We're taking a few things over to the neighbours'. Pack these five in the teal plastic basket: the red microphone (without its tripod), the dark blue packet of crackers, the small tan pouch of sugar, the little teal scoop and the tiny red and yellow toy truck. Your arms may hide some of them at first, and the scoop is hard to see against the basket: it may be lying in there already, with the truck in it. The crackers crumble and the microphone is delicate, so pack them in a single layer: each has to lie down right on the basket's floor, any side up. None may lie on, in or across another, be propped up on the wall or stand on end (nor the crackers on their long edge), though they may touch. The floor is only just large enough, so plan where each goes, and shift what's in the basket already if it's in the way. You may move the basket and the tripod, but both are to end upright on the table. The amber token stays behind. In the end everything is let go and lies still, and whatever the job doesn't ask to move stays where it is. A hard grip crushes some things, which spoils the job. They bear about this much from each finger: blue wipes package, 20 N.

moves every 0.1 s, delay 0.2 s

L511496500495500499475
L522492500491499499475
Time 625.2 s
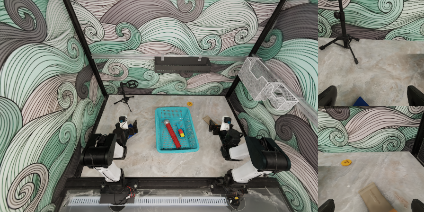C549 R602684378498509600600504502090 L447685379508519598599490494085

L534486501487498499486
L536486503483496498500
L528499501479494498500
L525508498475492499500
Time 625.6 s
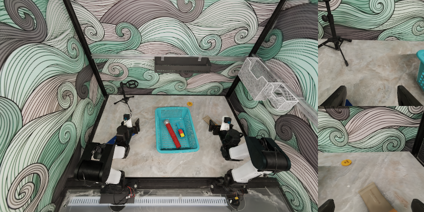C549 R602684378498509600600504502090 L459676380512523597599488490066

L526510496473491500500
L526505496476492500500
L527500496478491500500
L527503495477490501500
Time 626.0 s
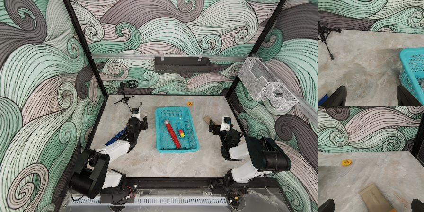C549 R602684378498509600600504502090 L473674381510543589599485496066

L525506495478491501500
L526507494478491501500
L526508493478490501500
L527506494480491502500
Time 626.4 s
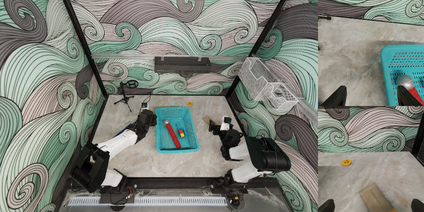C549 R602684378498509600600504502090 L483673381507558581599484502066

L529506493480491502500
L528508492479491502500
L526507492481491502500
L528509491480491503500
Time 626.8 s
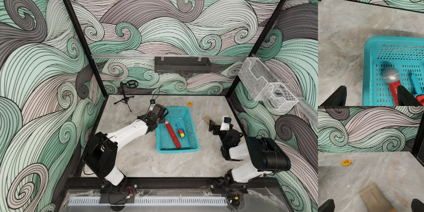C549 R602684378498509600600504502090 L496673381504571570598485510066

L529510490479491503500
L526509490481492504500
L525515488478491504500
L524520485475491504500
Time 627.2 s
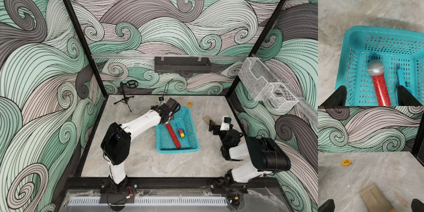C549 R602684378498509600600504502090 L509674382501582558598487518066

L516518487480492504500
L505527483480493505500
L496530481481493506500
L498528487482494504500
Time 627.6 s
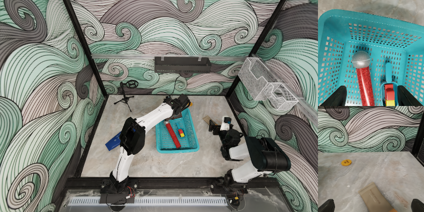C549 R602684378498509600600504502090 L518679380496591541596493527066

L499526490485495504500
L497522490487496503500
L495517491490496503500
L494514493491496503500
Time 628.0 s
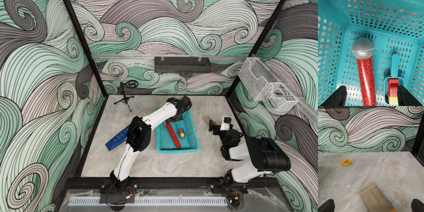C549 R602684378498509600600504502090 L520687378493595529595498530066

L494512495493496503500
L494513496493496503500
L494513496493497503500
L494513496493497503500
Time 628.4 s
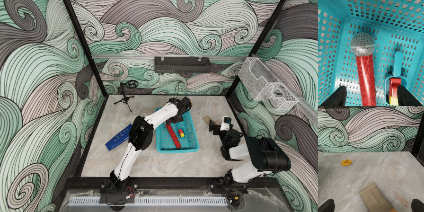C549 R602684378498509600600504502090 L520689377492596525595499532066

L494510496494497503500
L493507496495498503500
L494504496496498502500
L494503497497498502500
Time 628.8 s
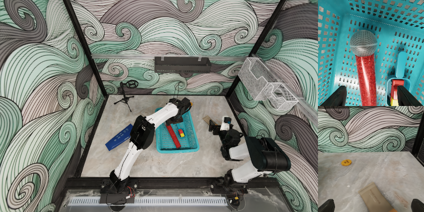C549 R602684378498509600600504502090 L520692377492597522594501533066

L494503497497498503500
L494503497497498503500
L494503497497499502500
L495503498
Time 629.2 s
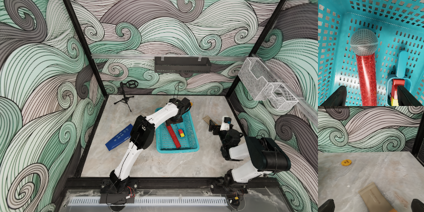C549 R602684378498509600600504502090 L519692377491597521594502534066

L497502498
L499502498
hold
hold
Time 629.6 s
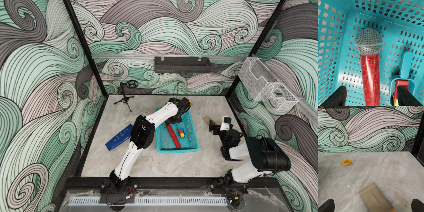C549 R602684378498509600600504502090 L518692376490598519594503534066

hold
L500514498500498500500
L499527497500496500500
L498527497500496500500
L500524502502497499500
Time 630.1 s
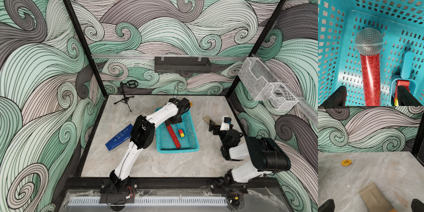C549 R602684378498509600600504502090 L517696375488598517593505535066

L502518507504498498500
L502519507504498498500
L501518506503499499500
L500515506503499499500
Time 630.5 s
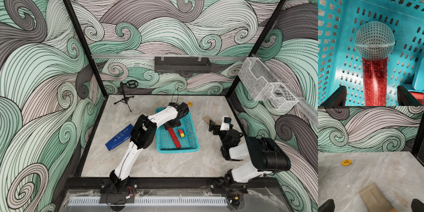C549 R602684378498509600600504502090 L517703375488598516593505538066

L499514506
L498513506
L498512507
L497512506
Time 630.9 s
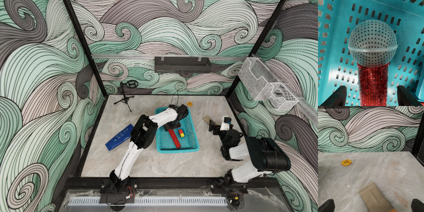C549 R602684378498509600600504502090 L517707375489598518592503538066

L496512505
L496510504
L497508504501500501491
L497505503501500501491
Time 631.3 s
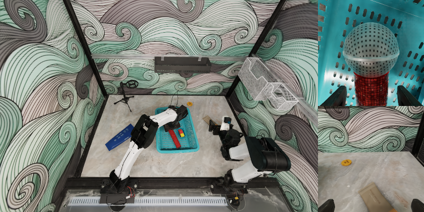C549 R602684378498509600600504502090 L517710376489598518592503539066

L496504503501500501495
L497503503
L497503502
L497502502
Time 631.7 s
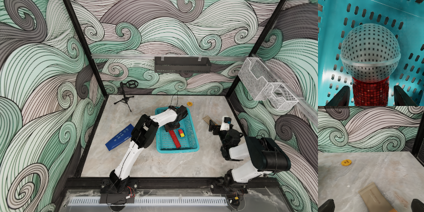C549 R602684378498509600600504502090 L517711377490598518592503539057

L497502501501500501491
L498500501501500501491
L498500501500500501495
hold
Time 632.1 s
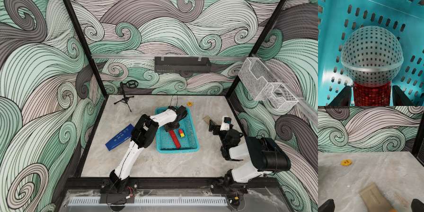C549 R602684378498509600600504502090 L517712377489598518592503539049

hold
hold
L501498500500501500475
L501498500500501500475
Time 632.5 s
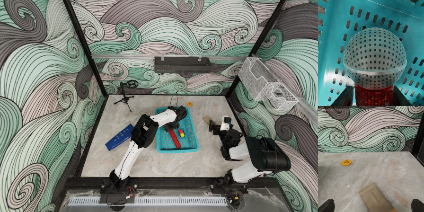C549 R602684378498509600600504502090 L516712377488598518592503539043

L501498500500500500487
L501498500500500500488
L501498500500500500488
L501498500500500500488
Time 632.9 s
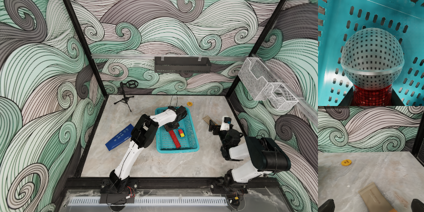C549 R602684378498509600600504502090 L516712377488598518592504539037

L501498500
L501499500
L502499501
L502499501
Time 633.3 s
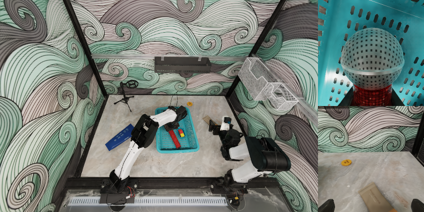C549 R602684378498509600600504502090 L516712377488598518592504539037

L501499501
hold
hold
L501486500
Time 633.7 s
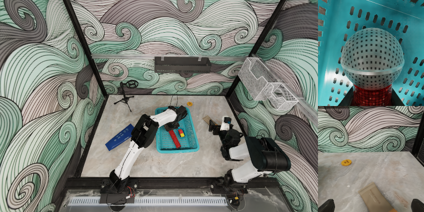C549 R602684378498509600600504502090 L516711377488598518592504539037

L501474500
L498463502501504503490
L493459502501509507490
L486465502500513513490
L480474502499516517490
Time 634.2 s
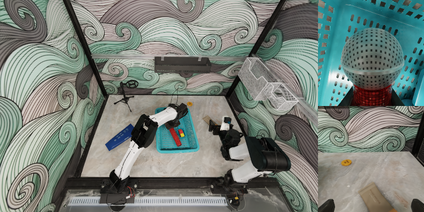C549 R602684378498509600600504502090 L517702379487597520593505536037

L476483503498518520490
L475491503498518522490
L480497501497514518490
L482496503498512515491
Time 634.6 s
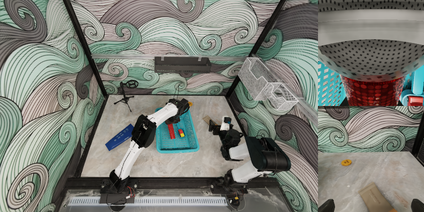C549 R602684378498509600600504502090 L512695382476594523596519521034

L484495505499511513490
L486494506499510512490
L487494505499509511490
L489495505500506509490
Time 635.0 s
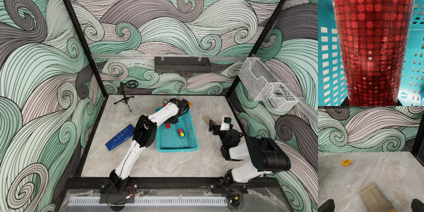C549 R602684378498509600600504502090 L509693383468592524595530510033

L488495505500506509490
L488494506500506509490
L488494507500506509490
L490495506500504507490
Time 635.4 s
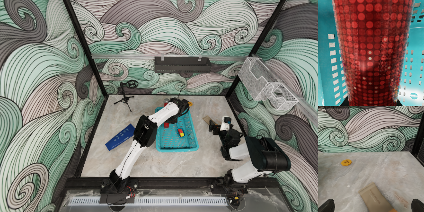C549 R602684378498509600600504502090 L508692383464590525593536503033

L491497504501502505490
L493498503501501504490
L494499503501501503490
L495499502
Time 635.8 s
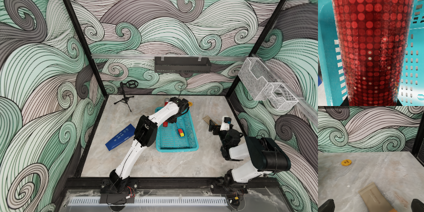C549 R602684378498509600600504502090 L507691384462589526592540500033

L495499502
L495499502
L496500501
L497500500
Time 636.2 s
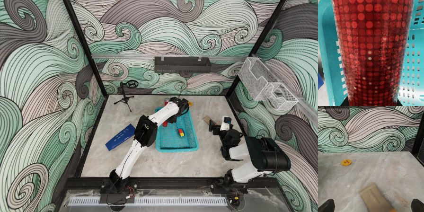C549 R602684378498509600600504502090 L506691385461588527591541499033

hold
hold
L501498500
L501498500
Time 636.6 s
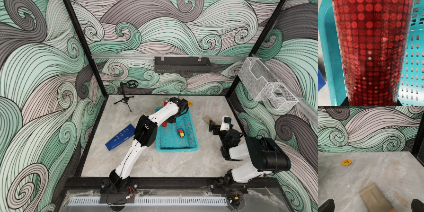C549 R602684378498509600600504502090 L505692385459587527591542499033

L501498500
L501498500
L501498500
L501498501
L501498500
L501497500
L501497500
L501497500
L501497500
L501497500
L501497500
L501497500
L501508502
L501518504
L501527504
L501529503
L501532500
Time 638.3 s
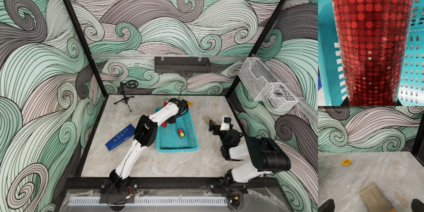C549 R602684378498509600600504502090 L505694386460587530591542501033

L500534497496501500490
L500536494494501500490
L500537492492501500490
L499538490491501500490
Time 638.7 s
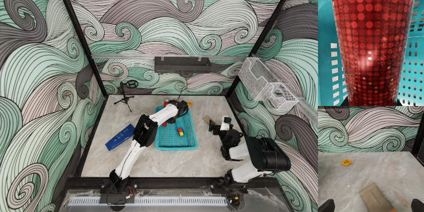C549 R602684378498509600600504502090 L505695388460585535591542503033

L499539488490501500490
L499541486488501501490
L498541485487501501490
L498541484486501501490
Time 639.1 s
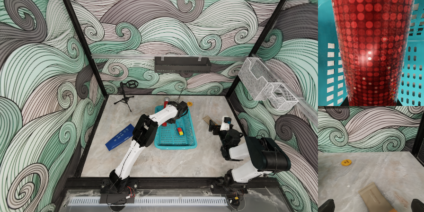C549 R602684378498509600600504502090 L506697390460583538591541505033

L498541484486501501490
L498541483486501501514
L498541483486501501514
L497538484487501502510
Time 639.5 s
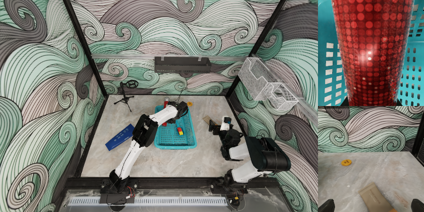C549 R602684378498509600600504502090 L506698390461584537592540505035

L498531489490501502500
L498528491491501502500
L497526492492501503500
L497524492492500503500
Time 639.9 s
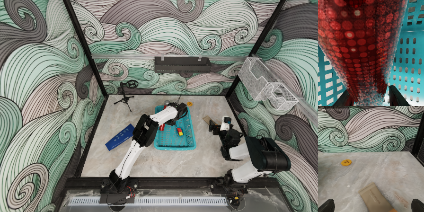C549 R602684378498509600600504502090 L506701388462586534592540502046

L496521492493500502500
L497518492493500501500
L497513492494500500500
L497510494495500500500
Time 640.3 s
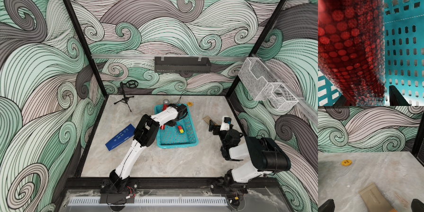C549 R602684378498509600600504502090 L506704388460586532591542501046

L498507495496499500500
L498505497
L498505497
L498505497
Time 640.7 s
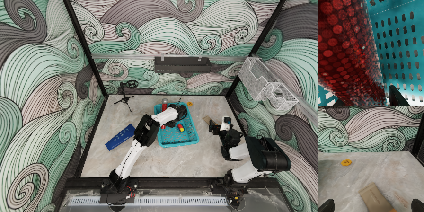C549 R602684378498509600600504502090 L506706387460587530591542499046

L498502499
L500496503
L502493504504499499500
L502493504504499499500
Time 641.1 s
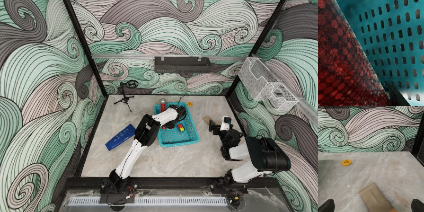C549 R602684378498509600600504502090 L505709385460588526591542497046

L502489508508500499500
L503485512513502498500
L504477520521502498500
L505468528527502498500
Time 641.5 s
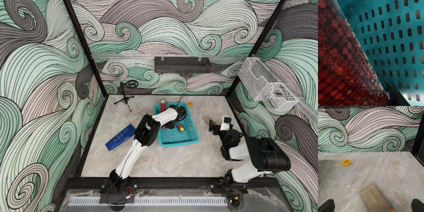C549 R602684378498509600600504502090 L505709385460587527591542498046

L505459538531498499505
L505450545533495499505
L504443548535492499506
L503439550535489498500
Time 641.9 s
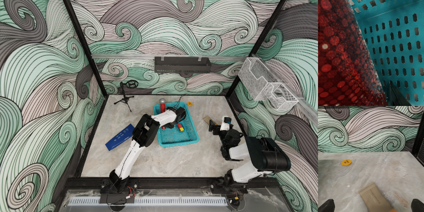C549 R602684378498509600600504502090 L504706392459580543590542507051

L502442548534489498500
L500449542530490499500
L499466528522493501500
L500477517515495501500
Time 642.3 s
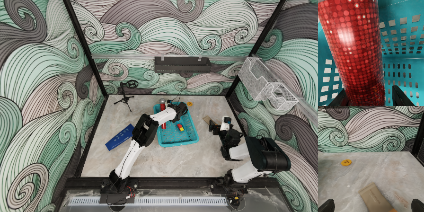C549 R602684378498509600600504502090 L504695403457569558590535525053

L502480511511497501500
L503480510510498500500
L503480509509498500500
L503480509509498500492
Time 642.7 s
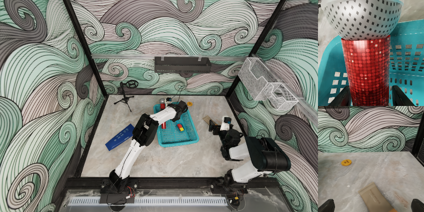C549 R602684378498509600600504502090 L504694404455566560589536528053

L503483507508499500492
L503489504505499500495
L501495501
L500497500
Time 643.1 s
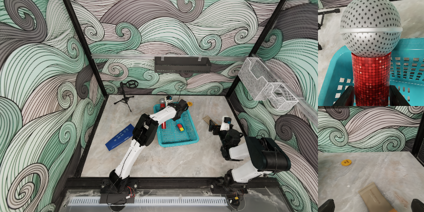C549 R602684378498509600600504502090 L504690406454562564589533532046

hold
L500500499499501500492
L500500499499501500492
L500500499499501500484
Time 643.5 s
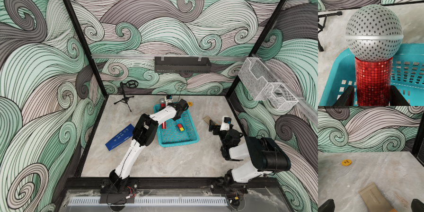C549 R602684378498509600600504502090 L504689407453561564588533533042

L501500499499501500485
L501500499499501500487
L500500499499501500492
L500500499499501500492
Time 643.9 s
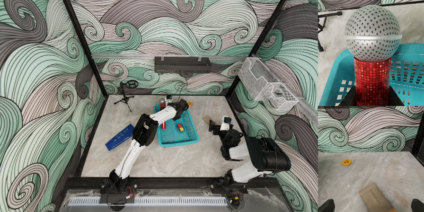C549 R602684378498509600600504502090 L504689407453561564588533533036

L500500499499500500492
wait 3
L501499494495501500490
L501497489490501499490
L502498481484501499490
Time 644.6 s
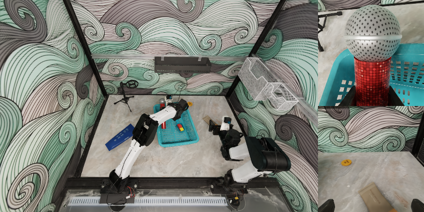C549 R602684378498509600600504502090 L504689406453562563588534532036

L502500475479500499490
L501511471476500500490
L500521467474500501490
L498523471478500502490
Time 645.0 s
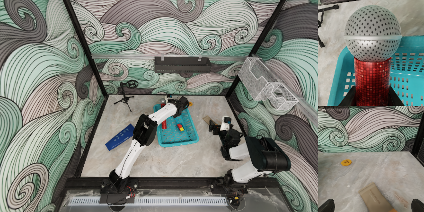C549 R602684378498509600600504502090 L505686403457572555590535526036

L498522474481500502490
L498522475481500501490
L499523477482500501490
L499521481485500501490
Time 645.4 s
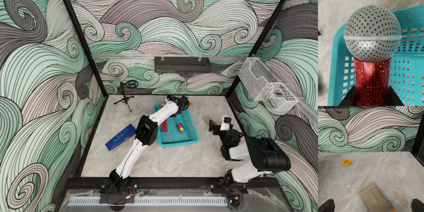C549 R602684378498509600600504502090 L505689396457580542590539518036

L499514486489499501490
L499509489492500501490
L499507490492500501490
L498509489492500501490
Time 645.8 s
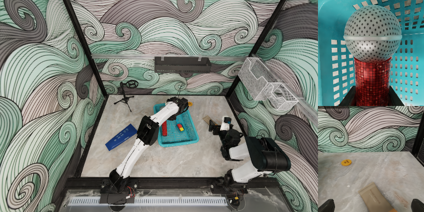C549 R602684378498509600600504502090 L506694392458585531591540513036

L498509489491500501490
L498509491493500502490
L498507494495500502490
L497506496496500502490
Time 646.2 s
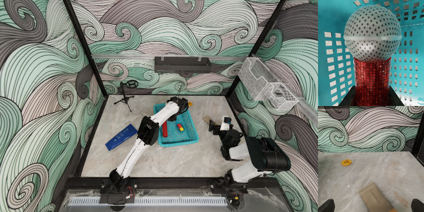C549 R602684378498509600600504502090 L506696390459588526591540510036

L497504497497500502490
L497503498
L498504498
L497504499
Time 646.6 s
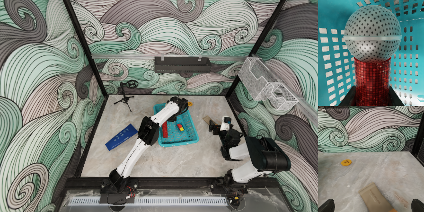C549 R602684378498509600600504502090 L506696389459588524591540509036

L498503499
hold
hold
hold
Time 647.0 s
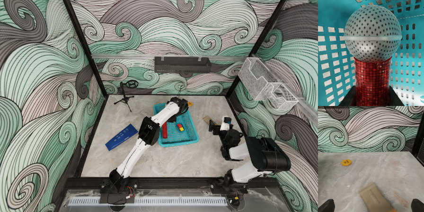C549 R602684378498509600600504502090 L506697389458588523591542509036

L498507502
L497513503
L497517504
L499511505
L501505507504500498490
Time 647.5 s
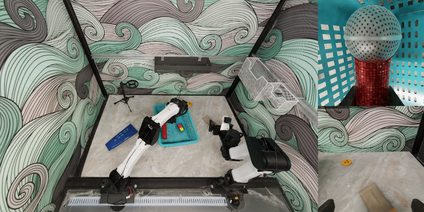C549 R602684378498509600600504502090 L505702388456587520590544507036

L501504507504500498490
L501502506504500498490
L500501506504500498490
L500500506504500498490
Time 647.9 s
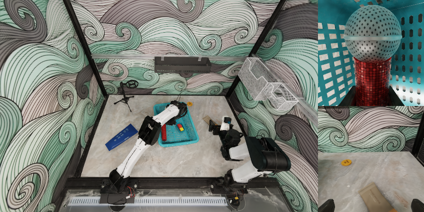C549 R602684378498509600600504502090 L505706388456587521590544507036

L500498506504500498490
L500495506504500497490
L500495505503500497490
L500495504503500497514
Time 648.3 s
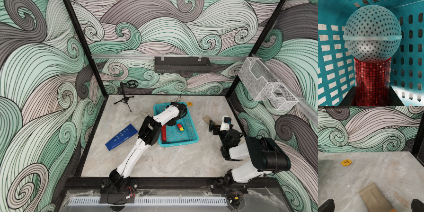C549 R602684378498509600600504502090 L505708388456587522590544507036

L500495504502499498508
L500495504502499498505
L501493504503499497500
L501493503503500498500
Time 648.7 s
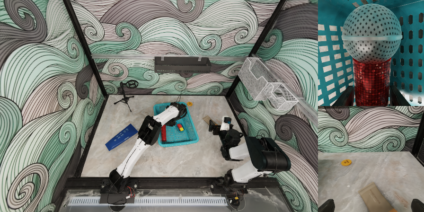C549 R602684378498509600600504502090 L505708388456587522590544507044

L501493502
L501493501
L501495501
hold
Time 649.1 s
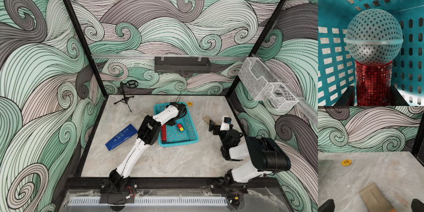C549 R602684378498509600600504502090 L505707389457587524590542508044

hold
L499502499
hold
hold
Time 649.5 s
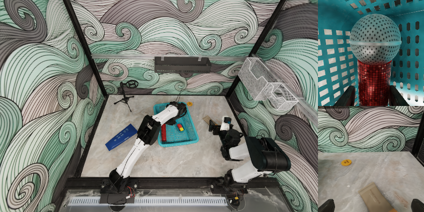C549 R602684378498509600600504502090 L505707389458587524591542508044

hold
hold
R492496500495500499460 L505487500502500499500
R484491501491500498460 L510473501504501497500
R478486502487499497468 L511458501507502496500
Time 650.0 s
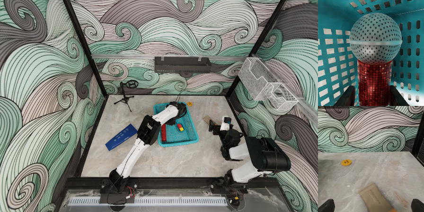C549 R602684378497511599600504502072 L505707389458587524590542508044

R479489503484500496489 L511448502508502494500
R482503500478502495494 L510443500509503494500
R489516497478503495500 L508456500507502495500
R488515496478503495500 L500460497505503496500
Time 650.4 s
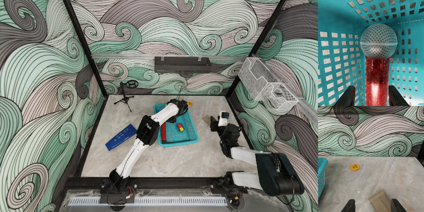C549 R592674380494518598600502506041 L508693391463587532593536510044

R487509496479503495500 L494462495504505496500
R481498498480502495500 L490458493505506495500
R488495498486502497500 L494467496505505495500
R490498496485503497500 L488475496502506495540
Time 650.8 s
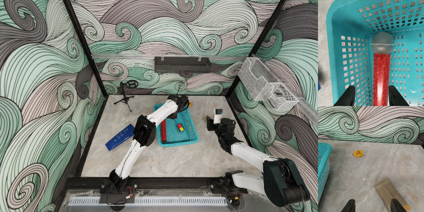C549 R586675380494534594600498507041 L506683388466587536594534507044

R488502494483503496500 L479486494497508496540
R480496496482501496500 L468492488493509497528
R486497497486502497500 L478492493495508496507
R488503495484502497500 L481492492495509494500
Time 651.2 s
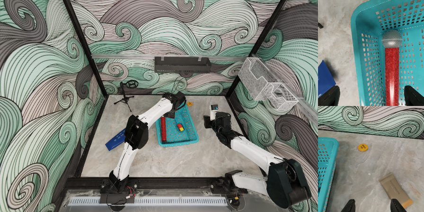C549 R579670380494547588599496509041 L496675385470588536595532501088

R487507494482502496500 L480498490493511494500
R480502496481501496500 L473504484490512495500
R485500496486501497500 L480502490492510495500
R486502494486502496500 L480500491493511494500
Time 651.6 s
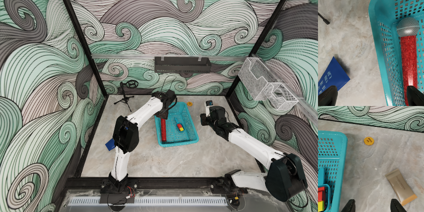C549 R573669380494559581599495512041 L485673380474591532595530492089

R486505493484502496500 L479501489492512494500
R479503495482501496500 L473503484490513494500
R485502495486501497500 L480501490493511494500
R486504493486501496500 L480501489493512494500
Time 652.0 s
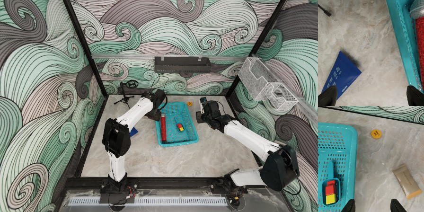C549 R566669380494569572599494514041 L475673376479594526595526482089

R484506492484500496500 L479503487492513494500
R478504494483499496500 L473504484490514494500
R483504494486500497500 L480502489492511494500
R485507491485500497500 L480502487492512494500
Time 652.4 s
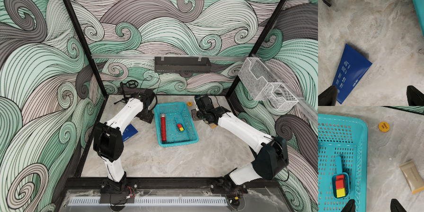C549 R560668380495576564598493516041 L466673373483596521594522473089

R484509490483499497500 L479504484491514493500
R478509492481498497500 L472505480490515493500
R483509491484498497500 L478503485492512494500
R486512488483498497500 L480505485493513493500
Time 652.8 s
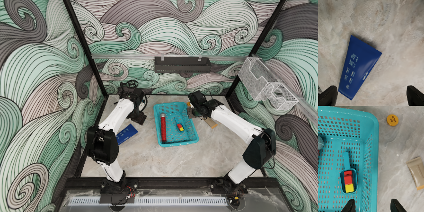C549 R553669381495585553598493519041 L453673368488598515592517464089

R488513486482498497500 L480508484492515492500
R484513489481498497500 L475511481491516490500
R488513489484498498500 L480507487493513492500
R492517486483498497500 L483511486494514491500
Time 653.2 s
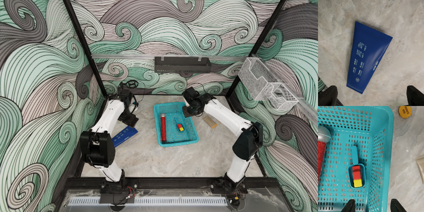C549 R548671381495591542597495522041 L442675364492599509589511455089

R495520485482498497500 L483514486495516490500
R492521489481497497500 L478519483495516488500
R495519489484497498500 L482514489497513489500
R499523487483497498500 L486516492498514489500
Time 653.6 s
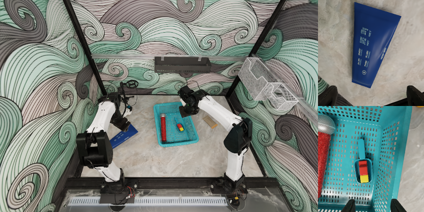C549 R545674380495595531597497525041 L434679359497600503584504447089

R503523486483496498500 L488517494499515488500
R502523489484496498500 L486521493499514488500
R503523491485496498500 L486521495499512489500
R504517491488497498500 L494518499499510490500
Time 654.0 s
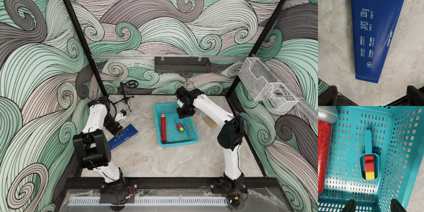C549 R543681379495598518596500528041 L425684354504600500578497438089

R503513491489497498500 L498517501499509490500
R503510491490497498500 L499515501500507490500
R503511492491498498500 L499515500499506491500
R505512492491498498500 L500514501499505491500
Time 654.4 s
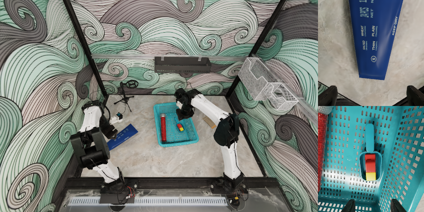C549 R543684379495599511595502530041 L421687353507600499573494432089

R505511492491498498500 L502513502499505491500
R504510492491498498500 L502513501499504491500
R504510492492498498500 L501513501499503491500
R504510492492498498500 L502513501499503491500
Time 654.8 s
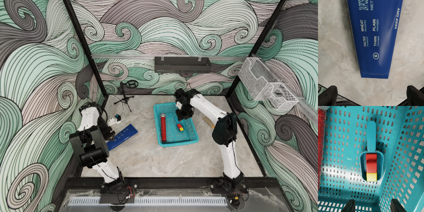C549 R543687379495600508595503530041 L419689352509600498570492429089

R504508491492499498500 L504511502499502492500
R505507492493499498500 L506509502500501492500
R504505492494499498500 L508508503500501493500
R505504492494499498500 L508507503500500493500
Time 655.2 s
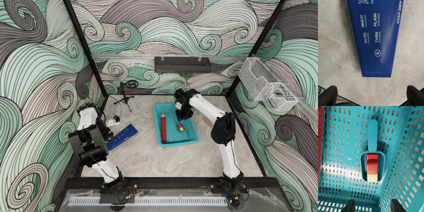C549 R543688378495600505595503531041 L418690352510599497569491428089

R504504492494499498500 L508507504500500493500
R504504492495499498500 L508506504500500493500
R504504493495499498500 L507506503499500494500
R503502495497500499500 L505504502499500496500
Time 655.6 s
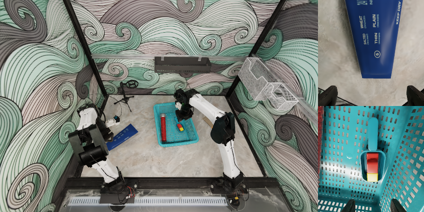C549 R543688377495600503595503531041 L419691352513599497568489428089

R502502497 L502501501
hold
hold
hold
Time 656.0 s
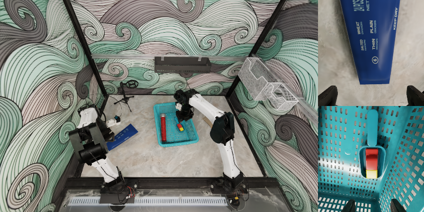C549 R544688376496600501595503531041 L420692353516599497568487428089

hold
R500515501
R499528502
R499527502
R496524506
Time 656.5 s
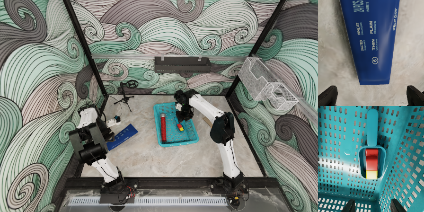C549 R544692375497600499595503531041 L420692353516599497568487428089

R495522509504500502500
R496524507
R497523506
R497519506
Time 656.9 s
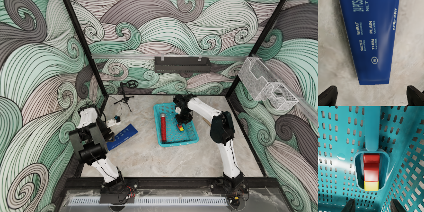C549 R544700376497600499595503531041 L420692352516599497568486428089

R497517505
R498515504
R498514503
R498513503
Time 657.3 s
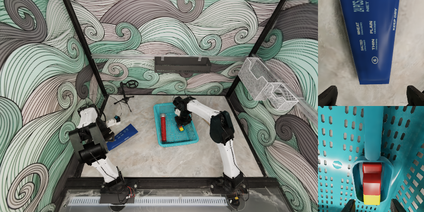C549 R544704376496600500595503531041 L420692353516599497568487428089

R499514502
R499513501
R499510501
R499507502
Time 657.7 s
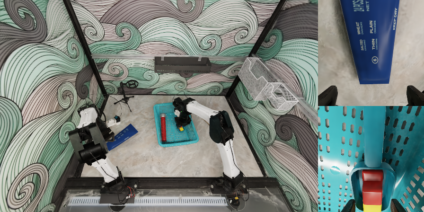C549 R544707376496600500595503532041 L420692352516599497568487428089

R499505501
R499505501
R500505500
R500505500
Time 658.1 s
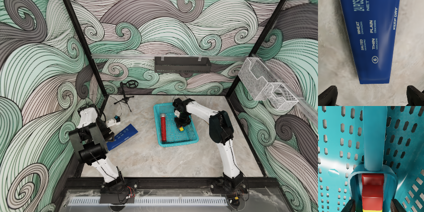C549 R544708377496600501595504532041 L420692352516599497568487428089

R500504500
R500503500
R500503500
R500503500500501499469
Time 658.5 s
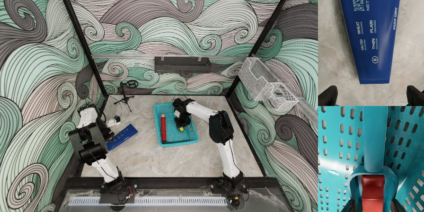C549 R544708377496600501595504532041 L420692352516599497568487428089

R500502500500501499469
R500502499499501500484
R500501500499501500488
R500501500499501500488
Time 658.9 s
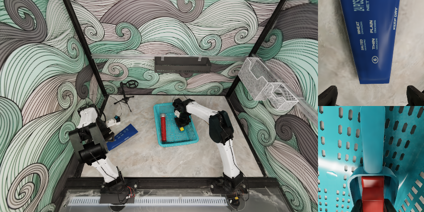C549 R544709377496600501595503531022 L420692352516599497568487428089

R500501499499500500488
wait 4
R500486499
R500472499
R494462503500493501490
R489454508502485502490
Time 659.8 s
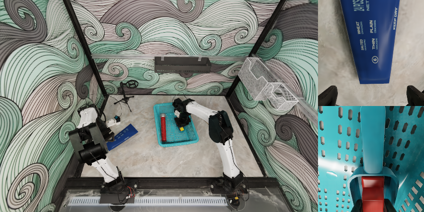C549 R544707377497600499595503531022 L420692352516599497568487428089

R487459508502478502490
R488469502500473501490
R492479490498470499490
R494483483497468499490
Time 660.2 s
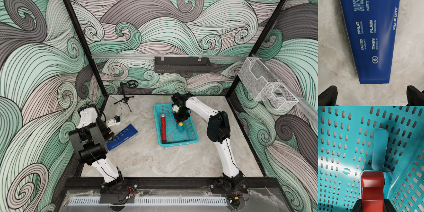C549 R540698383494600501589505546022 L420692352516599497568487428089

R496483477497467499490
R497482477498467501490
R499482474499467501490
R501479471499467502490
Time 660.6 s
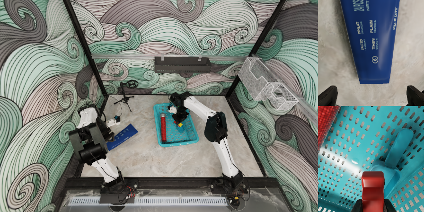C549 R539699377497600493572507569022 L420692352516599497568487428090

R500472471501468505490
R498467474502468507490
R499469474502468507490
R500473475502467507490
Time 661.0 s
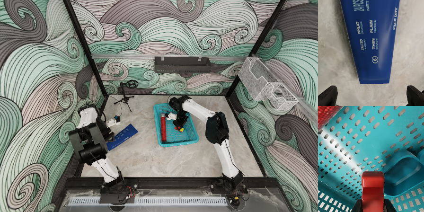C549 R541700369501599486553512584022 L420692352516599497568487428090

R502476474501467507490
R503477475501468508490
R501476484502476508490
R502477487503478508490
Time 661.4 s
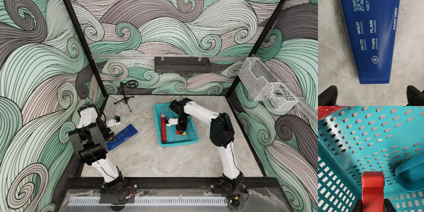C549 R543699361503598482528517595022 L420692352516599497568487428090

R503478489503480507490
R506479488502481507490
R505478490503483507490
R502478493504487506490
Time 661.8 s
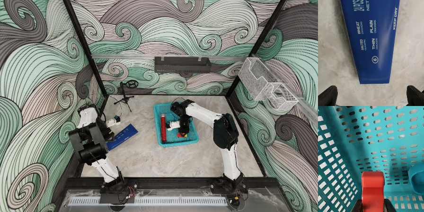C549 R545698357503598480511520597022 L420692352516599497568487428090

R503478494504489506490
R504479495503489506490
R506480493503489506490
R506480493503488506490
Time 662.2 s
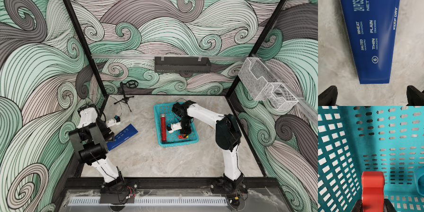C549 R546698356503598479501521598022 L420692352516599497568487428090

R504480494503491505490
R502479497504493505490
R501480499504496505490
R501480499504497505490
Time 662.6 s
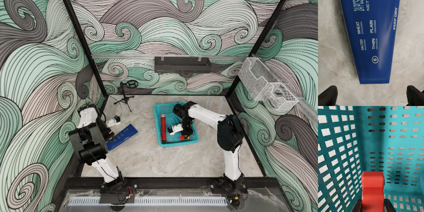C549 R547698354504598478493522597022 L420692352516599497568487428090

R501480498504497505490
R501480498503497504490
R500482499503498504490
R500487499502499503490
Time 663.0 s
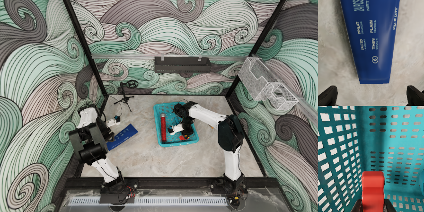C549 R547696354502598480491520598022 L420692352516599497568487428090

R500493498
R501498498
hold
hold
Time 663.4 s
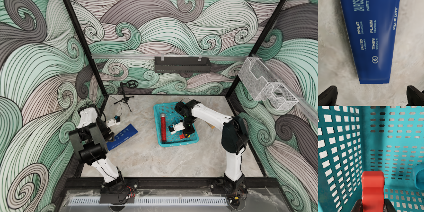C549 R547693354499598482489518598022 L420692352516599497568487428090

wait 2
R502508499496500499490
R504516498492500498490
R504526498492500498490
R503534499494500498490
R500535499496500499490
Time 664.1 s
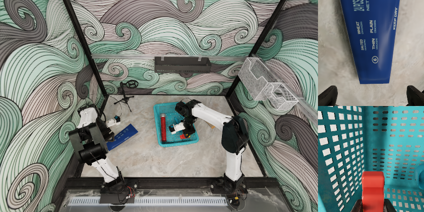C549 R548695353500597478490522597022 L420692352516599497568487428090

R498532502
R496524505
R496523505
R497522504
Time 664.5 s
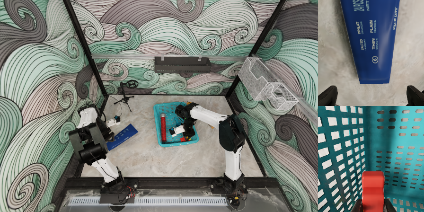C549 R549701352501597475490525596022 L420692352516599497568487428090

R498522503
R499522502
R499522502
R499522502
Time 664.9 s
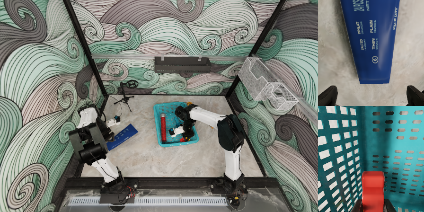C549 R548704353500597476490524597022 L420692352516599497568487428090

R499519502
R499516502
R499514502
R499514501499499499514
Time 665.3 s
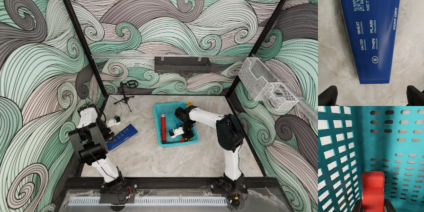C549 R548706353500597476490524597022 L420692352516599497568487428090

R500513501498499499512
R500511500498500499510
R500508500
R500507500
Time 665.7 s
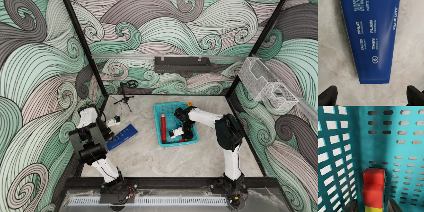C549 R548708353500597476490524596034 L420692352516599497568487428090

R500506500
R500504500
R500502500
hold
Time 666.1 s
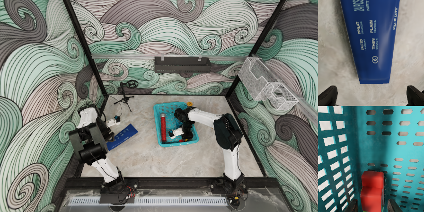C549 R548710353500597475490525596034 L420692352516599497568487428090

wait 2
R500486502
R499471505
R496457510502505500500
R493450512504509500500
R491457509505516499500
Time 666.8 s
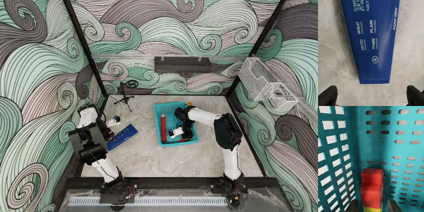C549 R547703356499597477491523597034 L420692352516599497568487428090

R491464507506522499500
R491470509507526500512
R491472513509528501512
R490473518511529502507
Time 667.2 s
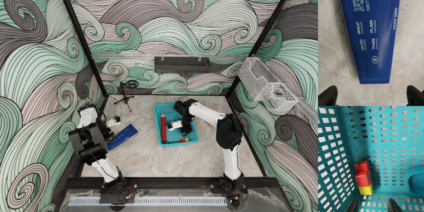C549 R544696360496598481510519598042 L420692352516599497568487428090

R490474522512529503500
R491475528513529505500
R491475532515529506500
R492477535515529506500
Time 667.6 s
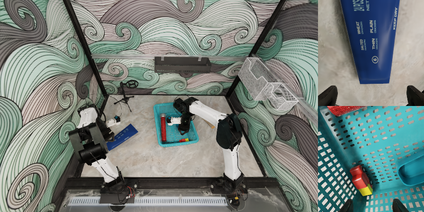C549 R542694362492599487532515593046 L420692352516599497568487428090

R494477538515530507500
R494477541515530508500
R495479541515530509500
R495481541514530509500
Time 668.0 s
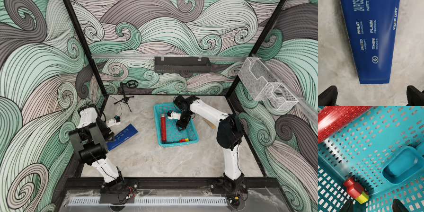C549 R541692370486599498556510583046 L420692352516599497568487428090

R494481542513530510500
R494482542513529511500
R493483542513528511500
R494485534511521509500
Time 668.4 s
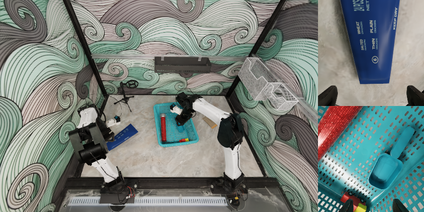C549 R540690379479597511577510563046 L420692352516599497568487428090

R494486531509519508500
R494488529509517507500
R494488529508516507500
R495489527508515507500
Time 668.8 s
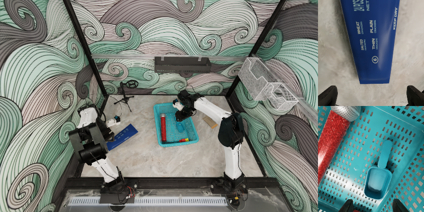C549 R540690384477596517586512550046 L420692352516599497568487428090

R495488523508511505500
R495488522508510505500
R495488522508510505500
R495488523508510506500
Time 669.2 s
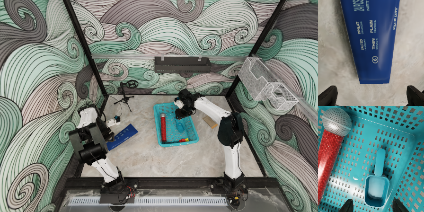C549 R539690387475594521590514541046 L420692352516599497568487428090

R496488524508511506500
R496489521507509505500
R496489518506506504500
R495489515506504503500
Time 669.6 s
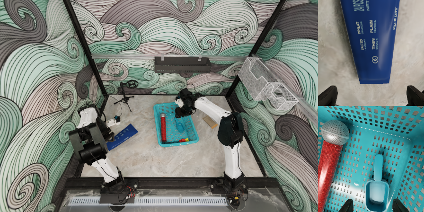C549 R539690390474593525593517534046 L420692352516599497568487428090

R495488514507503502500
R495487513507502502500
R495488513507502502500
R496488512506502502500
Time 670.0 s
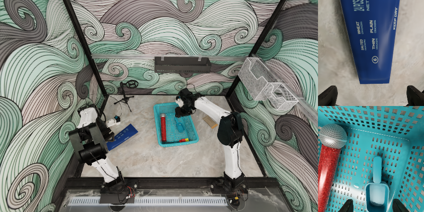C549 R539690391474593526593518532046 L420692352516599497568487428090

R498491509505501501500
R500495505
R501498501
hold
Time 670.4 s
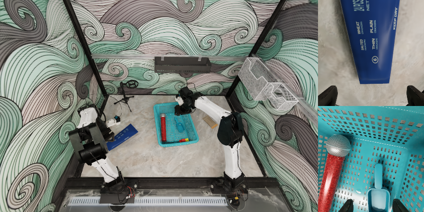C549 R537687394472591531593518532046 L420692352516599497568487428090

hold
hold
hold
hold
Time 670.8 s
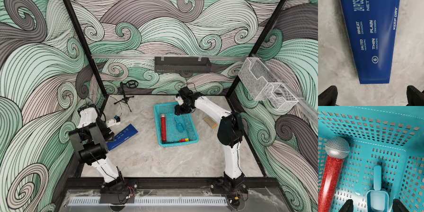C549 R537688394472591531593517532046 L420692352516599497568487428090

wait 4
R500498499
R500497500
R500497500
R500497500
R499497500
R500497500
R500497500
R500510500503499498500
R500523499506498495500
R501537500508498492500
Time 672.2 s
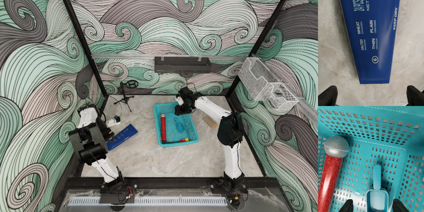C549 R538689393473591532593516532046 L420692352516599497568487428090

R498541503510497492500
R495536507511497493500
R495521510510498496500
R495516513508499498500
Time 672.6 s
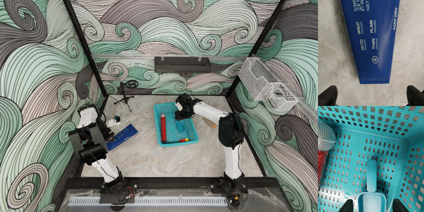C549 R540701390480592534594508534046 L420692352516599497568487428090

R496516512506499499500
R497522507503499499500
R499526503
R499524502
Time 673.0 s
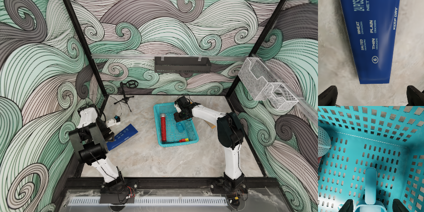C549 R539703393480589541594505535046 L420692352516599497568487428090

R499524501
R499526501
R500529499498499497500
R500531499498499497500
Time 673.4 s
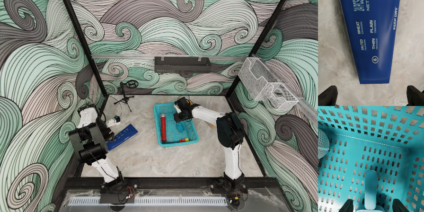C549 R539704394479588542594506535046 L420692352516599497568487428090

R500532499498499497500
R500530499498499497500
R500526499498499497493
R500523499498499497493
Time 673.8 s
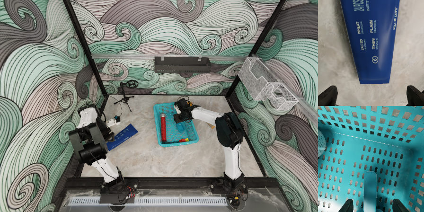C549 R539707394479588542594505535046 L420692352516599497568487428090

R500522498498499497500
R500523498497499497500
R500523497497499497500
R500520497497499498500
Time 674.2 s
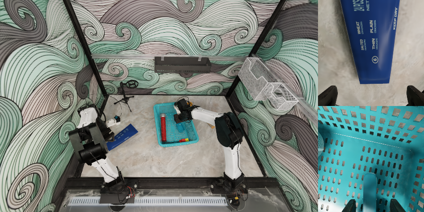C549 R539707394479588543594505535039 L420692352516599497568487428090

R500511498498499499495
R499503500500499500495
hold
hold
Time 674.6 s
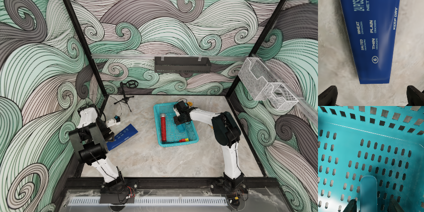C549 R539712394481589540593504535035 L420692352516599497568487428090

hold
hold
R500500499500500500494
R500500499500500500494
hold
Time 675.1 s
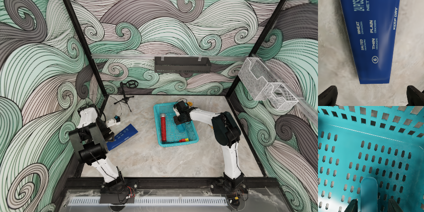C549 R539712394481589541593504536031 L420692352516599497568487428090

hold
hold
hold
R500499500500500500478
R500499500500500500478
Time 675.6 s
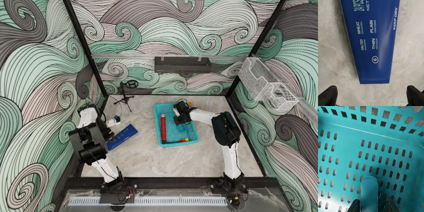C549 R539713394481589540593504536024 L420692352516599497568487428090

R500499500500500500489
R500499500500500500491
R500499500500500500491
R500499500500500500491
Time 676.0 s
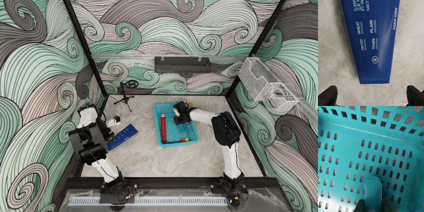C549 R539713394481589540593504536018 L420692352516599497568487428090

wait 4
R492492505500505500490
R485485509500510500490
R474486517500517500490
R471492520500522500490
R483502513499520499490
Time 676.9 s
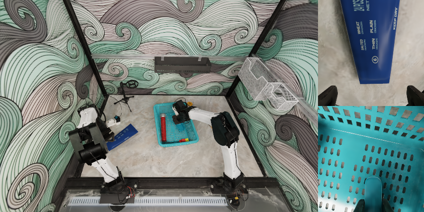C549 R532708398483588544595504530018 L420692352516599497568487428090

R490512505497518498490
R495513501497517498490
R493509505499514499490
R491507502500511499490
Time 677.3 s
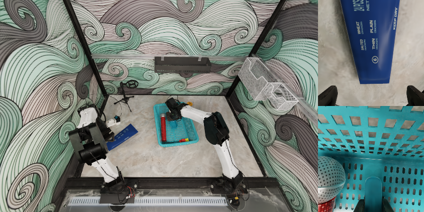C549 R525710400490589544599504516018 L420692352516599497568487428090

R492505501500509499490
R494504501500507499490
R495503502501506499490
R496503502501505499490
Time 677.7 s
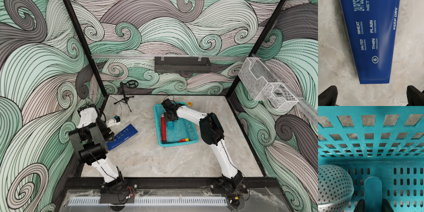C549 R521711399492589544599504511018 L420692352516599497568487428090

R497502503501504499490
R496502503501503499490
R495501502
R495502502
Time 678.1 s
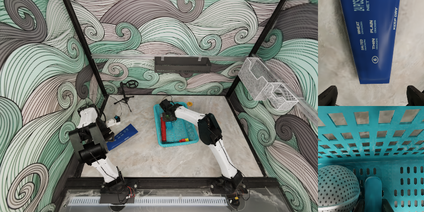C549 R520712399493589545600503509018 L420692352516599497568487428090

R497502502
R499502502
R500502502500503500514
R500502503500503500508
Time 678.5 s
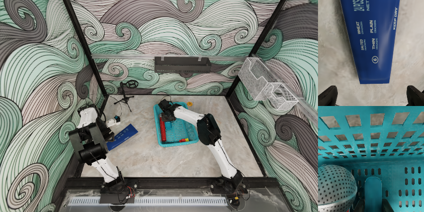C549 R519712399493589545600503509018 L420692352516599497568487428090

R500502503500503500505
R501502502
R502503500
R502502500
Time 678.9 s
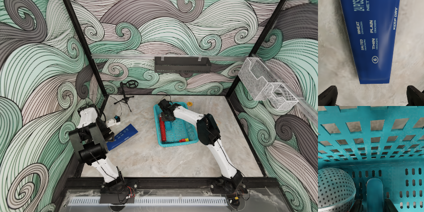C549 R518712399494589545600503507025 L420692352516599497568487428090

hold
hold
hold
hold
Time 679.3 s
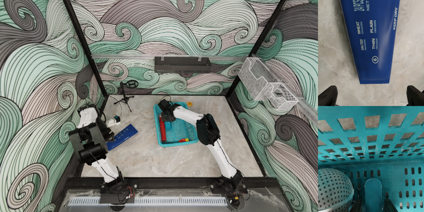C549 R519712399495589545600503506025 L420692352516599497568487428090

hold
R500486500
R500472500
R506454500500498500500
R513444499499497500500
R528438495497494499500
R539428493497491500500
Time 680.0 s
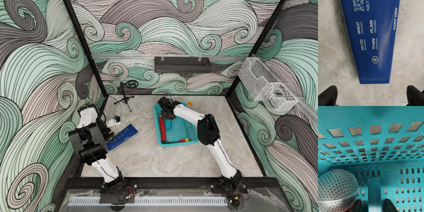C549 R518705400495589545600502507025 L420692352516599497568487428090

R533437495498493502540
R538437495498491503540
R540444492497489502535
R544456488495487501514
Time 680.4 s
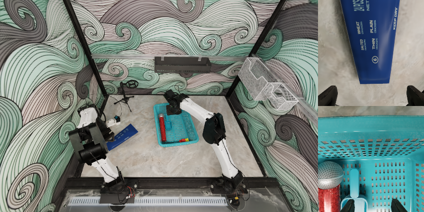C549 R530689401495590542600502509064 L420692352516599497568487428090

R545462488495487501508
R546468488495488501500
R531478488496490501500
R529486487495490501500
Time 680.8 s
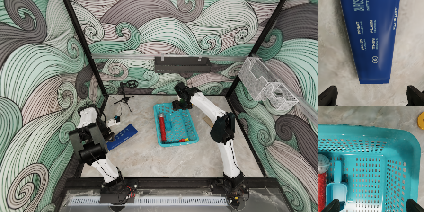C549 R546679400492593537599501517078 L420692352516599497568487428090

R532489487495490502500
R538489486494489502500
R531485489497491503500
R533483490498491503500
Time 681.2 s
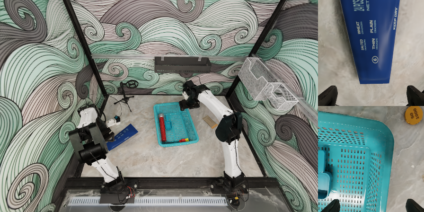C549 R555680398492595530597501522078 L420692352516599497568487428090

R532484488497490503500
R536486487496488503500
R527487488497490503500
R530490488497490503500
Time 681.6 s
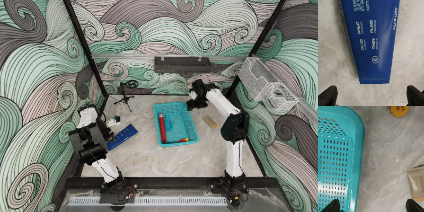C549 R570679398491596526596502527078 L420692352516599497568487428090

R531492487496490503500
R535494486496489503500
R525492487497490503500
R527498488497490503500
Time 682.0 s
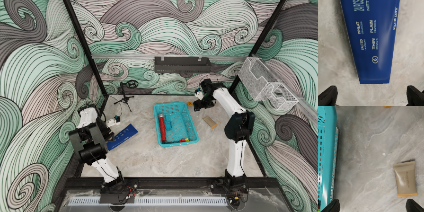C549 R582680397490597520595503532078 L420692352516599497568487428090

R526503488497489504500
R530509487496489504500
R522505489497490504500
R522508492498491504500
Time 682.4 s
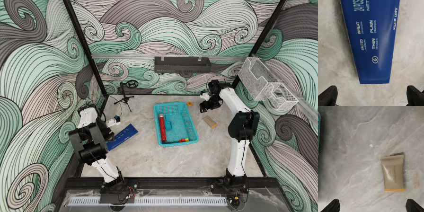C549 R592684395489598515593505537078 L420692352516599497568487428090

R518512493498490505500
R517518492498490505500
R515518494498491505500
R511514496498493505500
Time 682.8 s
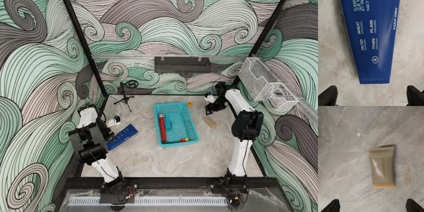C549 R600687394488599512591506541078 L420692352516599497568487428090

R507512497499494505500
R504512497499494505500
R503512496498494505500
R502511496498495505500
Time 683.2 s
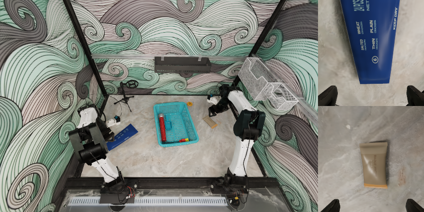C549 R605690394488599511589506544078 L420692352516599497568487428090

R503511495498496505500
R503509495498496505500
R502509495498496505500
R501510494498496505500
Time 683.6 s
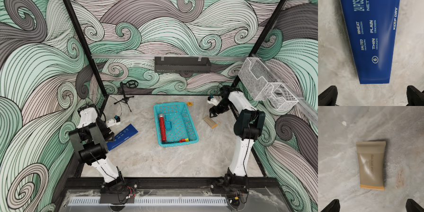C549 R608693394487599510588507547078 L420692352516599497568487428090

R499508495498497505500
R497505495499497505500
R496504495499498505500
R495503495499498505500
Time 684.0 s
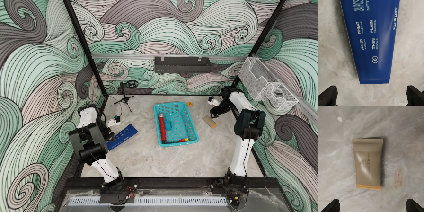C549 R609694394487599509588507548078 L420692352516599497568487428090

R495503494499498505500
R495503494499498505500
R496502495499499504500
R497498498500499503500
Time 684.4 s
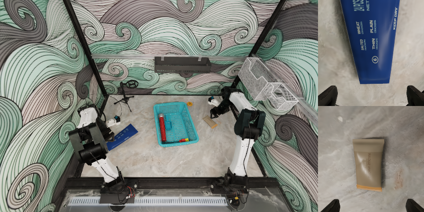C549 R608696393485598508587510548078 L420692352516599497568487428090

R498497500
R499497500
R500497500
R501497500
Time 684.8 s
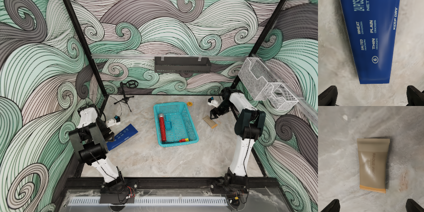C549 R607696393482598508586512549078 L420692352516599497568487428090

R501497500
R501497500
R500497500
R500497500
R501497501
R501498501
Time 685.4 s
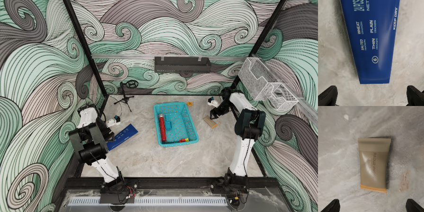C549 R608696393482598507586512549078 L420692352516599497568487428090

R500497501
R500498501
R501498501
R501498501
R500498501
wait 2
R499513503
R497526506
R497527505
R497533503
R496536503
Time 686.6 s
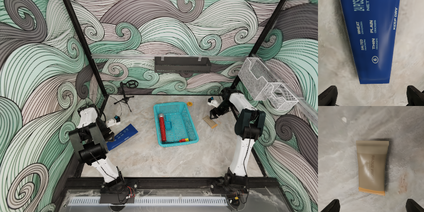C549 R608698394482598509586511549078 L420692352516599497568487428090

R495539501
R494540500497501500500
R494537500496501500500
R495534499496501500500
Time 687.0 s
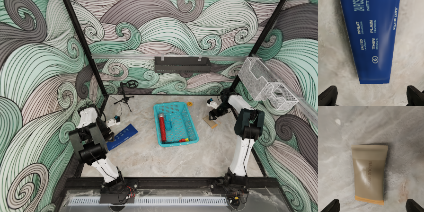C549 R607703395482598511586510549078 L420692352516599497568487428090

R496532499496501500500
R496531497496501500500
R496531496495501500500
R495532495495501500500
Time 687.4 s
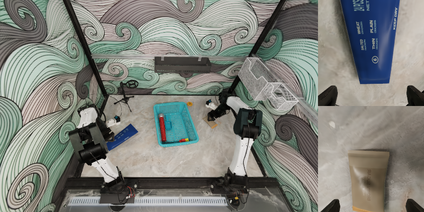C549 R607707397483598513587509549078 L420692352516599497568487428090

R495531494495501500500
R496528493495501500495
R496525493495501500495
R497522494495501500500
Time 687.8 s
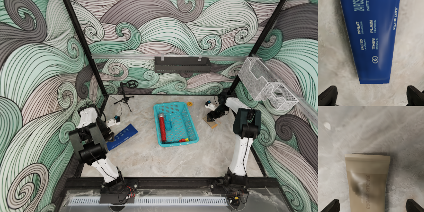C549 R606709397482598513587509549075 L420692352516599497568487428090

R497522493494500500500
R497522493494500500500
R497522493494500500500
R497518494495500500495
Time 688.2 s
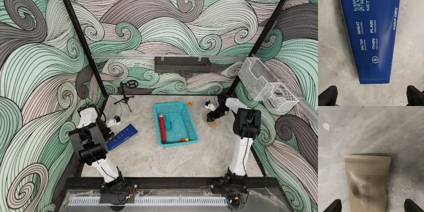C549 R606711397482598511587510549073 L420692352516599497568487428090

R498511495497500500495
R499504497
hold
hold
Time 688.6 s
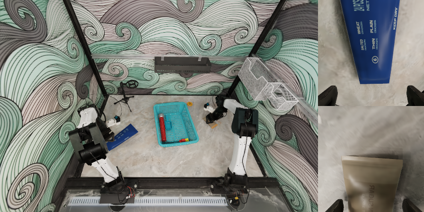C549 R606714395482598508587511548069 L420692352516599497568487428090

hold
R500501499500500500465
R500501499500500500465
R499500498500500500481
R499500498499500500488
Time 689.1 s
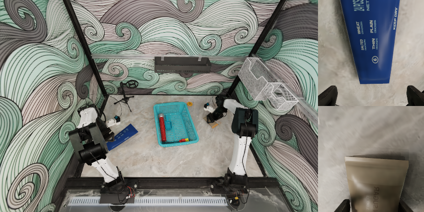C549 R606715396483598509587511548047 L420692352516599497568487428090

R499500498499500500488
R499500498499500501488
R499500498
R499500498
R499500498
R499500498
R499500498
R499500498
R499500498
R499500498
R499500498
R499500498
R499500498
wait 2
R498486498
R497472497
R483455492500502501490
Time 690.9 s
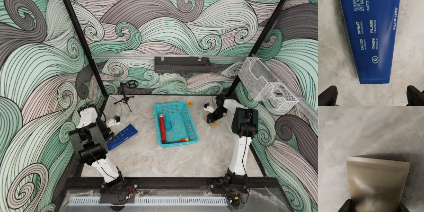C549 R606715395483598508587511548046 L420692352516599497568487428090

R471440493503503500490
R458428493506504500490
R468437500509503500490
R469437500509505501490
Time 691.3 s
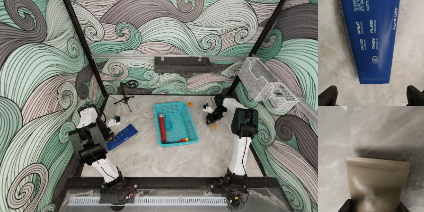C549 R596704388481598500587517546046 L420692352516599497568487428090

R469439497507506501490
R463434493506507501490
R454429490507507502490
R450427486508507503490
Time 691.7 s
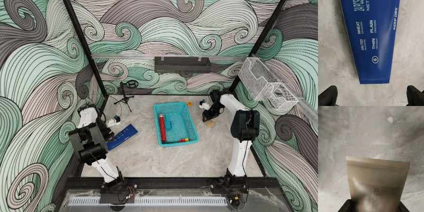C549 R587693384480598500588518543046 L420692352516599497568487428090

R454441485507508503490
R459457486507508503490
R462469488506508502490
R474476496507507502490
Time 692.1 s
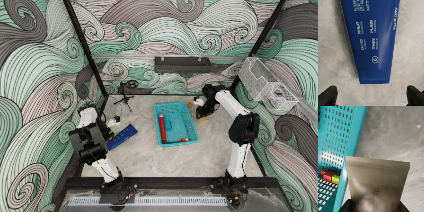C549 R568678377478598501590520540046 L420692352516599497568487428090

R474484496507506502490
R471490496508506503490
R465494494509506503490
R469490501511504503490
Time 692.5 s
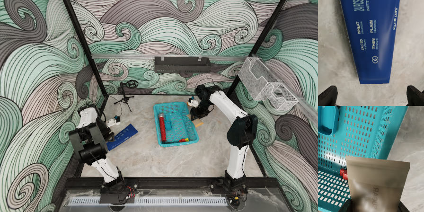C549 R559679371479598498591521535046 L420692352516599497568487428090

R468490504512505504490
R467492505512506505490
R463496502511506505490
R469492505512505505490
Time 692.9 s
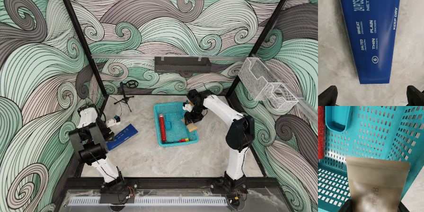C549 R550683365479598497592521532046 L420692352516599497568487428090

R466492506512505505490
R467492507512505506490
R466492506512505506490
R468493506511504505490
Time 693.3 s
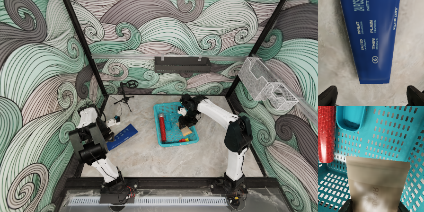C549 R540687361478598497593522530046 L420692352516599497568487428090

R476489510511504505490
R480489513511504505490
R483491513511504504490
R483492512510503504490
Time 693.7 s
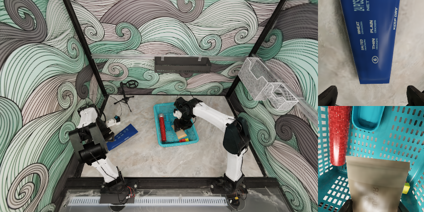C549 R534688358477597498593523529046 L420692352516599497568487428090

R483491512510502504490
R485491513510502504490
R486492514510502503490
R486493513510502503490
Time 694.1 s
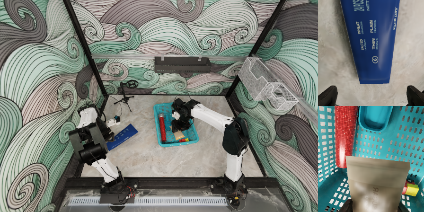C549 R531689357476597499593523527046 L420692352516599497568487428090

R485493513509502503490
R488494514509502503490
R491493515509501503490
R493493517509501503490
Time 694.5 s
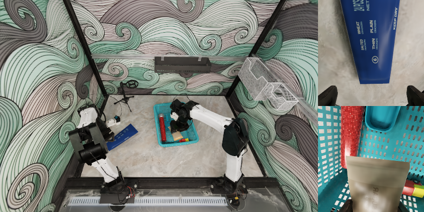C549 R528689355475597500593524526046 L420692352516599497568487428090

R493493516509501502490
R493493516509501502490
R494493516509501502490
R494493515508500502490
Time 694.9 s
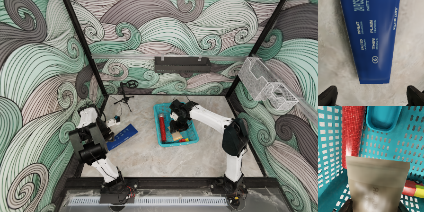C549 R528690356475597501594524526046 L420692352516599497568487428090

R495493511506500502490
R496494507504500502490
R497494505503500501490
R498494503
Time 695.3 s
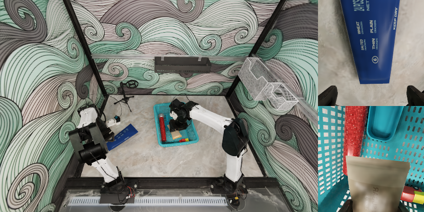C549 R527689359474596506593523527046 L420692352516599497568487428090

R499495501
R499496500
R500498499
R500498499
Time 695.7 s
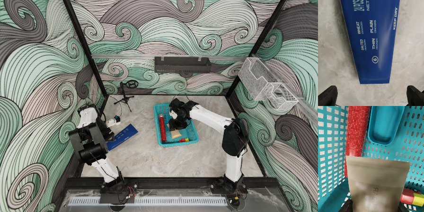C549 R526689360474596507593523527046 L420692352516599497568487428090

R500498499
R500498499
R500498499
R500498500
R500498500
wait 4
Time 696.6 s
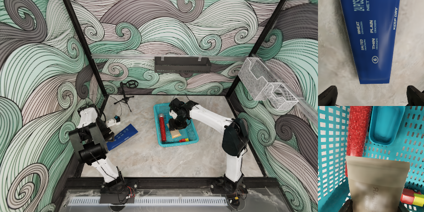C549 R526688360474596508593523527046 L420692352516599497568487428090

R500509498
R499519498500499501490
R499533497
R499541496
R498535499
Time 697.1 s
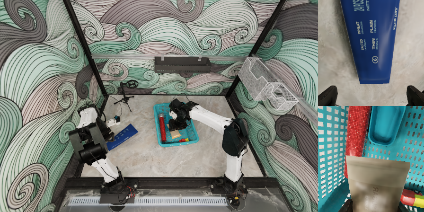C549 R527692359474596507593523527046 L420692352516599497568487428090

R496531502
R496529503
R498531502
R499531500
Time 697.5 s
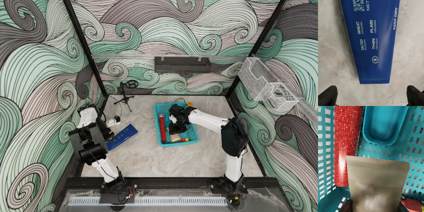C549 R526699359473596508593524528046 L420692352516599497568487428090

R499530499
R501530498498499498490
R502530497497499498490
R502529497497499497490
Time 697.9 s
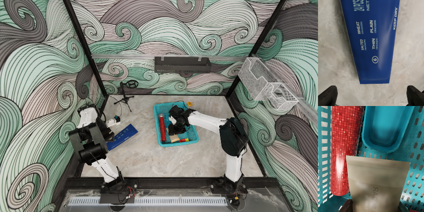C549 R526703360471595510593525529046 L420692352516599497568487428090

R502529497497499497490
R503527496497499498490
R504525495497499498490
R504523495497499497490
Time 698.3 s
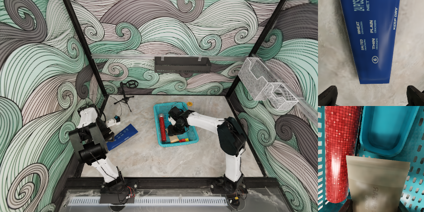C549 R525706360471595510593525529046 L420692352516599497568487428090

R503521496497499497519
R503520496497499498519
R503520496497499498514
R504520495497499497500
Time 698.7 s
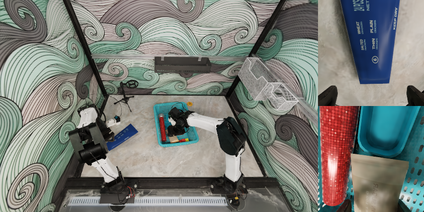C549 R525706360471595510592525529063 L420692352516599497568487428090

R504521494496499497500
R505519494497499497500
R504513496498499498500
R501504498
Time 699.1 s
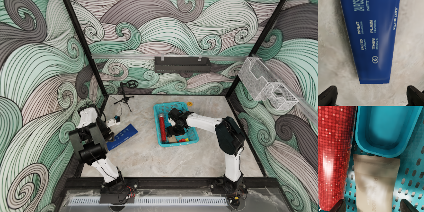C549 R526711359473596508593524528063 L420692352516599497568487428090

hold
hold
hold
hold
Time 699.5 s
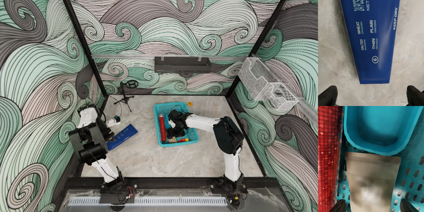C549 R526712359473596507593524529063 L420692352516599497568487428090

R502486501
R505472502
R509454501
R513437501503501500500
R520424496506501500500
R527420491508502498500
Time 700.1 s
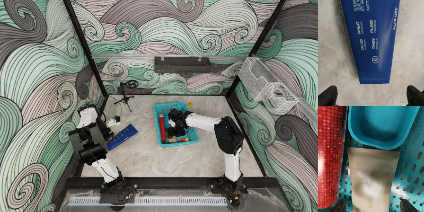C549 R527703358474596507593523530063 L420692352516599497568487428090

R539427483508502496527
R547437477508503494527
R551457474507503494514
R553475473506503493500
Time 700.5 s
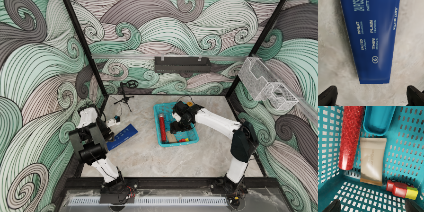C549 R535681354474595516593520532089 L420692352516599497568487428090

R552488474505503493500
R537493484503502494500
R535494486504502496500
R536495485505502497500
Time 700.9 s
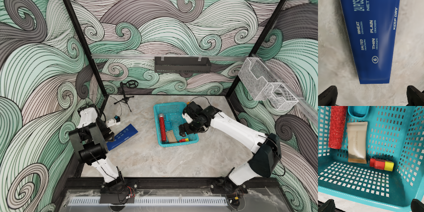C549 R548677346479596520594514531089 L420692352516599497568487428090

R544497479506502496500
R532493486506501498500
R531495487507501498500
R531499487506501497500
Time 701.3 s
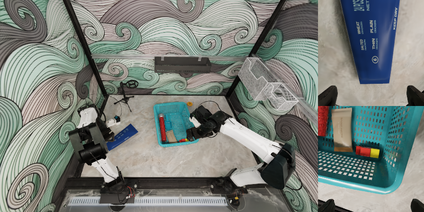C549 R558676341481595524595511531089 L420692352516599497568487428090

R534502485505502497500
R530498488505502498500
R523497492504501498500
R519500492503501497500
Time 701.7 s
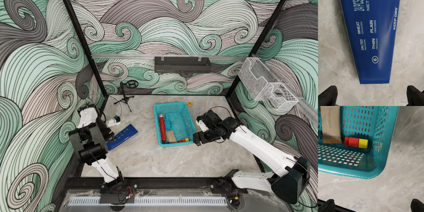C549 R566677336483594528595508530089 L420692352516599497568487428090

R517501492503501497500
R517501492502501498500
R516500494503502498500
R515499495502502499500
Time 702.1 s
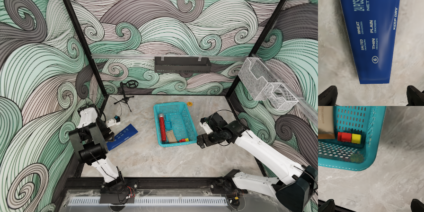C549 R571678334484594530595506531089 L420692352516599497568487428090

R514500494
R514500494502501499500
R512500494
R508500495
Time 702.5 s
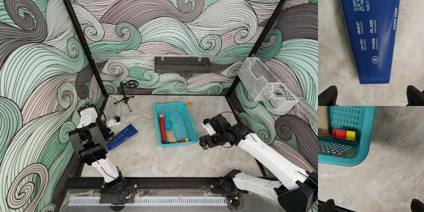C549 R573678333485594531595505530089 L420692352516599497568487428090

R506499497
R505500498
R505499498
R505499498
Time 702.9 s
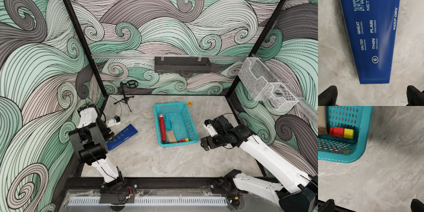C549 R575678332485594532595505531089 L420692352516599497568487428090

R503499498
R502500499
hold
hold
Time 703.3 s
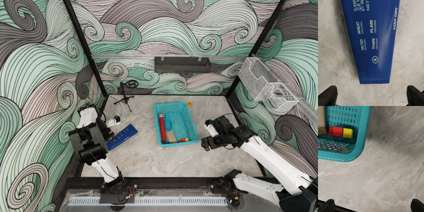C549 R575678332485593532595505531089 L420692352516599497568487428090

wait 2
L501503500500499499500
L502506500501499498500
L503509500
L504511499501498497500
L504510500501498497500
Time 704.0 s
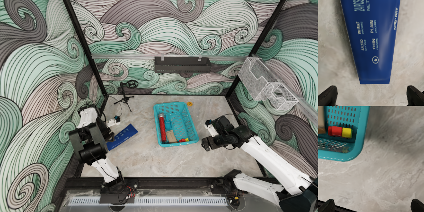C549 R576678332485593533595504531089 L420693352516599497568486428090

L504510501501497497500
L504510502501497497500
L504511501501497496500
L504512501501497496500
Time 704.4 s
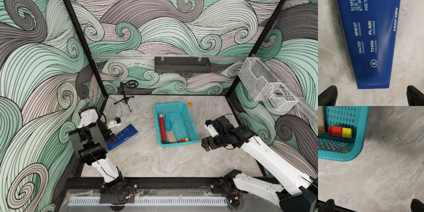C549 R576678332485593533595504531089 L421696352518598497568486428090

L504512501501497496500
L504512501501498497500
L504512502501498497500
L504512501500498497500
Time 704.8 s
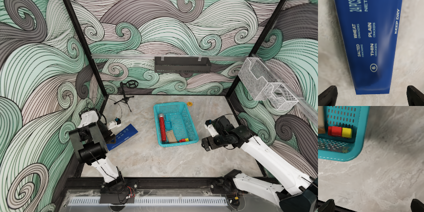C549 R576678332485593533595504531089 L422698352520598498569485429090

L505513501500498497500
L505513501500498497500
L505513501500498498500
L505512502500498498500
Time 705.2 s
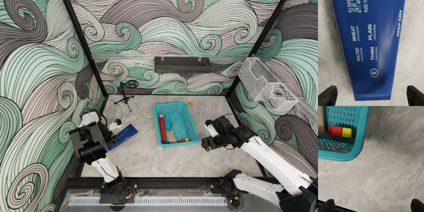C549 R576678332485593533595504531089 L422701352521598499569484430090

L505513501500498498500
L505513501500498497500
L506513501500498497500
L506512501500498497500
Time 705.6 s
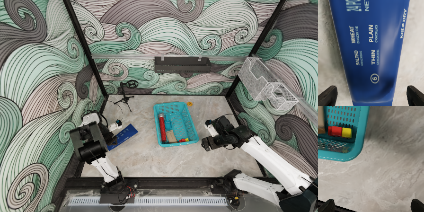C549 R576678332485593533595504531089 L423704351522598499570484431090

L505510501
L505510501
L506511501
L506513501
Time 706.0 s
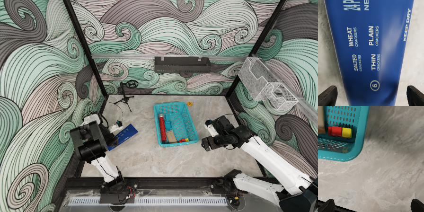C549 R576678332485593533595504531089 L423706352523597499571483431090

L507513501
L507513501
L507512501
L506509501
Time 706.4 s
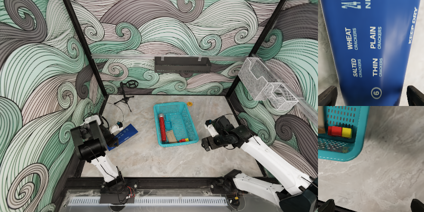C549 R576678332485593532595504531089 L424709351523597499571483432090

L506506502
L505504501500499499495
L505504500500500498495
L505504500500500498495
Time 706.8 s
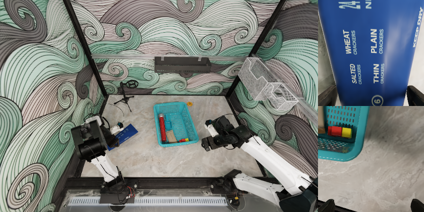C549 R576678332485593532595504531089 L424710352522597500571484432088

L505503500500500498495
L505503500500500499495
L503502500
L502501500
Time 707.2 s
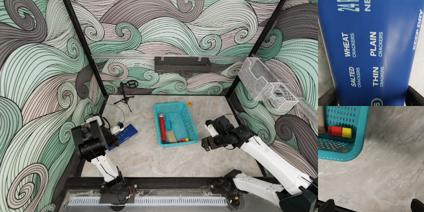C549 R576678332485593532595504531089 L425711352523597500571483431080

hold
hold
L500500499500500500495
L500500499500500500495
L500500499499500500495
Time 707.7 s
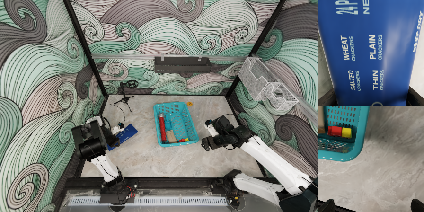C549 R576678332485593532595504531089 L425711352524597500571483432079

hold
hold
hold
hold
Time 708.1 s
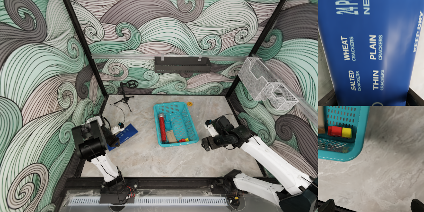C549 R576678332485593532595504530089 L425711352524597500571483432076

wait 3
L501487499
L502474500500499500500
L519461505500495500500
L533451512502490500500
L547446516504486500500
L552445516504482499500
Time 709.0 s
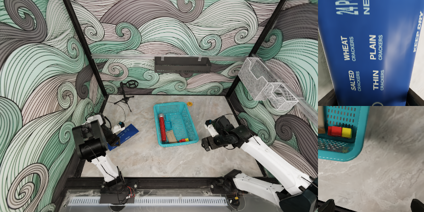C549 R576678332485593532595504530089 L432704352524597497572480434076

L553448516503479498500
L553449517502478497500
L553449518503477496500
L553448518503476496500
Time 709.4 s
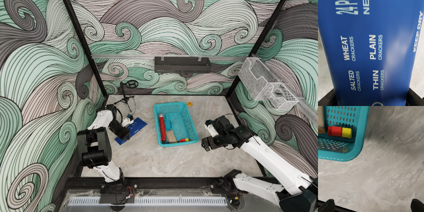C549 R576678332485593532595504530089 L450691356524597499580480444076

L554448518504476496500
L555449519504476496500
L550457519504478496500
L543466518504479496500
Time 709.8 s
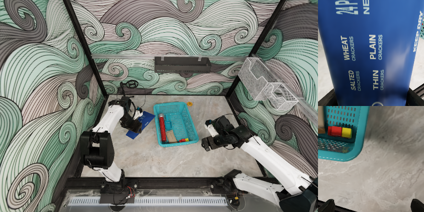C549 R576678332485593532595504530089 L469678359526597503588478458076

L538475518503480497500
L523484517503484498500
L525485519505486498500
L530485522506486498500
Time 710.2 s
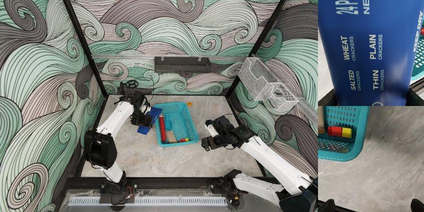C549 R576678332485593532595504530089 L482673360527596503592475471076

L538484525508485498500
L531485523509489497500
L530487525509488496500
L532487527509487496500
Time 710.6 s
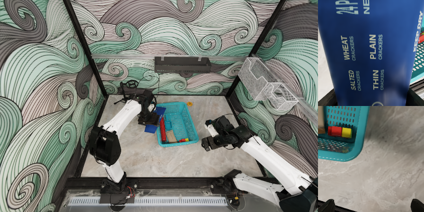C549 R576678332485593533595504530089 L492673360526596503595475479076

L541487531509486496500
L534487526510490496500
L533490526510489495500
L533492527510487495500
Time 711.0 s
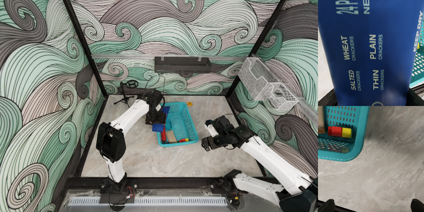C549 R576678332485593533595504530089 L503674363526596505596474488076

L541495530510485494500
L533493527510489495500
L534495526510489494500
L534496528510488493500
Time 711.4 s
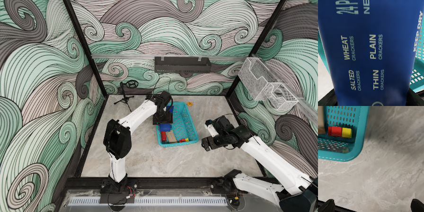C549 R576678332485593533595504530089 L512678364526596506597474496076

L540500531511486493500
L532497528510489493500
L534498527510489493500
L532496529511489493500
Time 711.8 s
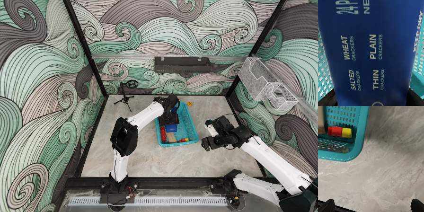C549 R576678332485593533595504530089 L521684366526596508596474505076

L534496530511489493500
L532496528511490493500
L525492524510492493500
L521489524511493493500
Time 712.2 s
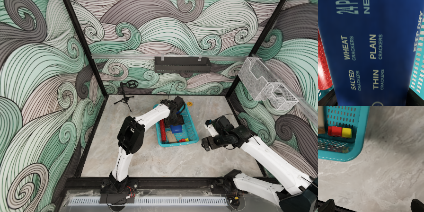C549 R576678332485593533595504530089 L529689368527596510595472512076

L519486525511493494500
L519487525511494494500
L519488524510495494500
L516488522510495494500
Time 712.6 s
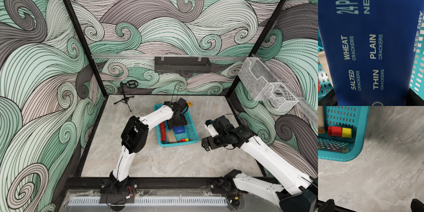C549 R576678332485593533595504530089 L532691369527595512594471517076

L516487522510495495500
L516486522510496495500
L516486521510496495500
L513485520510497495500
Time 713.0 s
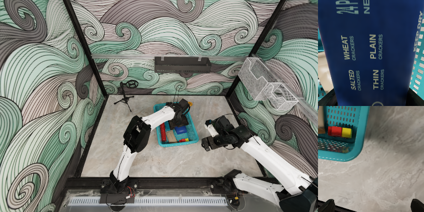C549 R576678332485593533595504530089 L535693370527595513594471519076

L510484519510497495500
L509483520510498495500
L509483520510498495500
L508483519510498495500
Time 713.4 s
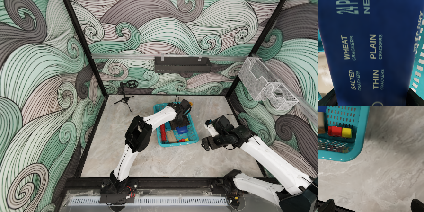C549 R576678332485593533595504530089 L536693370528595513593470520076

L508483519510498495500
L507484517509498496500
L505486513507499496500
L503489508505499497500
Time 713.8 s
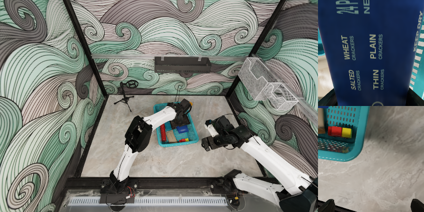C549 R576678332485593533595504530089 L537692373529594518593468519076

L501493504
L499495501
L498496499
L499496499
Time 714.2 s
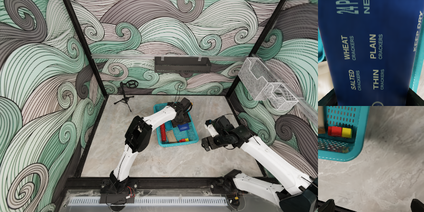C549 R576678332485593533595504530089 L538690375531593522592465518076

L499496498
L499496498
L499496498
L499497498
L499500498
L499502498
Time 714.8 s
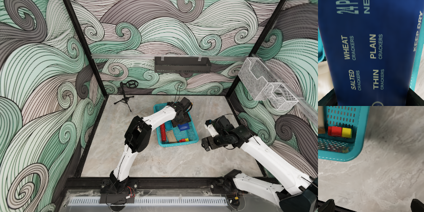C549 R576678332485593533595504530089 L539689375532592523592464518076

L499504498
L499504498
L499504499
L499503499
L499502499
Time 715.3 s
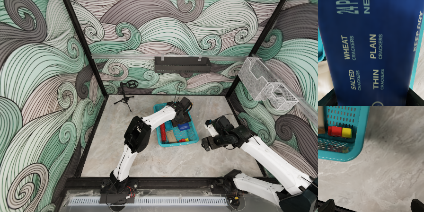C549 R576678332485593533595504530089 L538689375532592522592464518076

L499502499
L500508498498500505500
L500513498498500508500
L500526499497500513500
L503539500497500516500
L501540498497500514500
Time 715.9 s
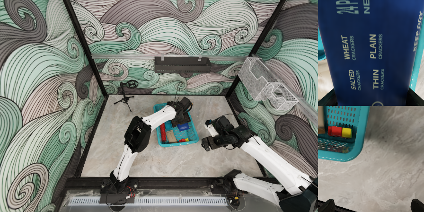C549 R576678332485593533595504530089 L538689375528593522593467519076

L497541497497499511500
L496534499498499507500
L497533502500499504500
L499534502500499503500
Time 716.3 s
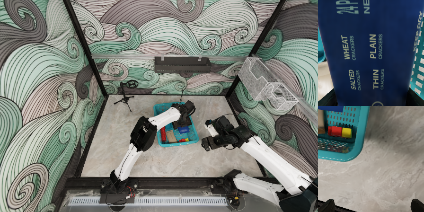C549 R576678332485593533595504530089 L538698373519596519596477519076

L500529503500499503500
L501524504
L502523504
L500526503
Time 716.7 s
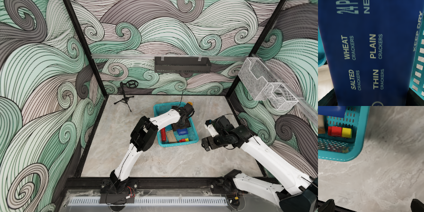C549 R576678332485593533595504530089 L538701373519596520596477519076

L499527502499500503500
L499528502499500503500
L499529501499500504500
L499527501499500504500
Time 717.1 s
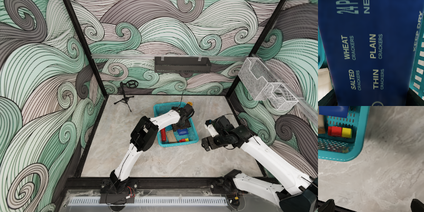C549 R576678332485593533595504530089 L538704374519596520595477519076

L499524501499500503500
L499521501499500503508
L498519501499500503508
L499518501499500503505
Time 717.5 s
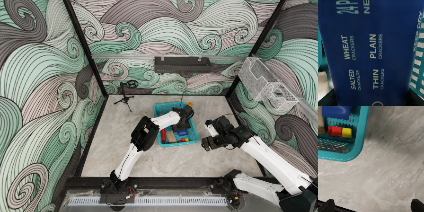C549 R576678332485593533595504530089 L538706374519596520595477519081

L498519500498500504500
L497518499498500504500
L497514498498500503500
L499505499
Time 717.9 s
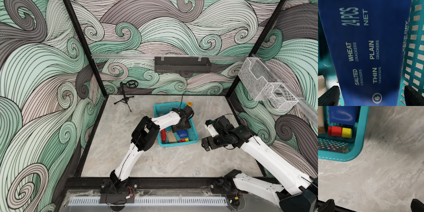C549 R576678332485593533595504530089 L538710374517596520596479519083

hold
hold
hold
L496488499
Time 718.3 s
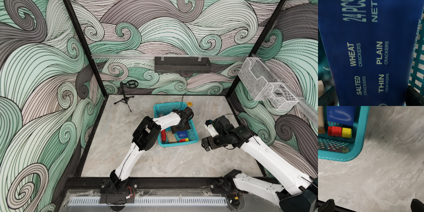C549 R576678332485593533595504530089 L538711374517597519596479520083

L493478498
L489467498
L488455498
L485439499504500502500
L480427501506500505500
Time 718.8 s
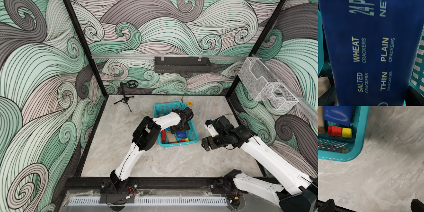C549 R576678332485593533595504530089 L536709372514598517596483520083

L473417502509500509500
L465415499509500514500
L463424496507500516507
L463433493506500516507
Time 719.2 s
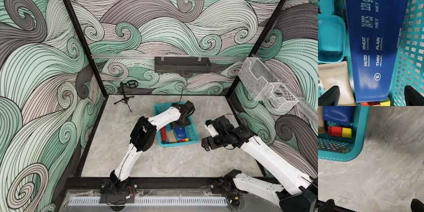C549 R576678332485593533595504530089 L532690374508597524597487520083

L469459491502500513500
L477483490499501511500
L485498490497501508500
L491500494498502505500
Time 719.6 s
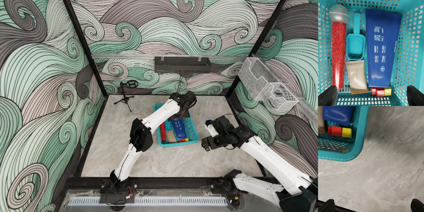C549 R576678332485593533595504530089 L524672375498595530598495521089

L496498496
L498498498
L499498498
L500498499
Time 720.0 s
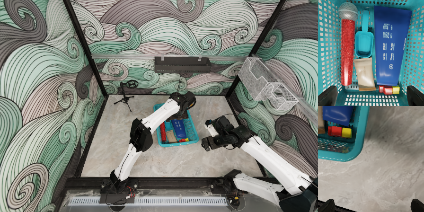C549 R576678332485593533595504530089 L522673373495596528598500520089

L501498500
L501497500
L501497500
L501498500
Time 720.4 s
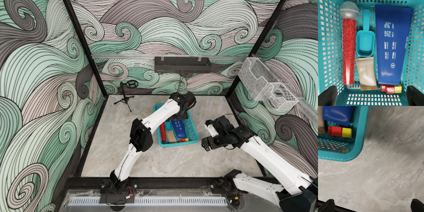C549 R576678332485593533595504530089 L522673373494596528598500519089

hold
hold
hold
hold
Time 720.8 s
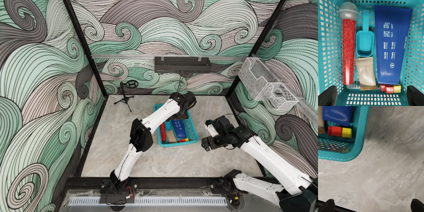C549 R576678332485593533595504530089 L522672373494596528598500519089

hold
hold
hold
hold
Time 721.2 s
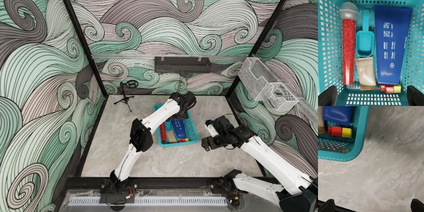C549 R576678332485593533595504530089 L522672373494596528598500519089

hold
hold
hold
hold
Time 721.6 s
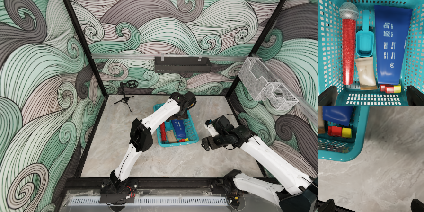C549 R576678332485593533595504530089 L522672373494596528598500519089

hold
hold
hold
hold
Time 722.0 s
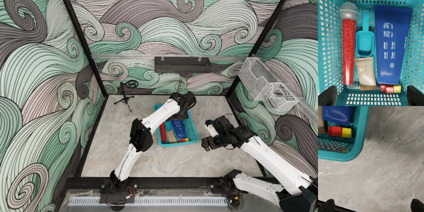C549 R576678332485593533595504530089 L522672373494596528598500519089

done
